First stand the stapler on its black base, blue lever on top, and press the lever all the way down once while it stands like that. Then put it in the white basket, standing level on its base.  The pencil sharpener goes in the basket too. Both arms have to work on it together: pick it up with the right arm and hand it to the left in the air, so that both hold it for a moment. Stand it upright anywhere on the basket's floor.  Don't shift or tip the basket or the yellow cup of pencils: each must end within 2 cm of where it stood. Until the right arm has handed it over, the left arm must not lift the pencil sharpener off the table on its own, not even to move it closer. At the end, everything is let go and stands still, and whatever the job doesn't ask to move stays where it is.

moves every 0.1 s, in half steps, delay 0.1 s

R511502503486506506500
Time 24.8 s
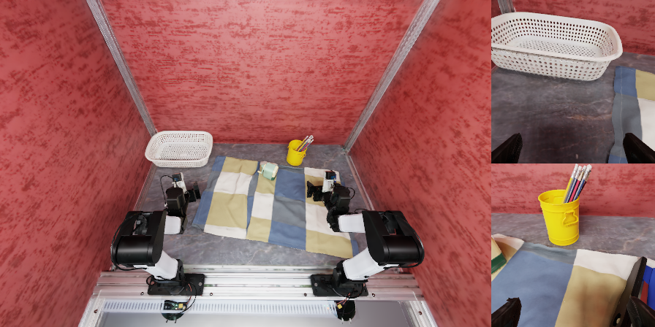C550 R588698385493532595600501508089 L433701382491534594599492513089

R523506508472510511500
R533502513463514517500
R537494514460518520500
R535506507456518521500
R530520498449516523500
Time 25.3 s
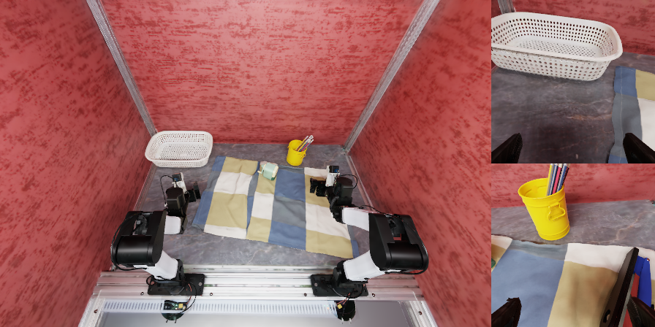C550 R594697389498547588600508498089 L433701382491534594599492513089

R531524494448516524500
R531526494446516526500
R530532493445516524500
R527538490442516524500
R525534486444516526500
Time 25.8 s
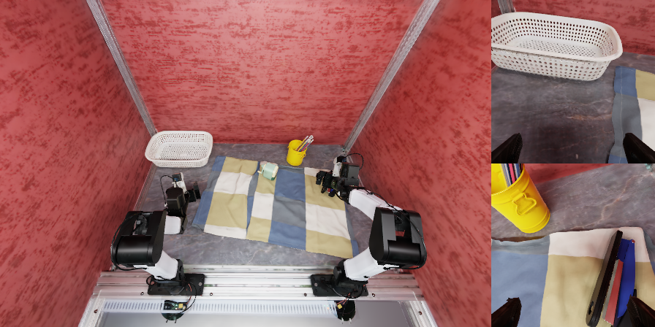C550 R602699392500572570597518482089 L433701382491534594599492513089

R525530486444518526500
R524526484445518527500
R524526484445518527500
R511522477458512520500
R508522475459512519500
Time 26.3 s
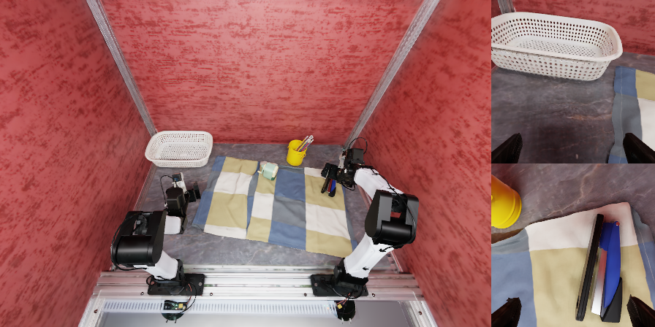C550 R609701394498587550592522467089 L433701382491534594599492513089

R506518475462510519500
R510512487465510519500
R508510486475508514500
R504510482475508514500
R501510482473508513500
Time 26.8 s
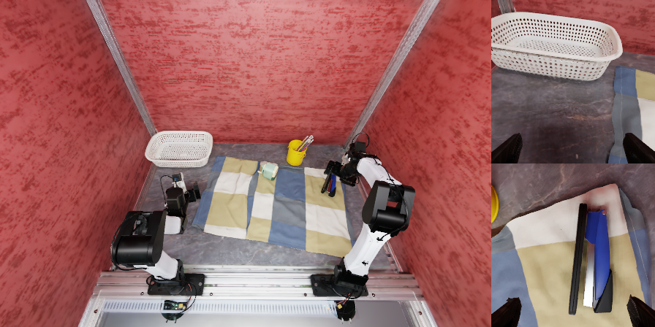C550 R612703393494593535588521459089 L433701382491534594599492513089

R507506490472510514500
R510508490472510514500
R506508483476508513500
R498508479482506510500
R493506479486502509500
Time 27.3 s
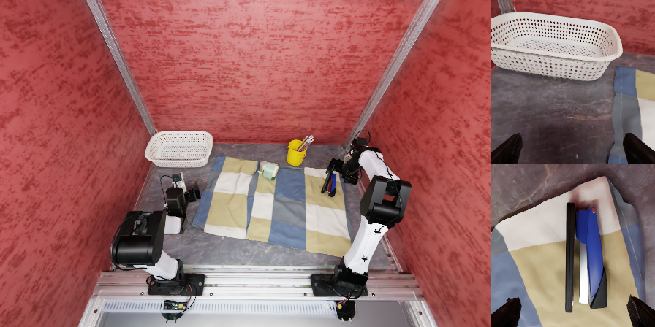C550 R614703394491596525586520452089 L433701382491534594599492513089

R491504486490502507500
R494502492494502506500
R494502494494502506500
R496502496496502504500
R497502497
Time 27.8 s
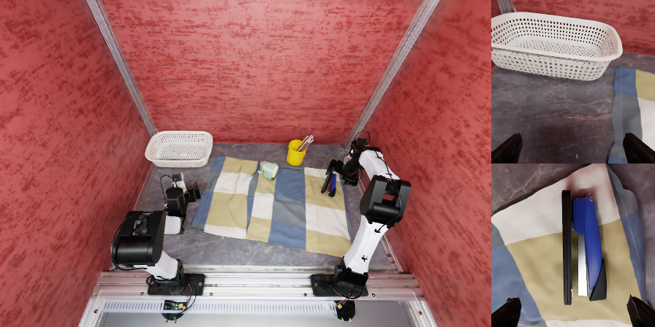C550 R613703393489597522585521451089 L433701382491534594599492513089

R499502496
hold
hold
hold
R513524513
R523546523
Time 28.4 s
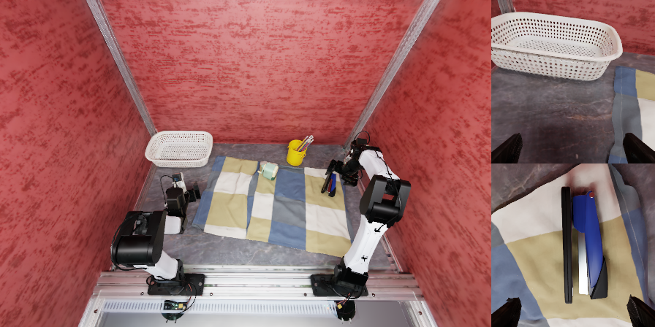C550 R614705392488597520584521450089 L433701382491534594599492513089

R524548527
R516550527
R506536528507498499500
R502530530510496499500
R499526521507496499500
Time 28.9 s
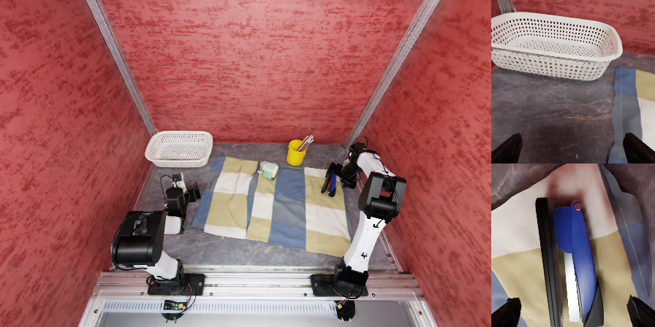C550 R616713396488597520583521448089 L433701382491534594599492513089

R497530514504496499492
R494532509501496499492
R493532507501496499495
R494532506
R493532504
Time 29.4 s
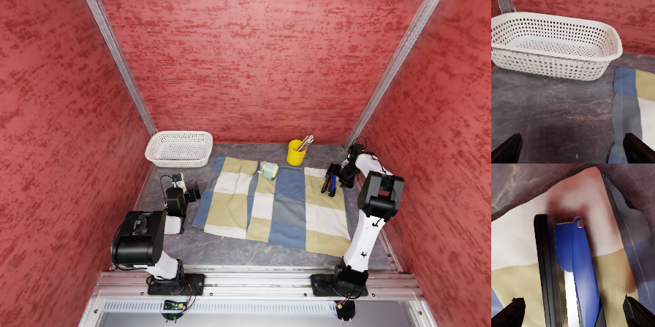C550 R617717397488597522583522449081 L433701382491534594599492513089

R492530506
R492530506
R490526504
R490520501
R489516500
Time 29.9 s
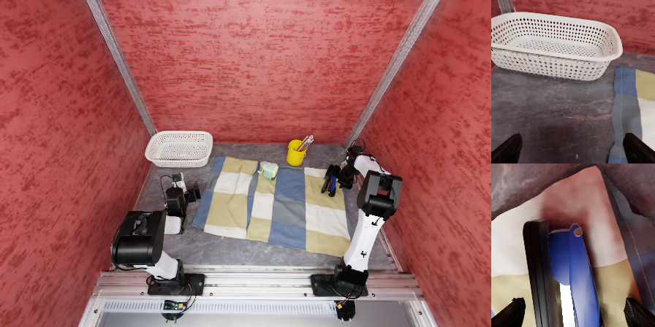C550 R617720398488597522583522449081 L433701382491534594599492513089

R489514500
R490514499
R490514499
R490510499
R494506500
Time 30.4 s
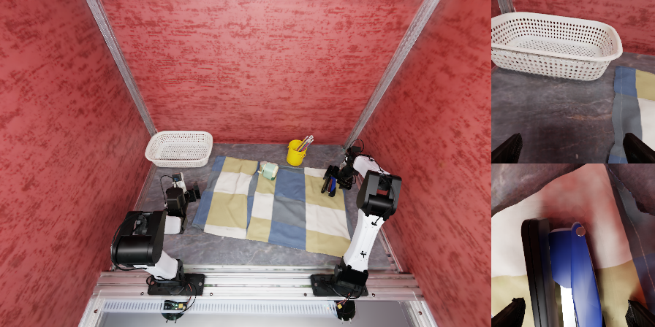C550 R616721398488597522584522450081 L433701382491534594599492513089

hold
hold
hold
hold
R501500499500502500460
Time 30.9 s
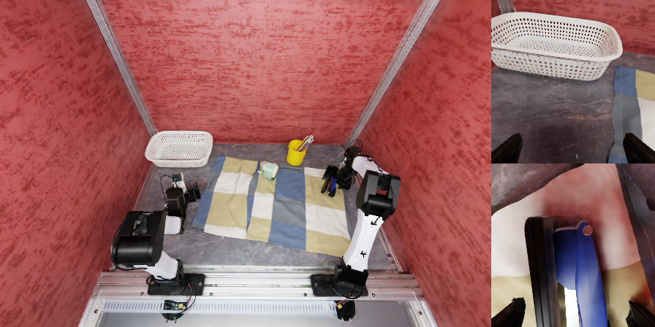C550 R616721398488597522584522450081 L433701382491534594599492513089

R501500499500500500460
R501500499500500500460
R501500499499500499460
R504500499499502499460
R503500497499500499460
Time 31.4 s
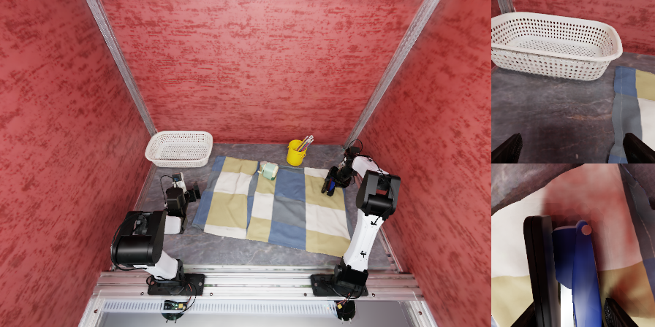C550 R615721398487597522584522450048 L433701382491534594599492513089

R500460497
R497420497
R480404492506490494490
R463396492514482489490
R438408483524470482490
R421416478528460477490
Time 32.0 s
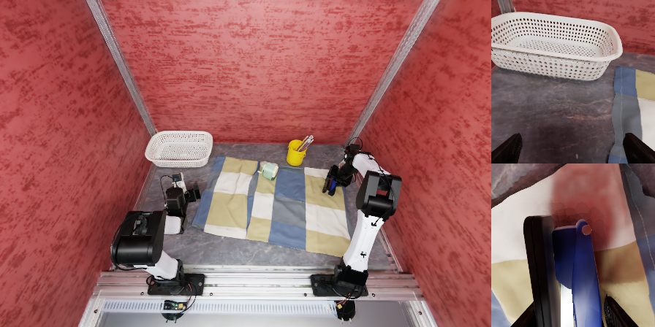C550 R609714393490598519589517457048 L433701382491534594599492513089

R415426483535456473490
R422432496539454472490
R429436503544456470490
R431434507545456472490
R431432510548456472490
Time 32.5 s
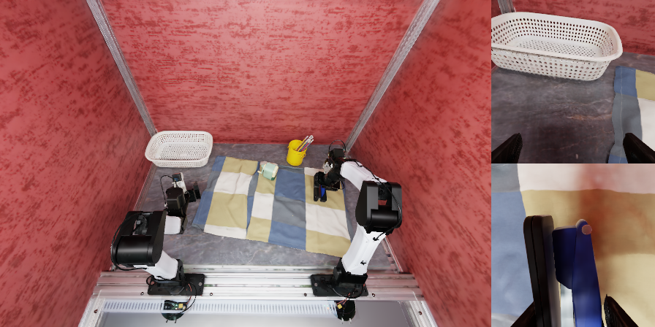C550 R591711384496596527599507487048 L433701382491534594599492513089

R429430512548456472490
R427430512549456473490
R425432510548458474490
R425432510548458474490
R425430510548458474490
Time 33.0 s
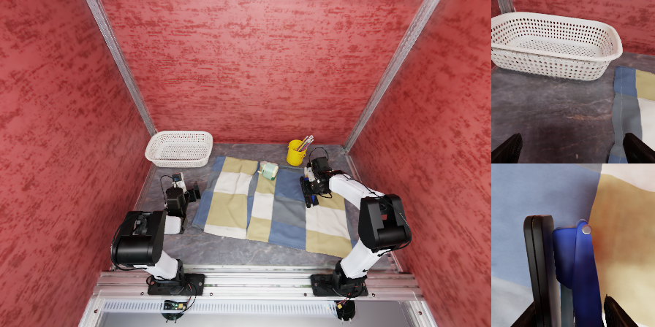C550 R576709378500592540599494515048 L433701382491534594599492513089

R422430510549458476490
R422430510548458477490
R419432510549460479490
R419434510548460480490
R418434509549460481490
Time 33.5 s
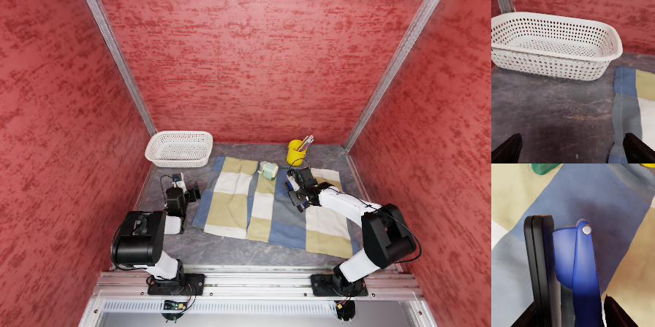C550 R560708371499585552587475543048 L433701382491534594599492513089

R417434507549460481490
R415434509551460483490
R412434509549462484490
R411436507551462486490
R408436507549462487490
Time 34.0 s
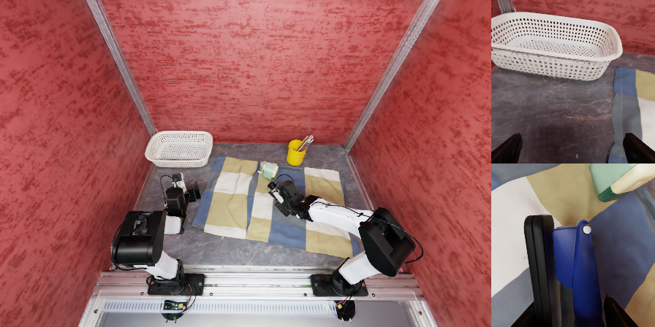C550 R544708365493577563565455562048 L433701382491534594599492513089

R408440505548462488490
R408446505547462487490
R407454503545462486490
R407460500542462486490
R405458499541462487490
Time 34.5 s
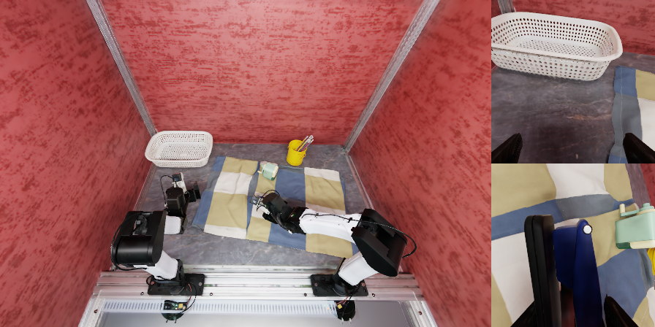C550 R527709359483568571536437569048 L433701382491534594599492513089

R402454499542462489490
R400452496544462490490
R397450496542462491490
R394446496541460493490
R391442496542460494490
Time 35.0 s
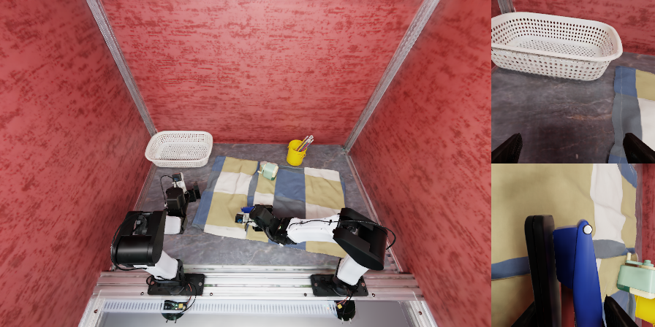C550 R511713352471563572500424565048 L433701382491534594599492513089

R384436498542460497490
R384432498541462501490
R407428506535474507490
R424442512531482511490
R438456514526488514490
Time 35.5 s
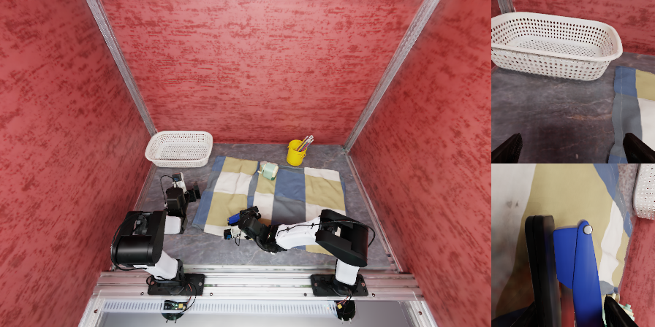C550 R498715348462558572478419554048 L433701382491534594599492513089

R443462514523490514490
R452464514520494517490
R459464516516496518490
R466472514514500517490
R472476511513500516490
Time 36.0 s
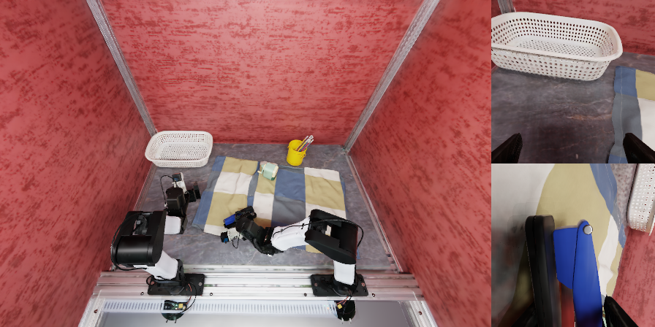C550 R494717349458554573477416549048 L433701382491534594599492513089

R476480510510500513490
R479486507509500511490
R483490506509500508490
R484494504507500507490
R489494503506500506490
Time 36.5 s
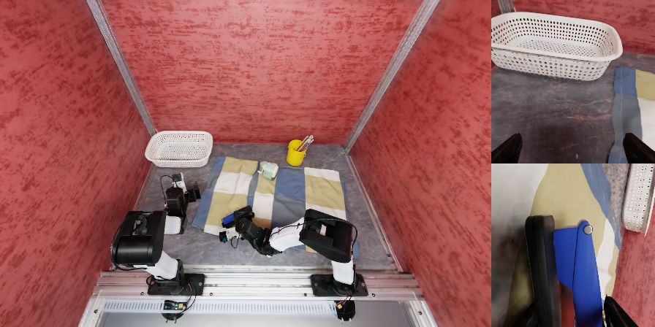C550 R492718349456550574481414547048 L433701382491534594599492513089

R490492501504498504490
R493492501
R493492501
R493492501
R493492501
R493492501
R494492500
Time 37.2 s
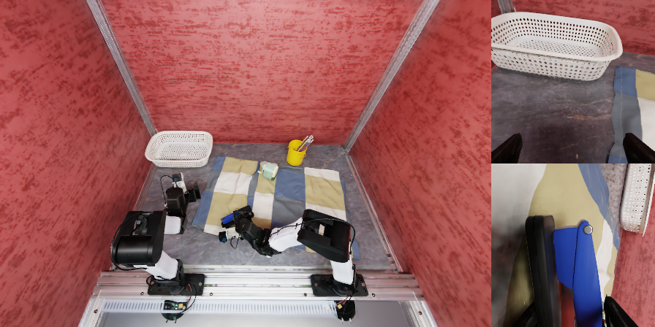C550 R492718350456549575481413546048 L433701382491534594599492513089

R494494500
R494494500
R494494500
R496494499
R497494500
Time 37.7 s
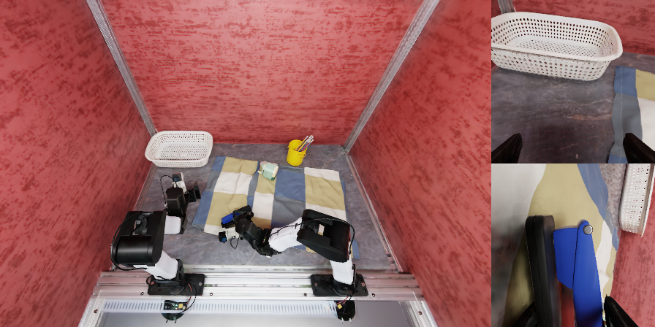C550 R492718350455549575481413546048 L433701382491534594599492513089

R497494500
R497494500
R497494500
R497494500
R497494500
R497494500
R497496500
R497496500
R497496500
R499496501
R499496501
R499496501
R499496501
R499496501
R500496500501502501514
R500494497501502501509
R503490489501502501510
R511492483
R520486474500502497508 L517500486496514504491
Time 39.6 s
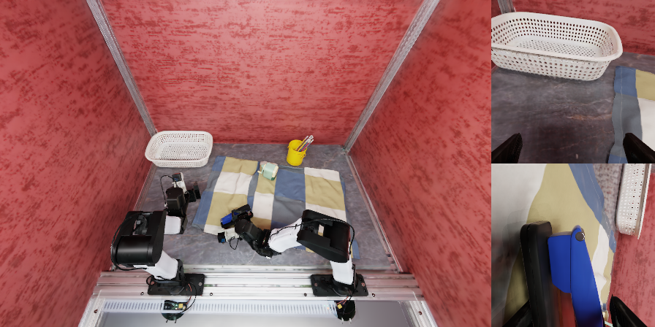C550 R490717348453547575482412544058 L433701382491534594599492513089

R524480470500504497507 L534498472490528507491
R530474465499506499515 L548496457486540511487
R530474462497508497512 L555492453486548514492
R538462459496508496515 L555500450483548514488
R544452459496508493510 L555514447480548514491
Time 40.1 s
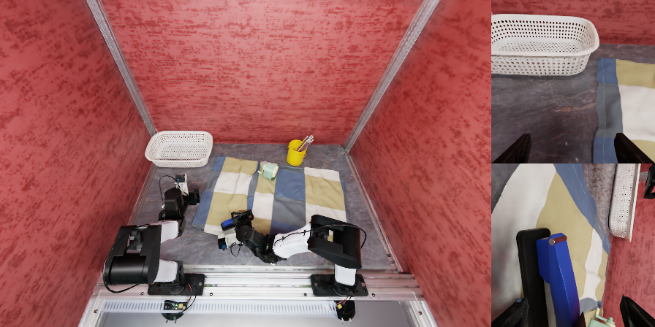C550 R491708339450545574484411543083 L441698376509538592600498491067

R545462469494508492505 L545520455480540511495
R561476490489510497500 L546520453480540511491
R578496507480512500500 L551516449479544513492
R595516526472512506500 L554506449482546513488
R596520542466512514500 L555496453484548513491
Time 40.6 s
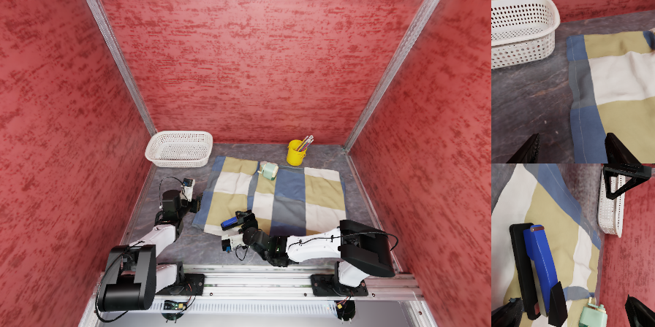C550 R501699339450545574493413549085 L449701367527550582594503467051

R577524536470508513500 L547492464489540509495
R567526529468504516500 L547490464489540509491
R564524527465500521500 L548490460489542509492
R555520521469498520500 L544486464490538507500
R560516528466500523500 L547484462492540509491
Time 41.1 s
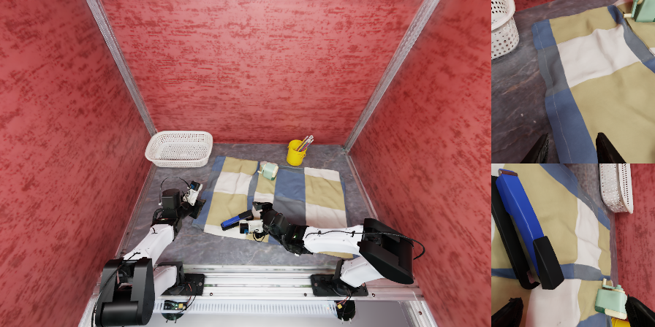C550 R516700350449550570507421562085 L455701361540559570585505448038

R555514529466498526500 L549486459490542507491
R547514521468498524500 L545486463492536506500
R548516525466498526500 L545484460492538506492
R544514527466496528500 L546484456490540507492
R538514524469496526500 L541482462492536506500
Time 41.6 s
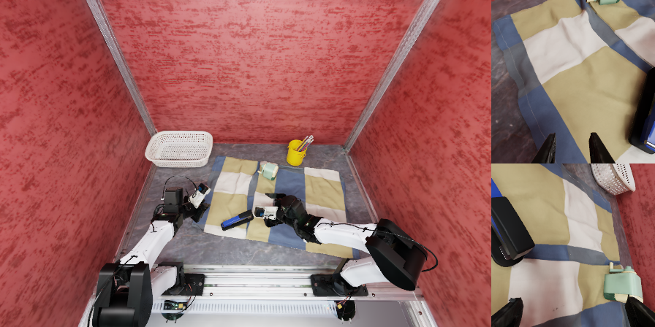C550 R526700358444552565520433571085 L462701356549566558574504433025

R538514532466498526500 L542482460492538506491
R533518538463496528500 L544486456489538506491
R526516537466494526500 L541488459490536504495
R528512545465496527500 L542490457489536506492
R524508547465496530500 L542494455486538506493
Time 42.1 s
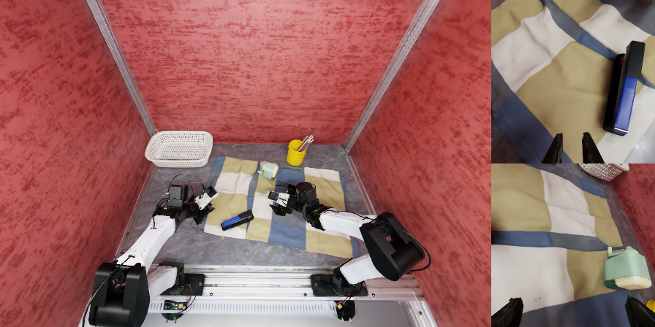C550 R536701370439551560533447578085 L468699350555571544558505419012

R519512544465496527500 L539492457487536504500
R524516547462498527500 L538490456487536504492
R523520548459496530500 L538490453487536504491
R524520547461496528500 L539488455486536503500
R528520551458498528500 L527488467489524500500
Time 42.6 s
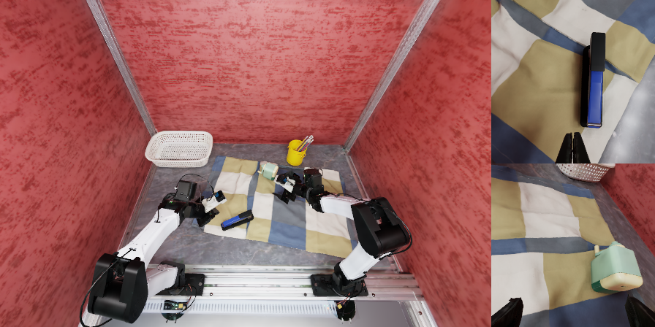C550 R541700385431547555542463583085 L475699344558577526540502408000

R526520545458498528500 L515490476493514499500
R523520542458498528500 L510490482496508496500
R516524518463498523500 L510488487496508496500
R513526510463498520500 L508488489497506494500
R510524507466498517500 L508486491497506494500
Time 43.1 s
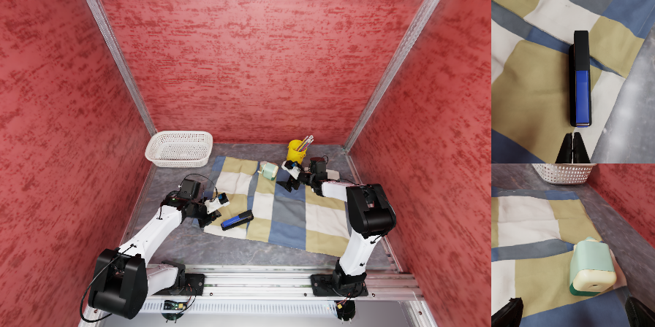C550 R546699396425544550547481586085 L476699342558579521535499406000

R511522514469498517500 L507488493499504496500
R516522513470500516500 L507490496
R516524507470500513500 L504494499
R513526501472500511500 L501496499
R511524500472500511500
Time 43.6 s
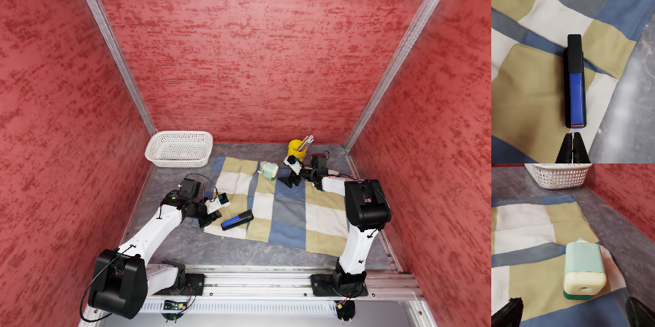C550 R547699401423542548548488587085 L477698341560578519534498406000

R513526501475500511500
R513526501475500511500
R511524500476500510500
R508524494477498509500
R507522490479498507500
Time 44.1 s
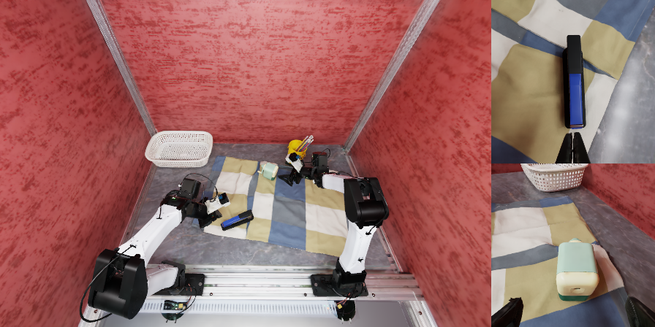C550 R549699404422541547549493587085 L477698341560578519534498406000

R506524489479498504500
R507524487479500504500
R507524490480500506500
R506522489482500504500
R503518492487500501500
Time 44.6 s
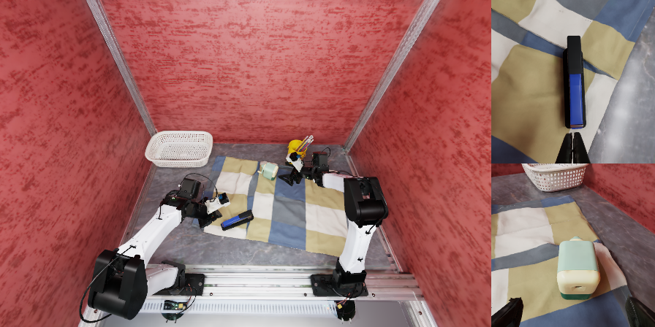C550 R549701403421542545549499587085 L477698341560578520534498406000

R500508494493498501500
hold
hold
hold
hold
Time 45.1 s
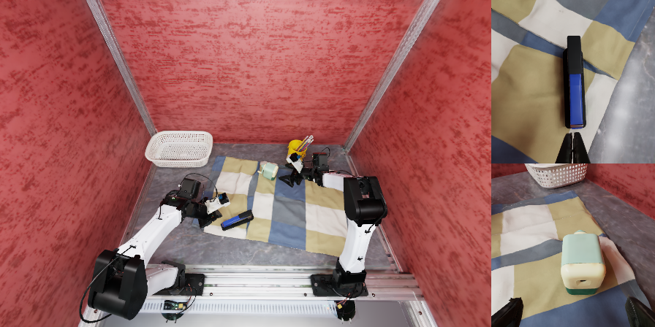C550 R549702402420543542548503588085 L477698341560578520534498406000

hold
L528504511
L557510520
L569514529500496500500
L571520539500490500500
L571518548500484500500
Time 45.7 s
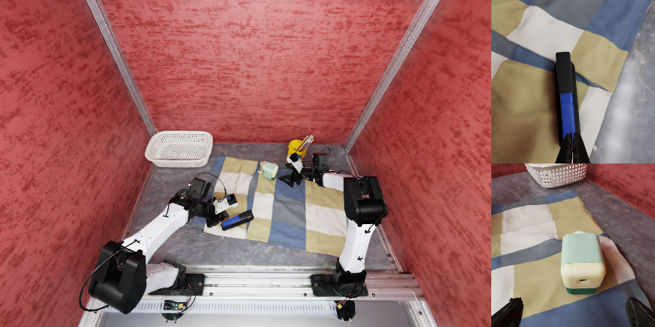C550 R549702402420543542548503588085 L487699341561578516529497404000

L570516549501484501500
L574514551503484500500
L570516552503484500500
L565518548503486500500
L543514539503486500500
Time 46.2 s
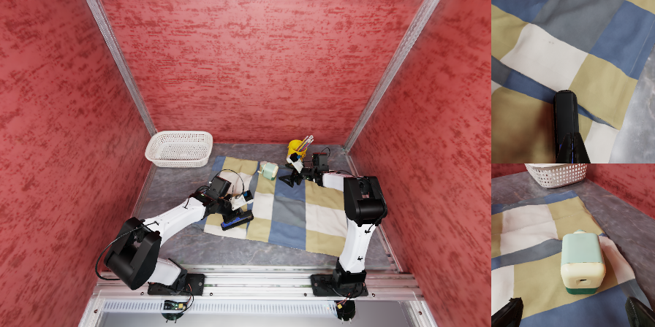C550 R549702402420543542548503588085 L503702348560578518532497405000

L526524531503488500500
L514534523501488501500
L511544520500490503500
L507548513500492503500
L500546508500494503500
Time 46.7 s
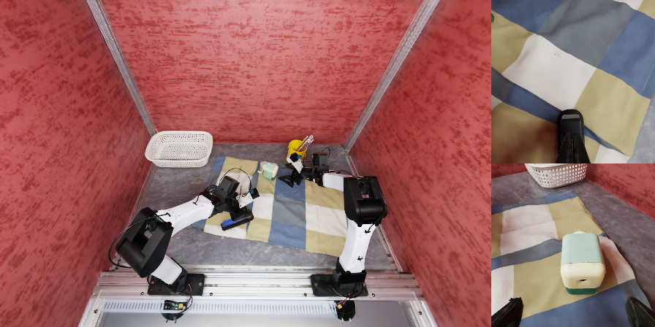C550 R549702402420543542548502588085 L507704351560577521534499406000

L496546504499494504500
L494546503499494504500
L494548500497494506500
L493550499496496504500
L493544499496496504500
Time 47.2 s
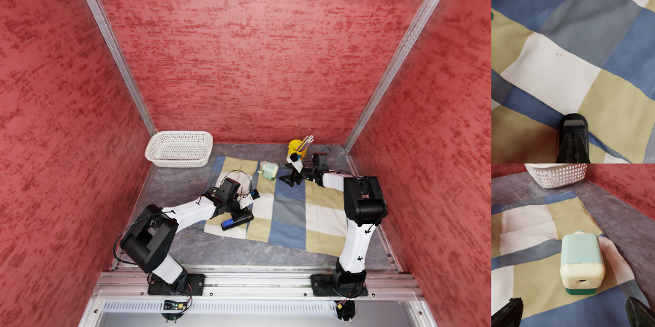C550 R549702402420543543548502588085 L507708352561576522535499406000

L492538497496496504500
L491536494496496504500
L490538493494496506500
L489538492494496506500
L489538492493496507500
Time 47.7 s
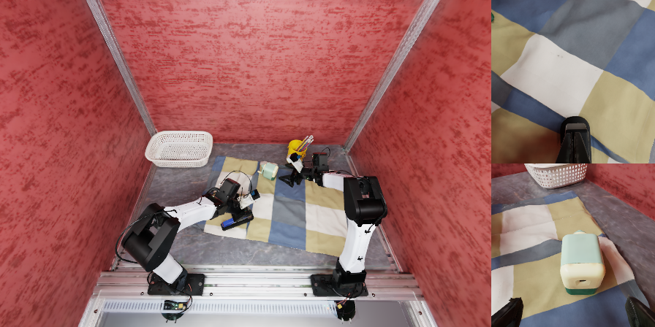C550 R549702402420543543548502588085 L508708352562575523535501406000

L489534492493496507500
L489530492493496507500
L487526490493496507500
L487524490493496507500
L487520490493498507500
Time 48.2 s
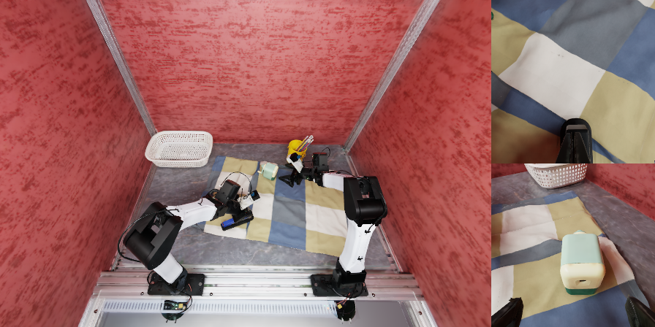C550 R549702402420543543548502588085 L508710353562575524536500407000

L489520489493498507500
L489518489493498507500
L487516490493500507500
L489514492494500506500
L489514492494500506500
L491514489494500506500
L491514489496500507500
L490512490494500506500
L489512492494500506500
L489512492494500506500
L491512489494500506500
L491512489494500506500
L493512490494500506500
L490512490494500506500
L490484490494500506500
L489456492494500506500
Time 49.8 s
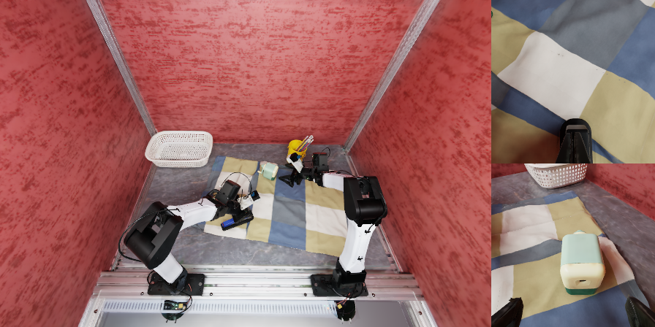C550 R549702402420543543548502588085 L508710352561576523536499407000

L470456482494500506530
L456456479499500501530
L450470482506502497540
L450482490510502493527
L482488504516506487516
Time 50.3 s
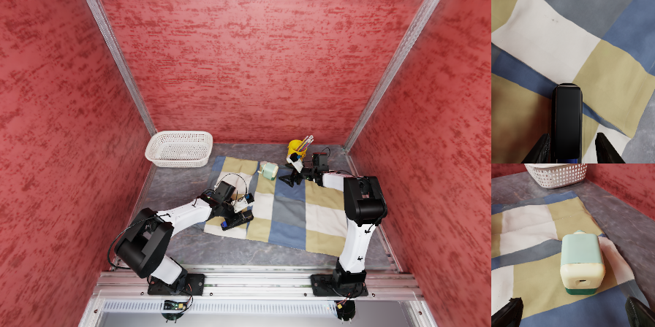C550 R549702402420543543548502588085 L493716342549586513540491409054

L516470530527508479500
L540458548532508473500
L548446556535508470500
L550448561535508470500
L547454555531508472500
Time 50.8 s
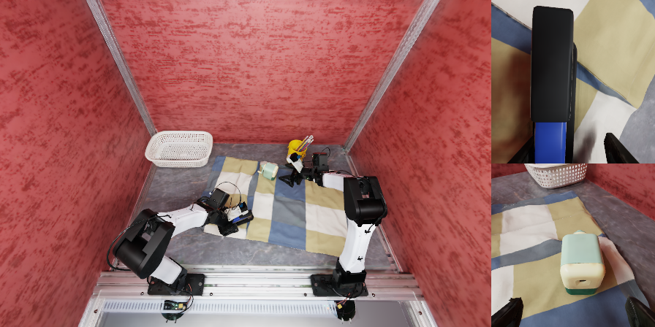C550 R549702402420543543548502588085 L492720341549586513539492408055

L544460552530506473500
L541464546527506476500
L538470541524506476500
L536474538521506479500
L531480534520506480500
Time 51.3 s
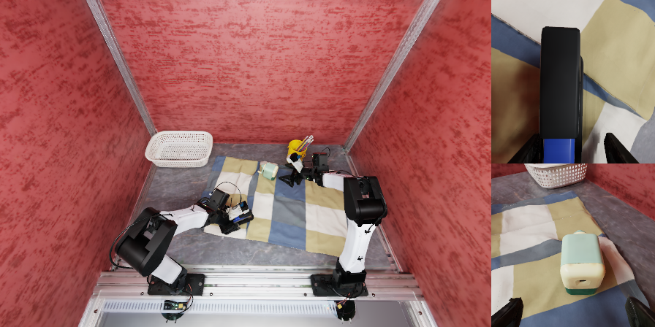C550 R549702402420543543548502588085 L493721344552583518539495408055

L530478530515506482500
L526478525514504483500
L524476521513504484500
L523476520511504486500
L530460530517504483500
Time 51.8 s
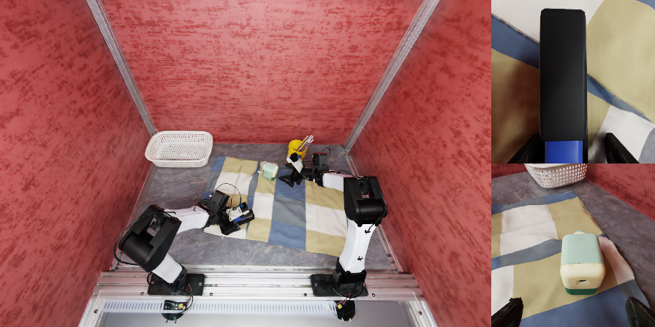C550 R549702402420543543548502588085 L493723343553583517538495408055

L528458528517504483500
L528460528515504484500
L528460528515504484500
L527462527515504484500
L524464527514504486500
L518468524513502490500
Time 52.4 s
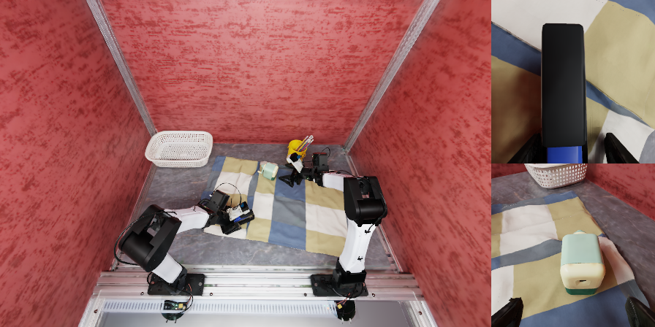C550 R549702402420543543548502588085 L495722344556581518537496407055

L511474520510500493500
L506482514507500496500
L501492507
hold
hold
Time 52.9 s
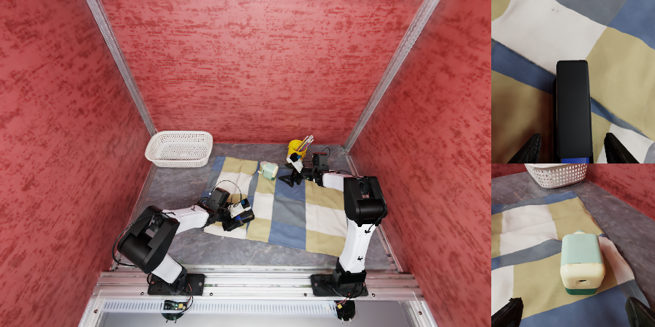C550 R549702402420543543548502588085 L497718347559578522536498407055

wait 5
L497502497
L497502497
L497502497
L499502499499500501460
L499502499499500501460
L499502499499500501464
L499502499500500500480
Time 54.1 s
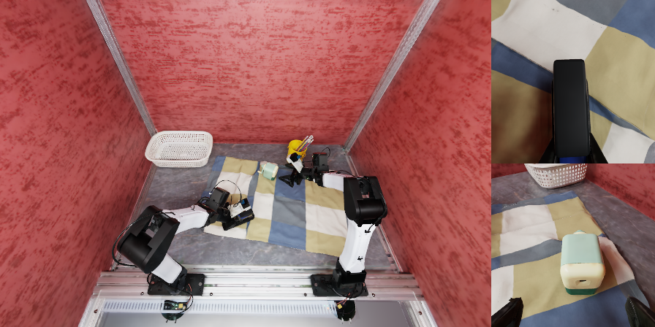C550 R549702402420543543548502588085 L497718347559578521536498407020

L499502499500500500481
L499502499500500500481
L499460499
L499420499
L492392514501496499490
L487380535506490497490
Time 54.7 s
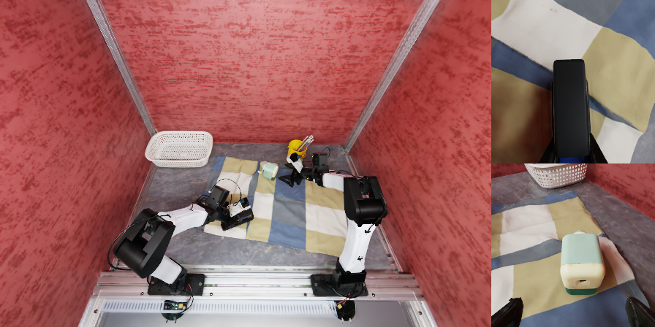C550 R549702402420543543548502588085 L497710347559578521536498407020

L472412551504484499490
L459446552500480500490
L454468555500480500490
L455470562501478499490
L461466574506478497490
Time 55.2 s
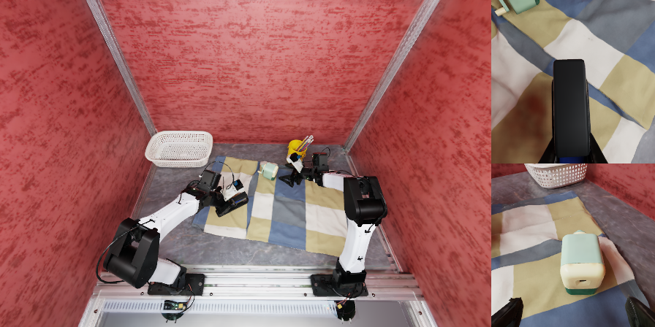C550 R549702402420543543548502588085 L488697358555577530549499413020

L464466579507478496490
L476476558506484497490
L475476560506484497490
L472474565504482496490
L462468581506476494490
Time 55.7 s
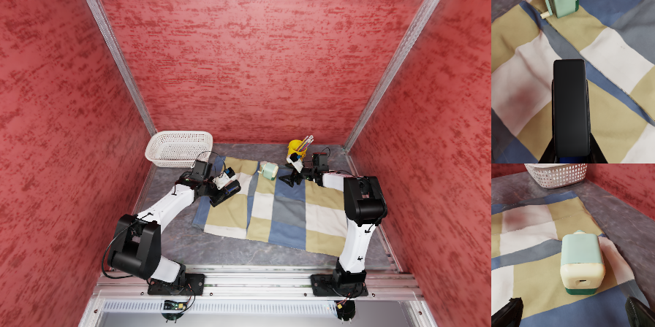C550 R549702402420543543548502588085 L480693371551576539560500420020

L472472565507480496490
L473472564507480496490
L472472568507480496490
L461468585508474494490
L469472568507480496490
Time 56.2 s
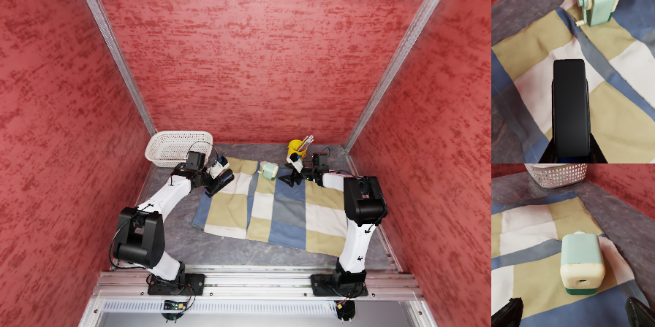C550 R549702402420543543548502588085 L473689381547575546569501428020

L469470568507480496490
L469468571508478494490
L459466584508474494490
L468474567508478497490
L468472569508478497490
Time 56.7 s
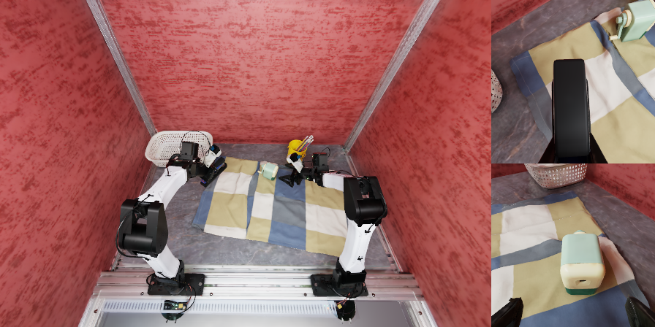C550 R549702402420543543548502588085 L465684394541574554579501438020

L466470574508478497490
L457464586510474496490
L465470569510478496490
L464472568507476496490
L464472571507476496490
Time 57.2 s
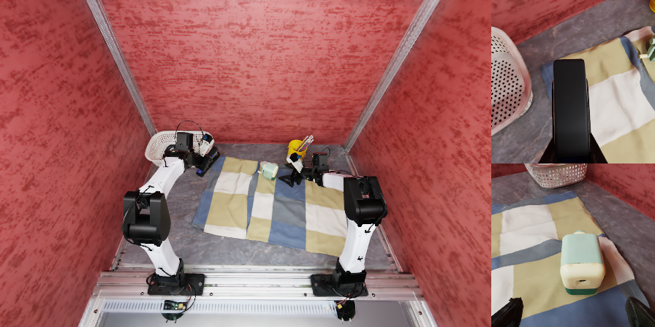C550 R549702402420543543548502588085 L459681403535572559585501448020

L455468588510472496490
L464474568508478497490
L461478568508476497490
L459482572508474497490
L454482586510472496490
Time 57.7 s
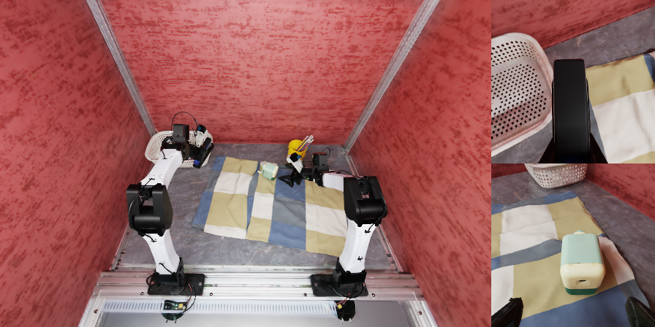C550 R549702402420543543548502588085 L452677415528571565591501459020

L445488592510468496490
L442492592510468496490
L445494589511468497490
L445502589511468497490
L445506589511468497490
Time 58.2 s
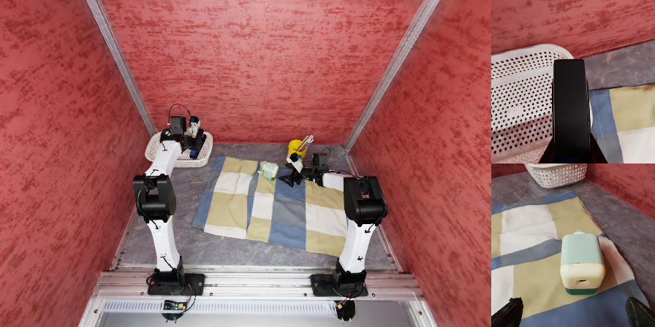C550 R549702402420543543548502588085 L442678431517569570597501475020

L447508585511468497490
L458504565510474499490
L465502555510478499490
L469498551510480499490
L471496552511482497490
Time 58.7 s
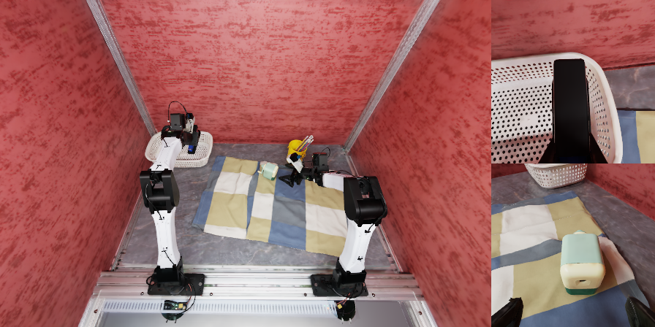C550 R549702402420543543548502588085 L435682441509568573599500488019

L472500548511482497490
L473502541510484499490
L478500537508486500490
L480496534510488499490
L480494534511488500490
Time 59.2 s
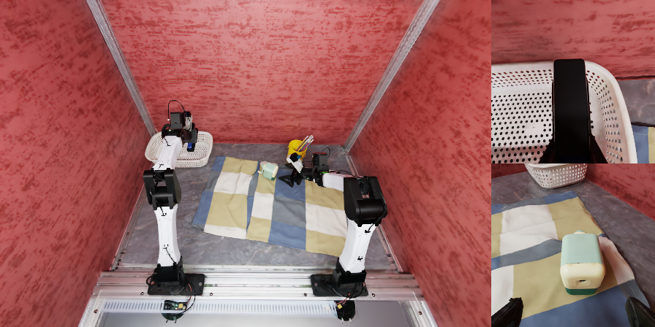C550 R549702402420543543548502588085 L432684446505568573600500494019

L482494533511488500490
L480496534511488500490
L485494530508490500490
L487494524508492500490
L489492520508492500490
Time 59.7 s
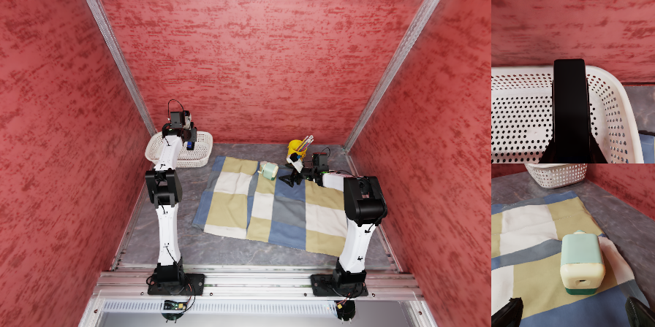C550 R549702402420543543548502588085 L430685449503567574600499497019

L490492518508494500490
L490492518510494501490
L490490518510494501490
L493490518510494501490
L494492517508496500490
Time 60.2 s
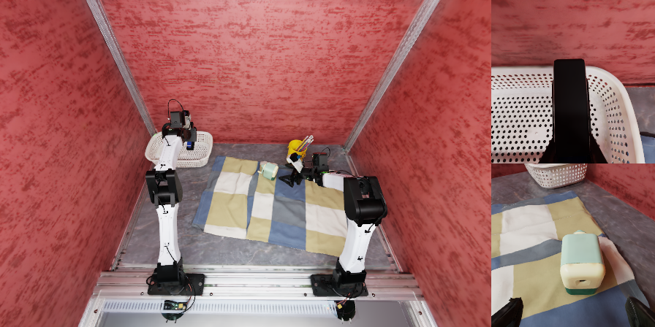C550 R549702402420543543548502588085 L430685449502567574600499498019

L497492514508498500490
L499490510506500500490
L500490506
L500494500
hold
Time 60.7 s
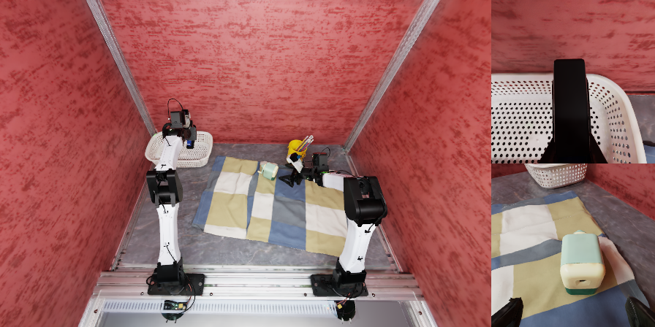C550 R549702402420543543548502588085 L429684452501564577600499500019

hold
L500502497
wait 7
R494516509 L499532499494500500490
R490532518500498500500 L497562500489498500490
R489536520 L497572500486498500490
R482532527 L499598501483498500490
R473518533506496500500 L499612501480500500490
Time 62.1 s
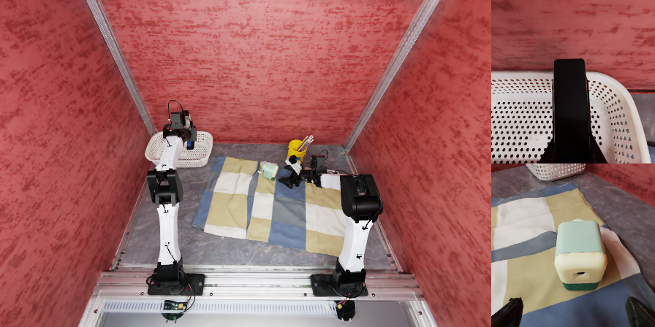C550 R549711404421545541548505588085 L429691452500568574600499500019

R473502533511496500500 L499588499483500500490
R463502531508498500500 L500586497483500500490
R461504526506500500500 L500578497486500500490
R465502524 L501554499489500500490
R462504524 L501550499492500500490
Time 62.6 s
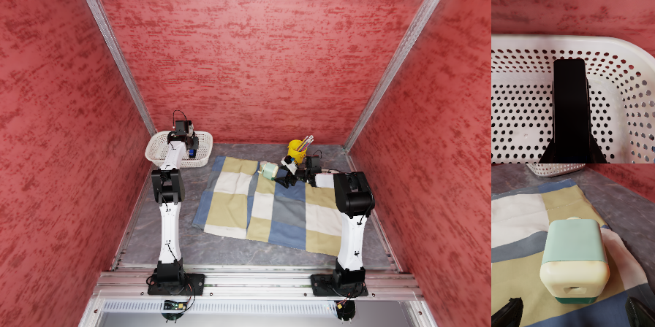C550 R544714408420545540546503589085 L429706451500574567600499500019

R466502526 L501544499492500500490
R468502527 L501540499493500501490
R475498520 L501542499493500501490
R483492514 L501542499493500501490
R490488513 L503536500494502500490
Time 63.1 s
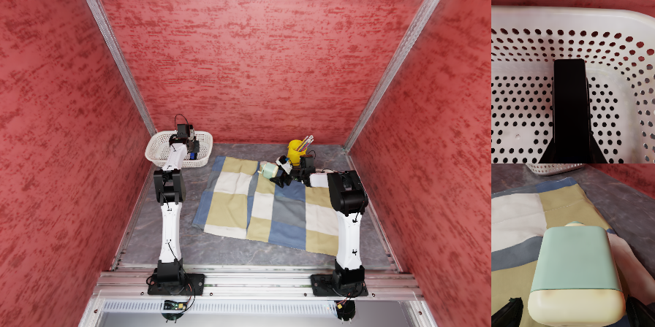C550 R540716410420545541547503588085 L428713451500577564600499501019

R490488513 L503524500
R490488513 L503520500
R490488510 L503518500497502500490
R492492509 L503522500
R493496504 L503528500496500501490
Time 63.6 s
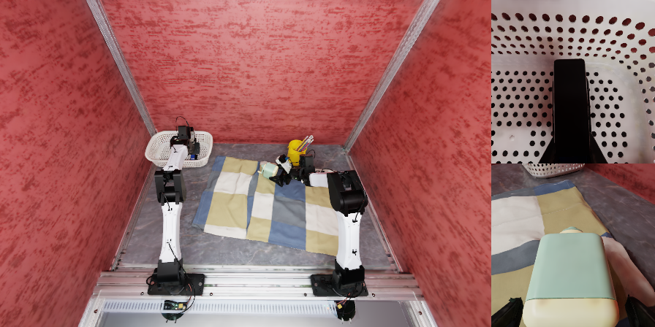C550 R539715411420544542547502588085 L428716451500578563600499501019

R496500501 L503526500
L503520500
L504512501
L504506501
L504506501
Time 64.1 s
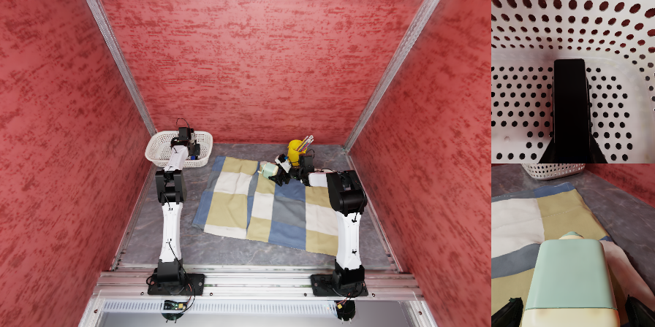C550 R539715411420544542547502588085 L428718451500578562600499501019

L504508501
L504508501
L504508499
L504506496
L504506496
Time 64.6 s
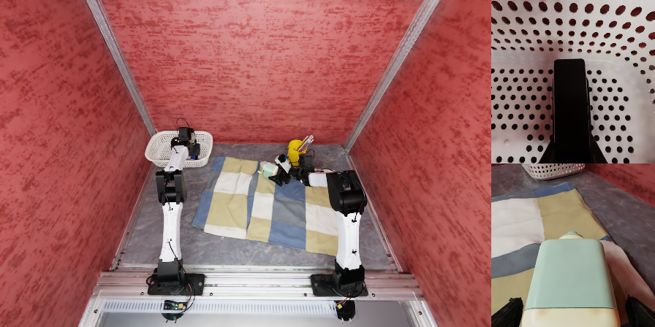C550 R539715411420544542547502588085 L428718451500578562600499501019

L504506496
L501506496
L501506496
L500506497
R500500500500500500460 L501506496497502500529
R500500500500498500460 L499506496497502500529
R501500499500498500460 L501506496497500500523
R501502499500500500460 L501506496
R501502499500500500460 L501506496
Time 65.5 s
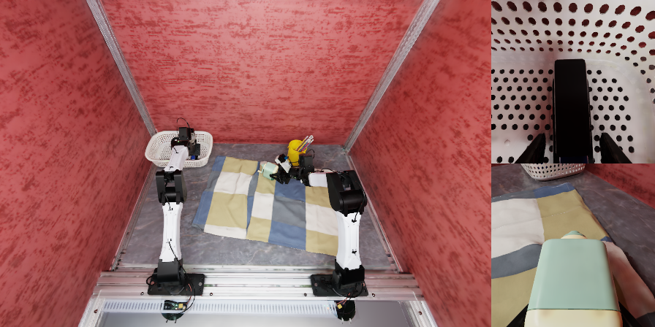C550 R539714411420543542547501588053 L428718451500578562600500501047

R501502499500500500460 L499504496
R497466494500498500490 L500476497501500499500
R493430493 L500448497507500499500
R472418477500486500490 L501424496510500499500
R449408461501478501490 L501398496514500500500
R442406462508474503490 L503384503520500500500
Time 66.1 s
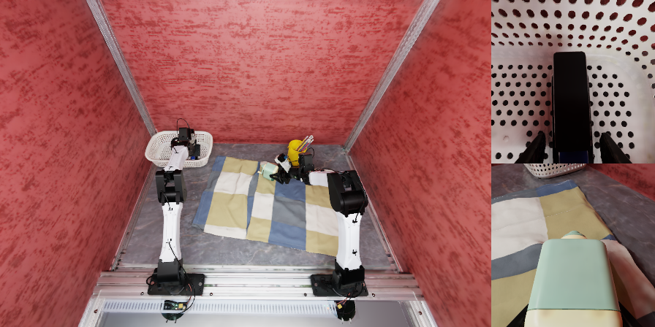C550 R536712408420548536544506590053 L428716450500578562600500501047

R431410454511468506490 L500372503520500500500
R426414449513464507490 L501374501520500500500
R423416444513460507490 L501380499518500499500
R442418456514468508490 L501402496514500500500
R440414455516468510490 L501398490513500499500
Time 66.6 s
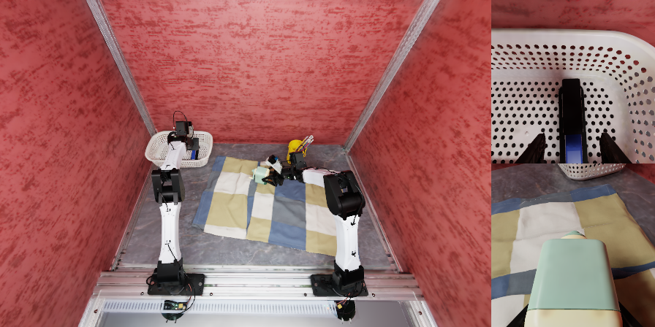C550 R524710400415549521528507596053 L428703451499573568600500501047

R438414452514466511490 L501394484513500499500
R426412447514462511490 L501388479513500499500
R439414456514468511490 L501400482510500499500
R438420452511466511490 L501412465504500499500
R440426447510466510490 L503426449499500499500
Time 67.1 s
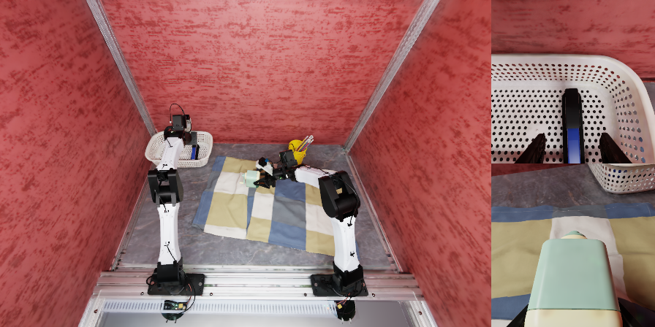C550 R512706392412548507512506599053 L428691449499570571600501501047

R430426442509462511490 L501428434494500497500
R445436451507468510490 L501432448
R442444445504466510490 L500430446499500499500
R443456441500466508490 L498440439496500499500
R435462435500462508490 L498446425490500499500
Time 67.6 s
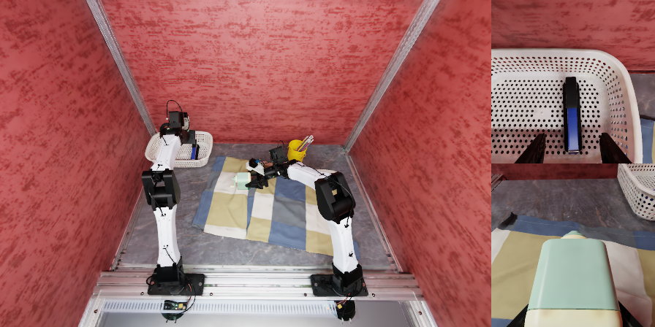C550 R500698384412547493492501600053 L429683438499574567600500501047

R447470445497470508490 L496450442493500499500
R447470439496468507490 L498446439496504499500
R446468438496466507490 L501452434496506499500
R436462437497462508490 L504456419493508499500
R452464444496470507490 L504454439497508497500
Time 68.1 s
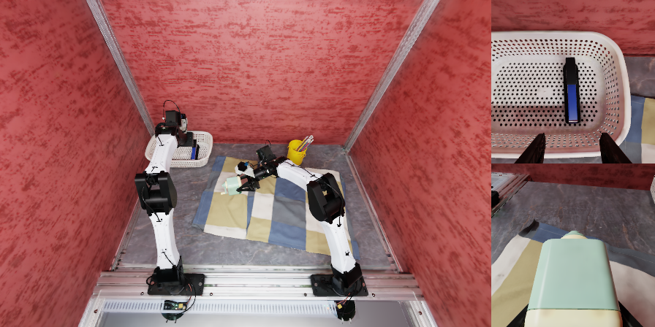C550 R489696377414547479476500597053 L430679428500578563600500499047

R452466435493468507490 L510458442503514497506
R450468434492468506490 L517466438504520496506
R440464432493464507490 L522474426503524494500
R457468441492470506490 L517464452507520496500
R481474451489480506490 L524460450514526494505
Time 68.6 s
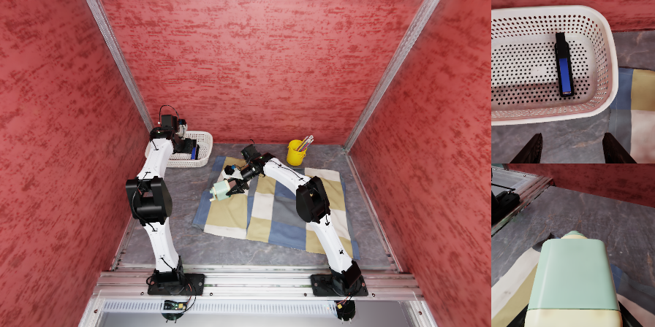C550 R476693368419547464458498591053 L432677416507581559600498490052

R506478466487488504490 L531464440517534494505
R511478480489494506490 L534474435514534494500
R510476487490496507490 L536466435517538494506
R507474490492496509490 L542464435520542494506
R507476493493496507490 L539470438517538494500
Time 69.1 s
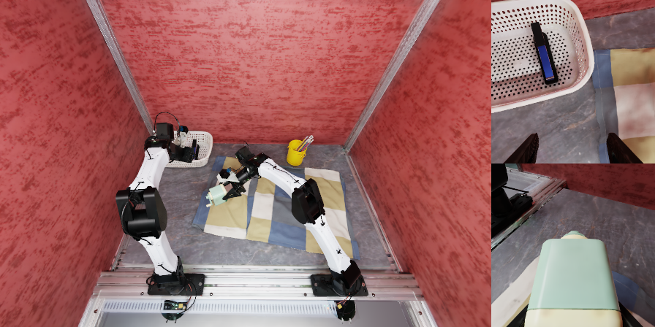C550 R476693364421546459454502589053 L438677401522578559595496470062

R504480493494498506490 L541472433518540493506
R501482496 L542474429518542493506
R497486497 L539478432516540493500
R499490499 L542476429516542493505
R497490500 L545478423514544491505
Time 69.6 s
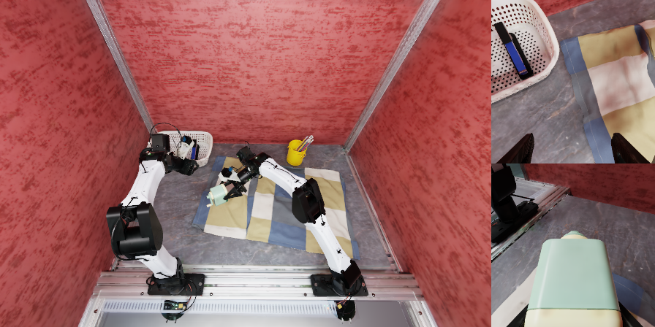C550 R476692363421543457454504589053 L443676390535574557587496451070

R499492501 L542484426511540491500
R499492501 L544486419510542490506
R499492501 L548488412510544490506
R499492501 L545492415507540490500
R499492501 L546490411507542490506
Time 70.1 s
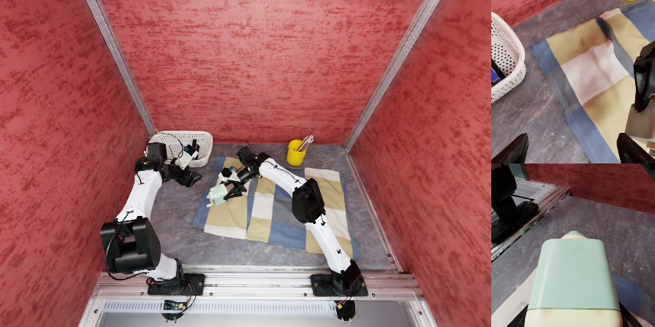C550 R476692363421543457454504589053 L449676377549570551574497433077

R499492501 L546490414507540490506
R500494500 L543494414506538489500
R500494500 L534492435503528489500
R500494500 L529492442503526489505
R500494500 L527492448501522490505
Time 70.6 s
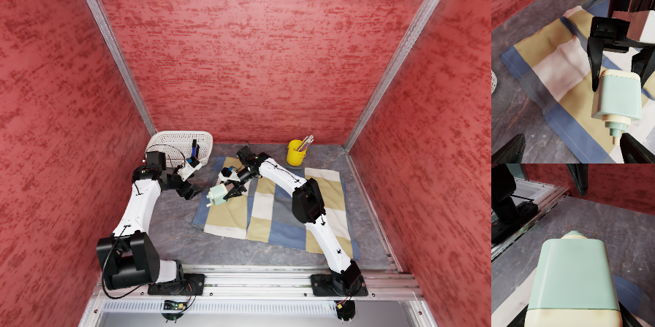C550 R476691364420543457454503589053 L455675366560568543559499419086

L527494445501522490500
L525490449501520490500
L524492453500516489500
L522492457500514489500
L521492459500514489500
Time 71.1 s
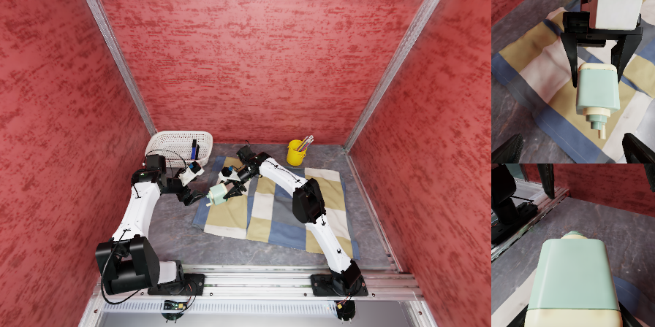C550 R476691364420543457454503589053 L457676360564567538551500414087

L520490460500512489500
L521490462500512489500
L518492465499510490500
L515492470497508489500
L513492476497506489500
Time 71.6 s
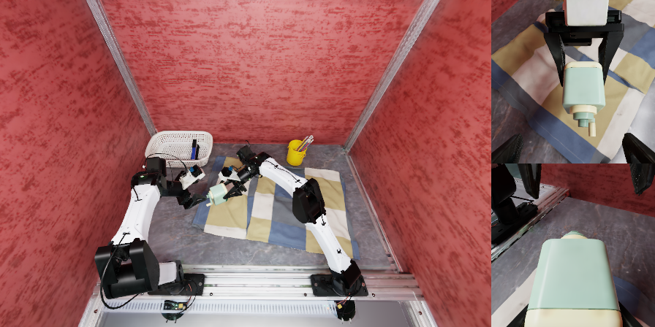C550 R476691364420543457454503589053 L458676358566566536547501412087

L513490479497504489500
L513490479496502490500
L511492480496502490500
L510492482497502492500
L507494487499502493500
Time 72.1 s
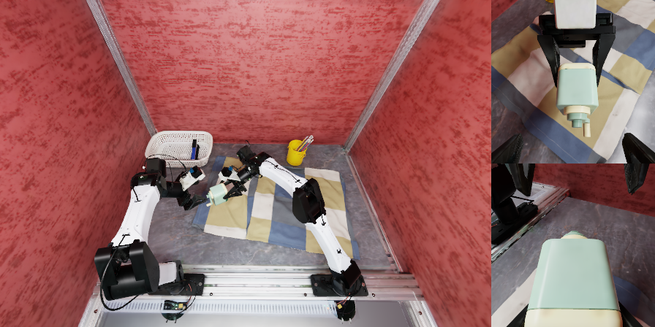C550 R476691363420543457454503589053 L459675356568565535546499411087

L504496493
L501500499
hold
hold
hold
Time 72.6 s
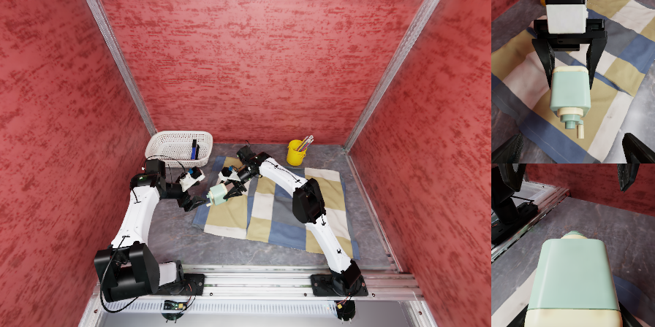C550 R476691364420543457454503589053 L460674355570563534546498411087

hold
L516522513
L528540523
L528540525
L527534532
L521530538503494506500
L520532537500492506500
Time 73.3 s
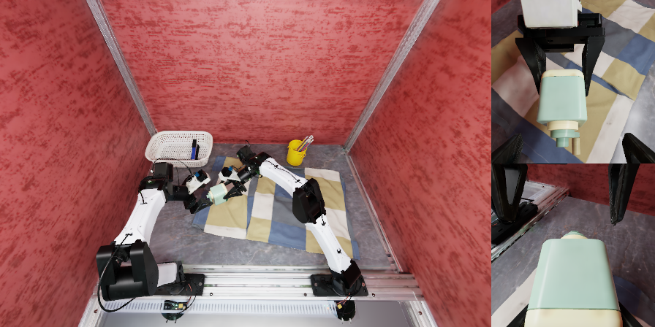C550 R476691364420543457454503589053 L466681356572562532543497410087

L514526531500492506500
L509524531500492506494
L507522530500492506494
L510524527500494506500
L510526524500494506500
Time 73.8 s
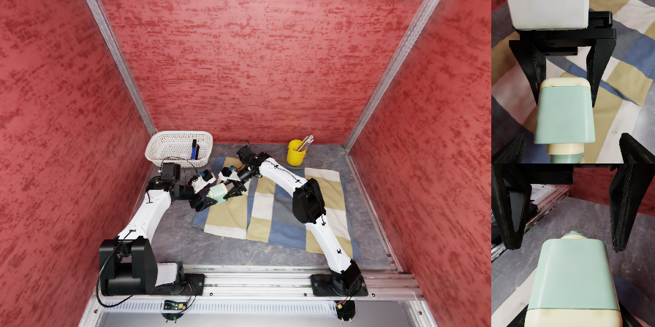C550 R476691364420543457454503589053 L469684358571562533544497410082

L507524524500494506500
L507522524500494506500
L507522524500494506500
L504518521500494506500
L501516518500494506500
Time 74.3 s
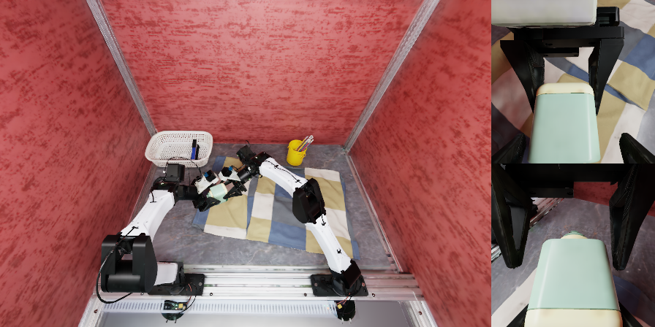C550 R476691364420543457454503589053 L472686360571562533544497410082

L497512517500494506500
L497512514500496506500
L497512514500496506500
L497512514500496506500
L499510513
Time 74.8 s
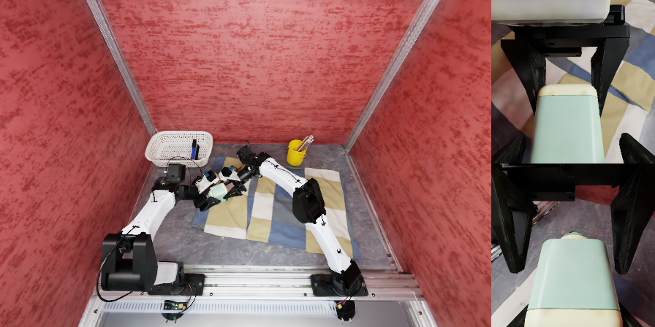C550 R476691364420543457454503589053 L471687361570563534545497411082

L497506508
L499502504
hold
hold
hold
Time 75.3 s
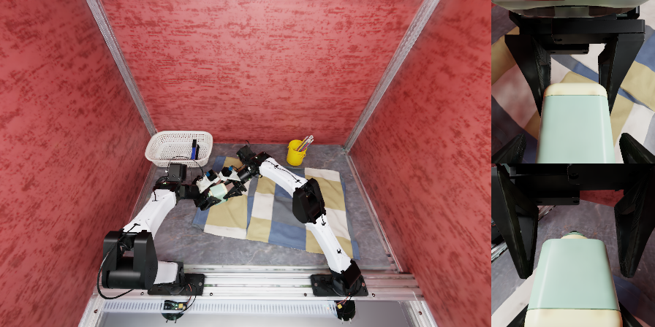C550 R476691364420543457454503589053 L471688362568564535546499411082

hold
L501500499499500499460
L501498499499500499460
L501500499500500500460
L499498501500500500460
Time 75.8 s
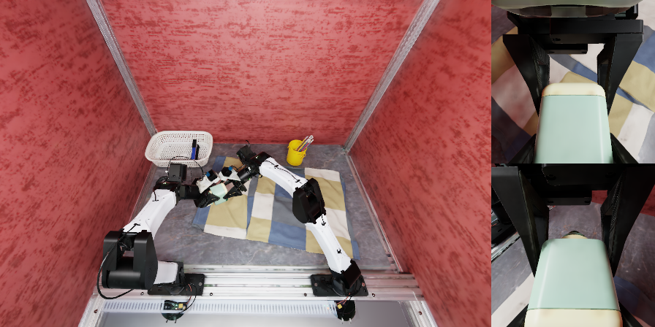C550 R476691364420543458454503589053 L471688362569564534546498411054

L499500501500500500460
L500500500500500500460
hold
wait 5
R501502499500500500530
R501502499500500500530
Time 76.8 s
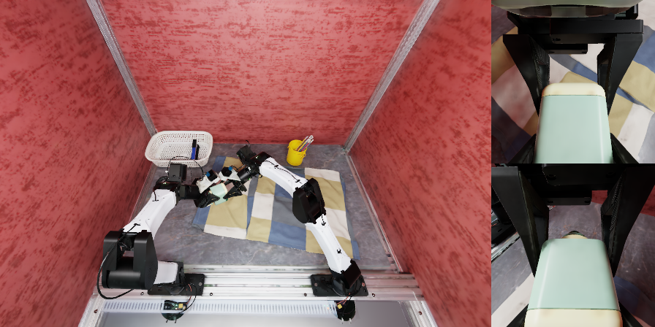C550 R476691364420543458454503589057 L471688362569564534546498411054

R501502499500500500525
R500504500
R500508500
R500510500
R523498511 L474486489
R544486521 L448476479
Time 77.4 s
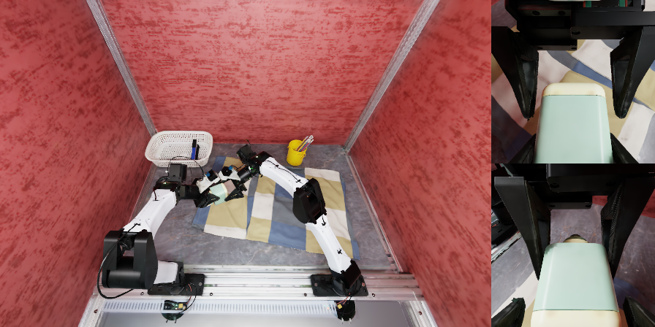C550 R477690364420543458454502589081 L471688361568565534547498412054

R541486521 L453474479
R547484524497500500507 L459456507507494496490
R547498518494498497507 L466440534513490496490
R544506513491496494500 L466434548514486494490
R530524504489496494500 L459436564514480494490
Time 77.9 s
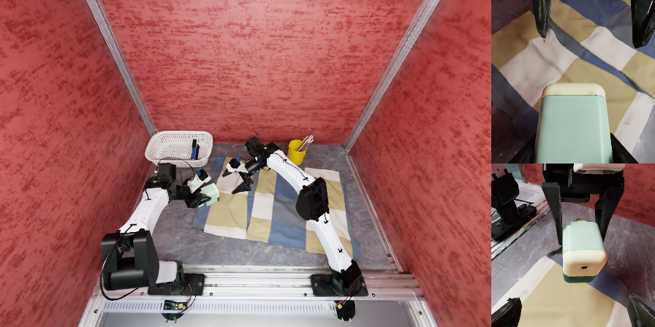C550 R485678370418542461455494589088 L459684364564566541555499416054

R520546497484498490500 L459448569510476493490
R511554491483498489500 L456454578507474493490
R506552494484498490500 L464456568508478494490
R503548497486498492500 L461452574511476497490
R501548499487498493500 L455450577511472500490
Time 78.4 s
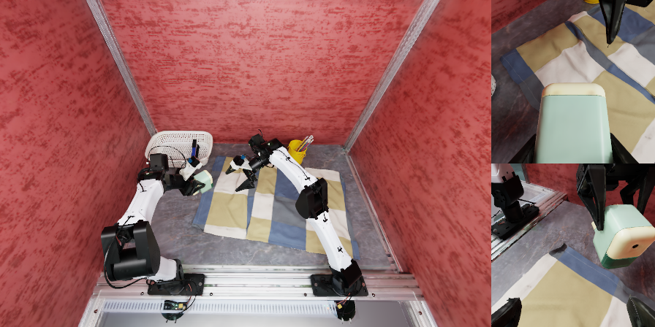C550 R487679370419543460454496589088 L454680374560563548565497424054

R501540499489500494500 L447448588511468500490
R501522499493500496500 L452454577513472501490
R500506497 L449454577513472501490
L448452581513470501490
R499496501 L441446594514466500490
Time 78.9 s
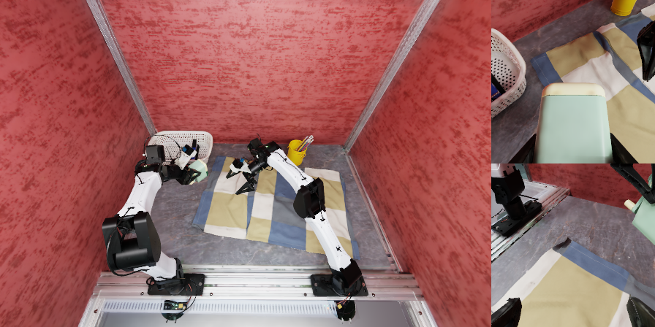C550 R487685369421543457454503589088 L447676386552563558576497435054

R499496501 L448450578516472501490
L447454577514470503490
L444456582514468503490
L437454595516466501490
L445458578516472501490
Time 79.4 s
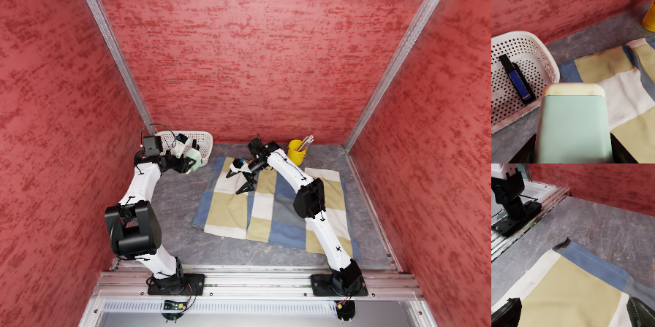C550 R487684369420543457454502589088 L439673400542562567586497449054

L442462578517470503490
L441462582516466504490
L434460598518464504490
L442460581518470504490
L444466579518470504490
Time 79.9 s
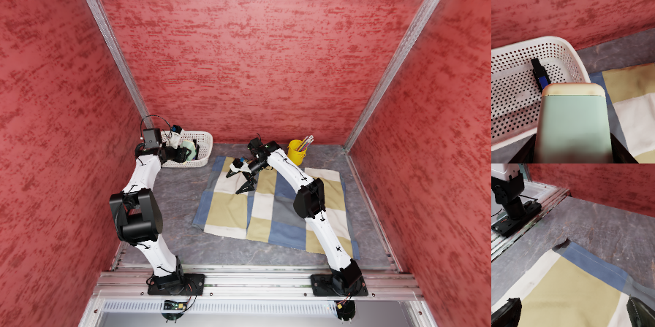C550 R487684370420543458454502589088 L430673413529561574594497466054

L440468581518466504490
L433468596518462504490
L442468581518468504490
L442468581518468504490
L441468582520468506490
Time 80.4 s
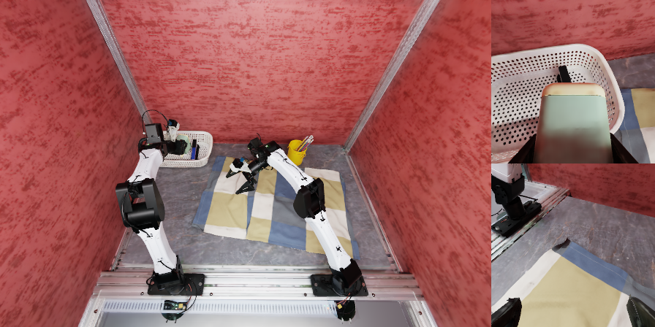C550 R487684370420543458454502589088 L423676424517561577598497481054

L435466596523464506490
L444468579520468506490
L442470578518468504490
L440468581518466504490
L435468591520462506490
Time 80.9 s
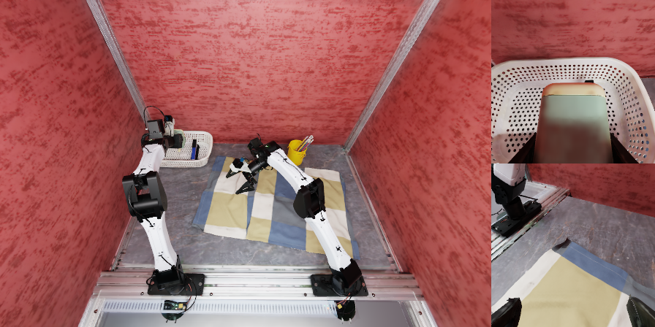C550 R487684370420543457454502589088 L414678438502558581600499498054

L445474570516468504490
L449494562511470503490
L449506562508470503490
L452506562508470503490
L462530547503476503490
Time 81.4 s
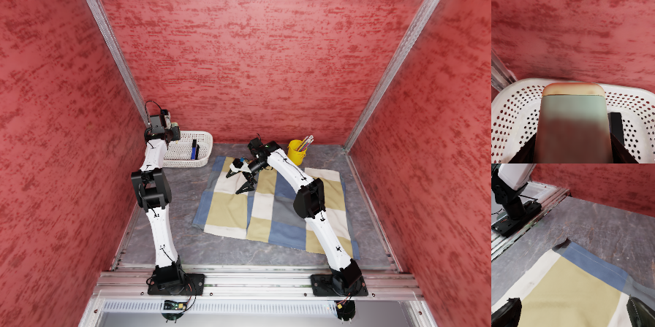C550 R487684370420543457454502589088 L405682453488555583599499515054

L473550530499484501490
L479548521499488501490
L482550518497490503490
L483550517499492504490
L486528514501494504490
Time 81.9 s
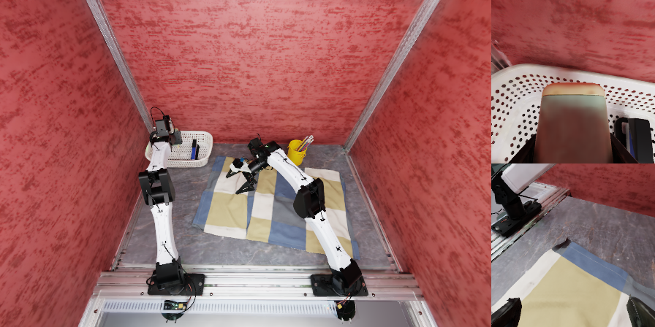C550 R487684370420543457454502589088 L404698455486562577598498519054

L489526514501494504490
L489524514501494504490
L489526514501494504490
L487514513504496504490
L487506513504496504490
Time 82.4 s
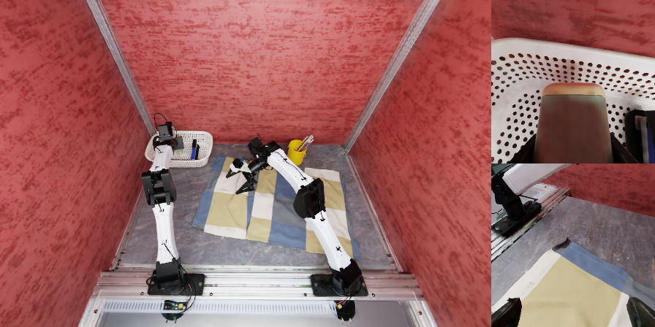C550 R487684370420543457454502589088 L404708454486566574598498519054

L487500513506496506490
L487502513506494506490
L487500513506494506490
L489498514507496504490
L487498516507496504490
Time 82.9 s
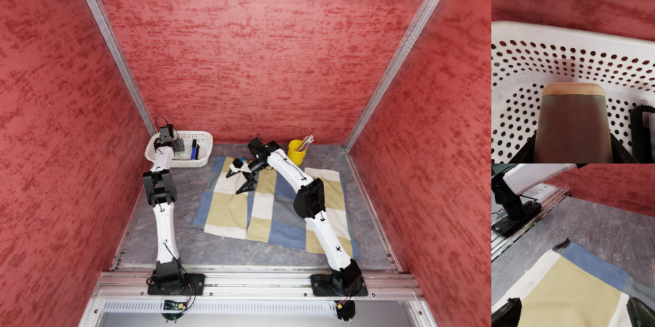C550 R487684370420543457454502589088 L404711454487568572598498520054

L487498516507496504490
L487504516506496506490
L487508513504494504490
L487508510504494504490
L489508509504496504490
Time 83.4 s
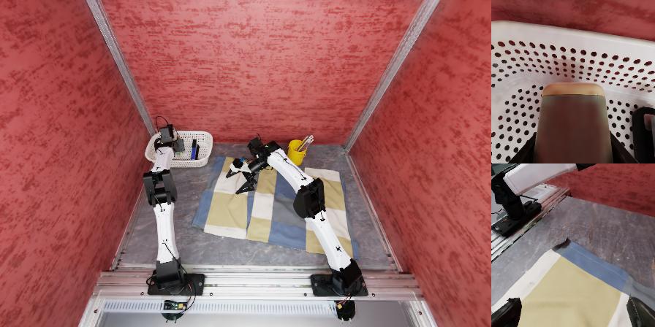C550 R487684370420543457454502589088 L403711455486567573598498520054

L489508509504496504490
L489508509504496504490
L489508509504496504490
L489508509504496504490
L490508507503496503490
L492506503
L494506500
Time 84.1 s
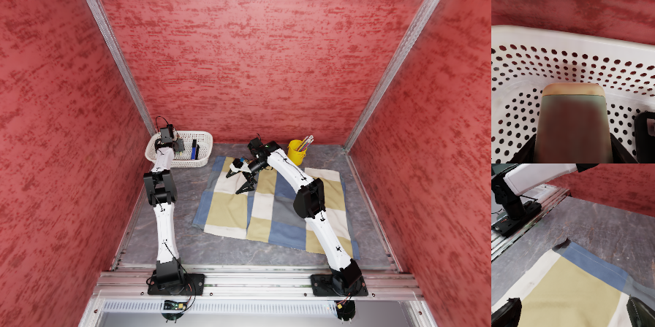C550 R487684370420543457454502589088 L403711456485565575598499520054

L497506500
L499506499
L500506497
L501506496
L501504496
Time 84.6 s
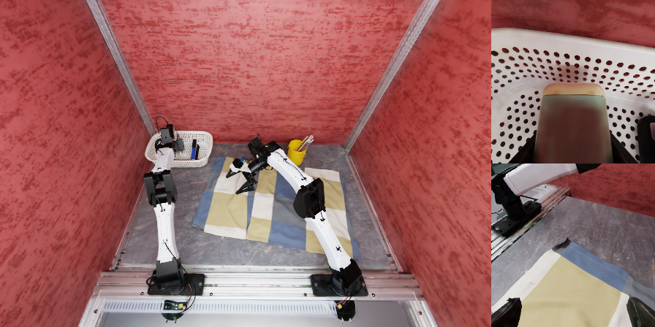C550 R487684370420543457454502589088 L402711457484564575598500521054

L501506496
L501506496
L500504494
L500506494
L501504496497500500526
L501504496497500500526
L500504497497500500523
hold
L500492506
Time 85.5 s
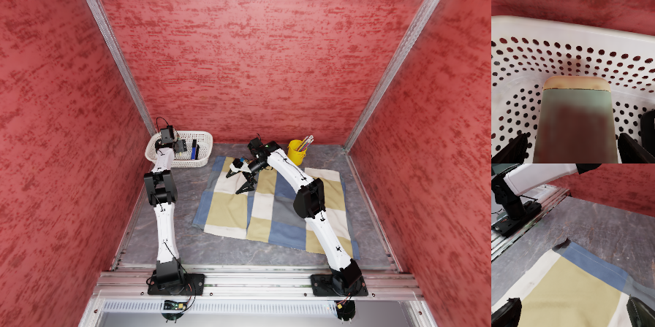C550 R487684370420543457454502589088 L402714455484567572598500522079

L501486507
L500482508506502503500
L499454507511500503500
L499426507514500503500
L501398501516500504500
L503372494517500506500
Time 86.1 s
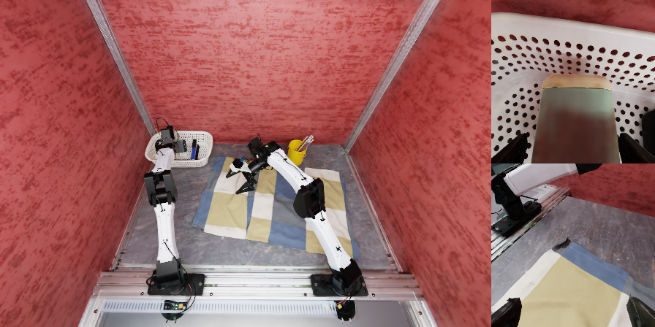C550 R487684370420543457454502589088 L402714455484567573598500522079

L506342477514500503500
L506358480513502504500
L508358466507502501500
L511372455500502500500
L515376439493502499500
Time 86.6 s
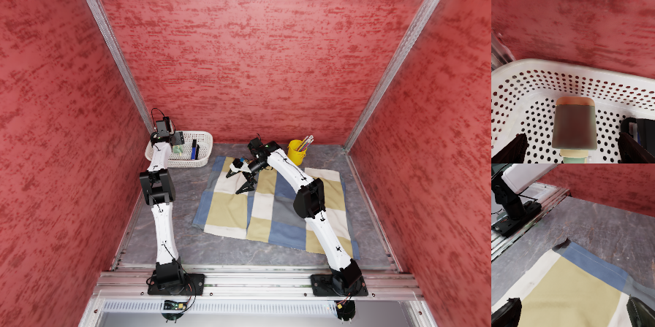C550 R487684370420543457454502589088 L403693452483564575598500522079

L514398449
L508414466
L506432480
L506448486
L506450489
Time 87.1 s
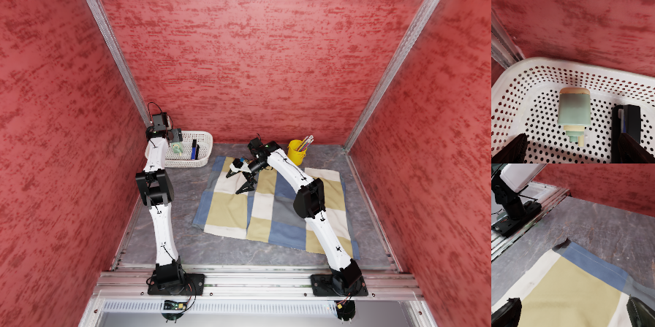C550 R487684370420543457454502589088 L404687448484567573598500522079

L504448490506500503500
L503450492507500501500
L501454496507500501500
L501470499
L501494501
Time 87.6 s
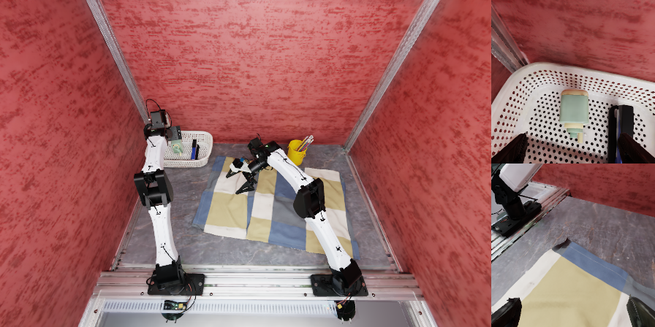C550 R487684370420543457454502589088 L404679447483564575598500522079

L501512501
L500516500
L500514503
L500512503
L500512503
L500512503
L500514503
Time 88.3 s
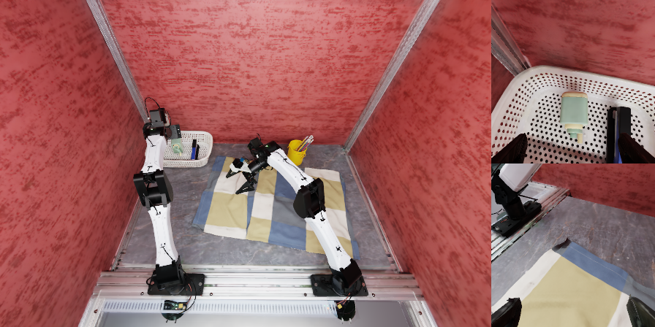C550 R487684370420543457454502589088 L404679447483564575598500522079

L500514503
L500514503
L500514503
L499516501
L501516501
L500514500
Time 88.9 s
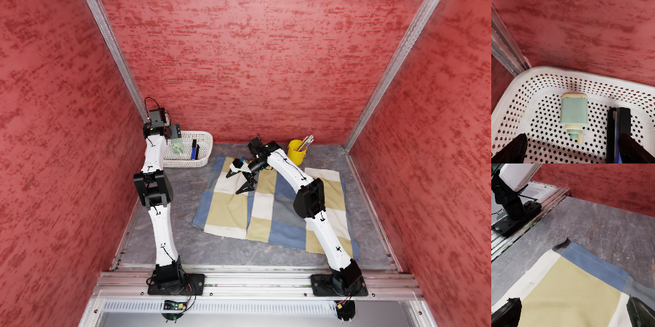C550 R487684370420543457454502589088 L404679447483564575598500522079

L500510500
L500506500
L500504500
L500504500
L500504500
hold
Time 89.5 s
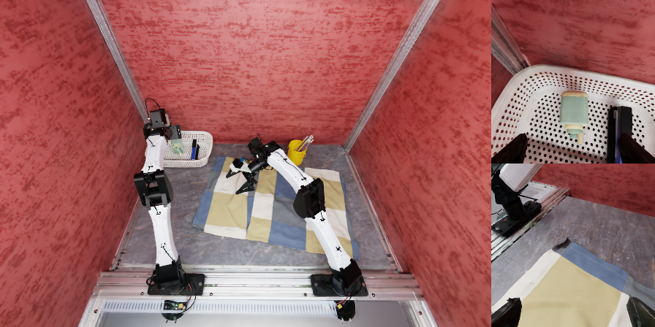C550 R487684370420543457454502589088 L404680447483564575598500522079

done
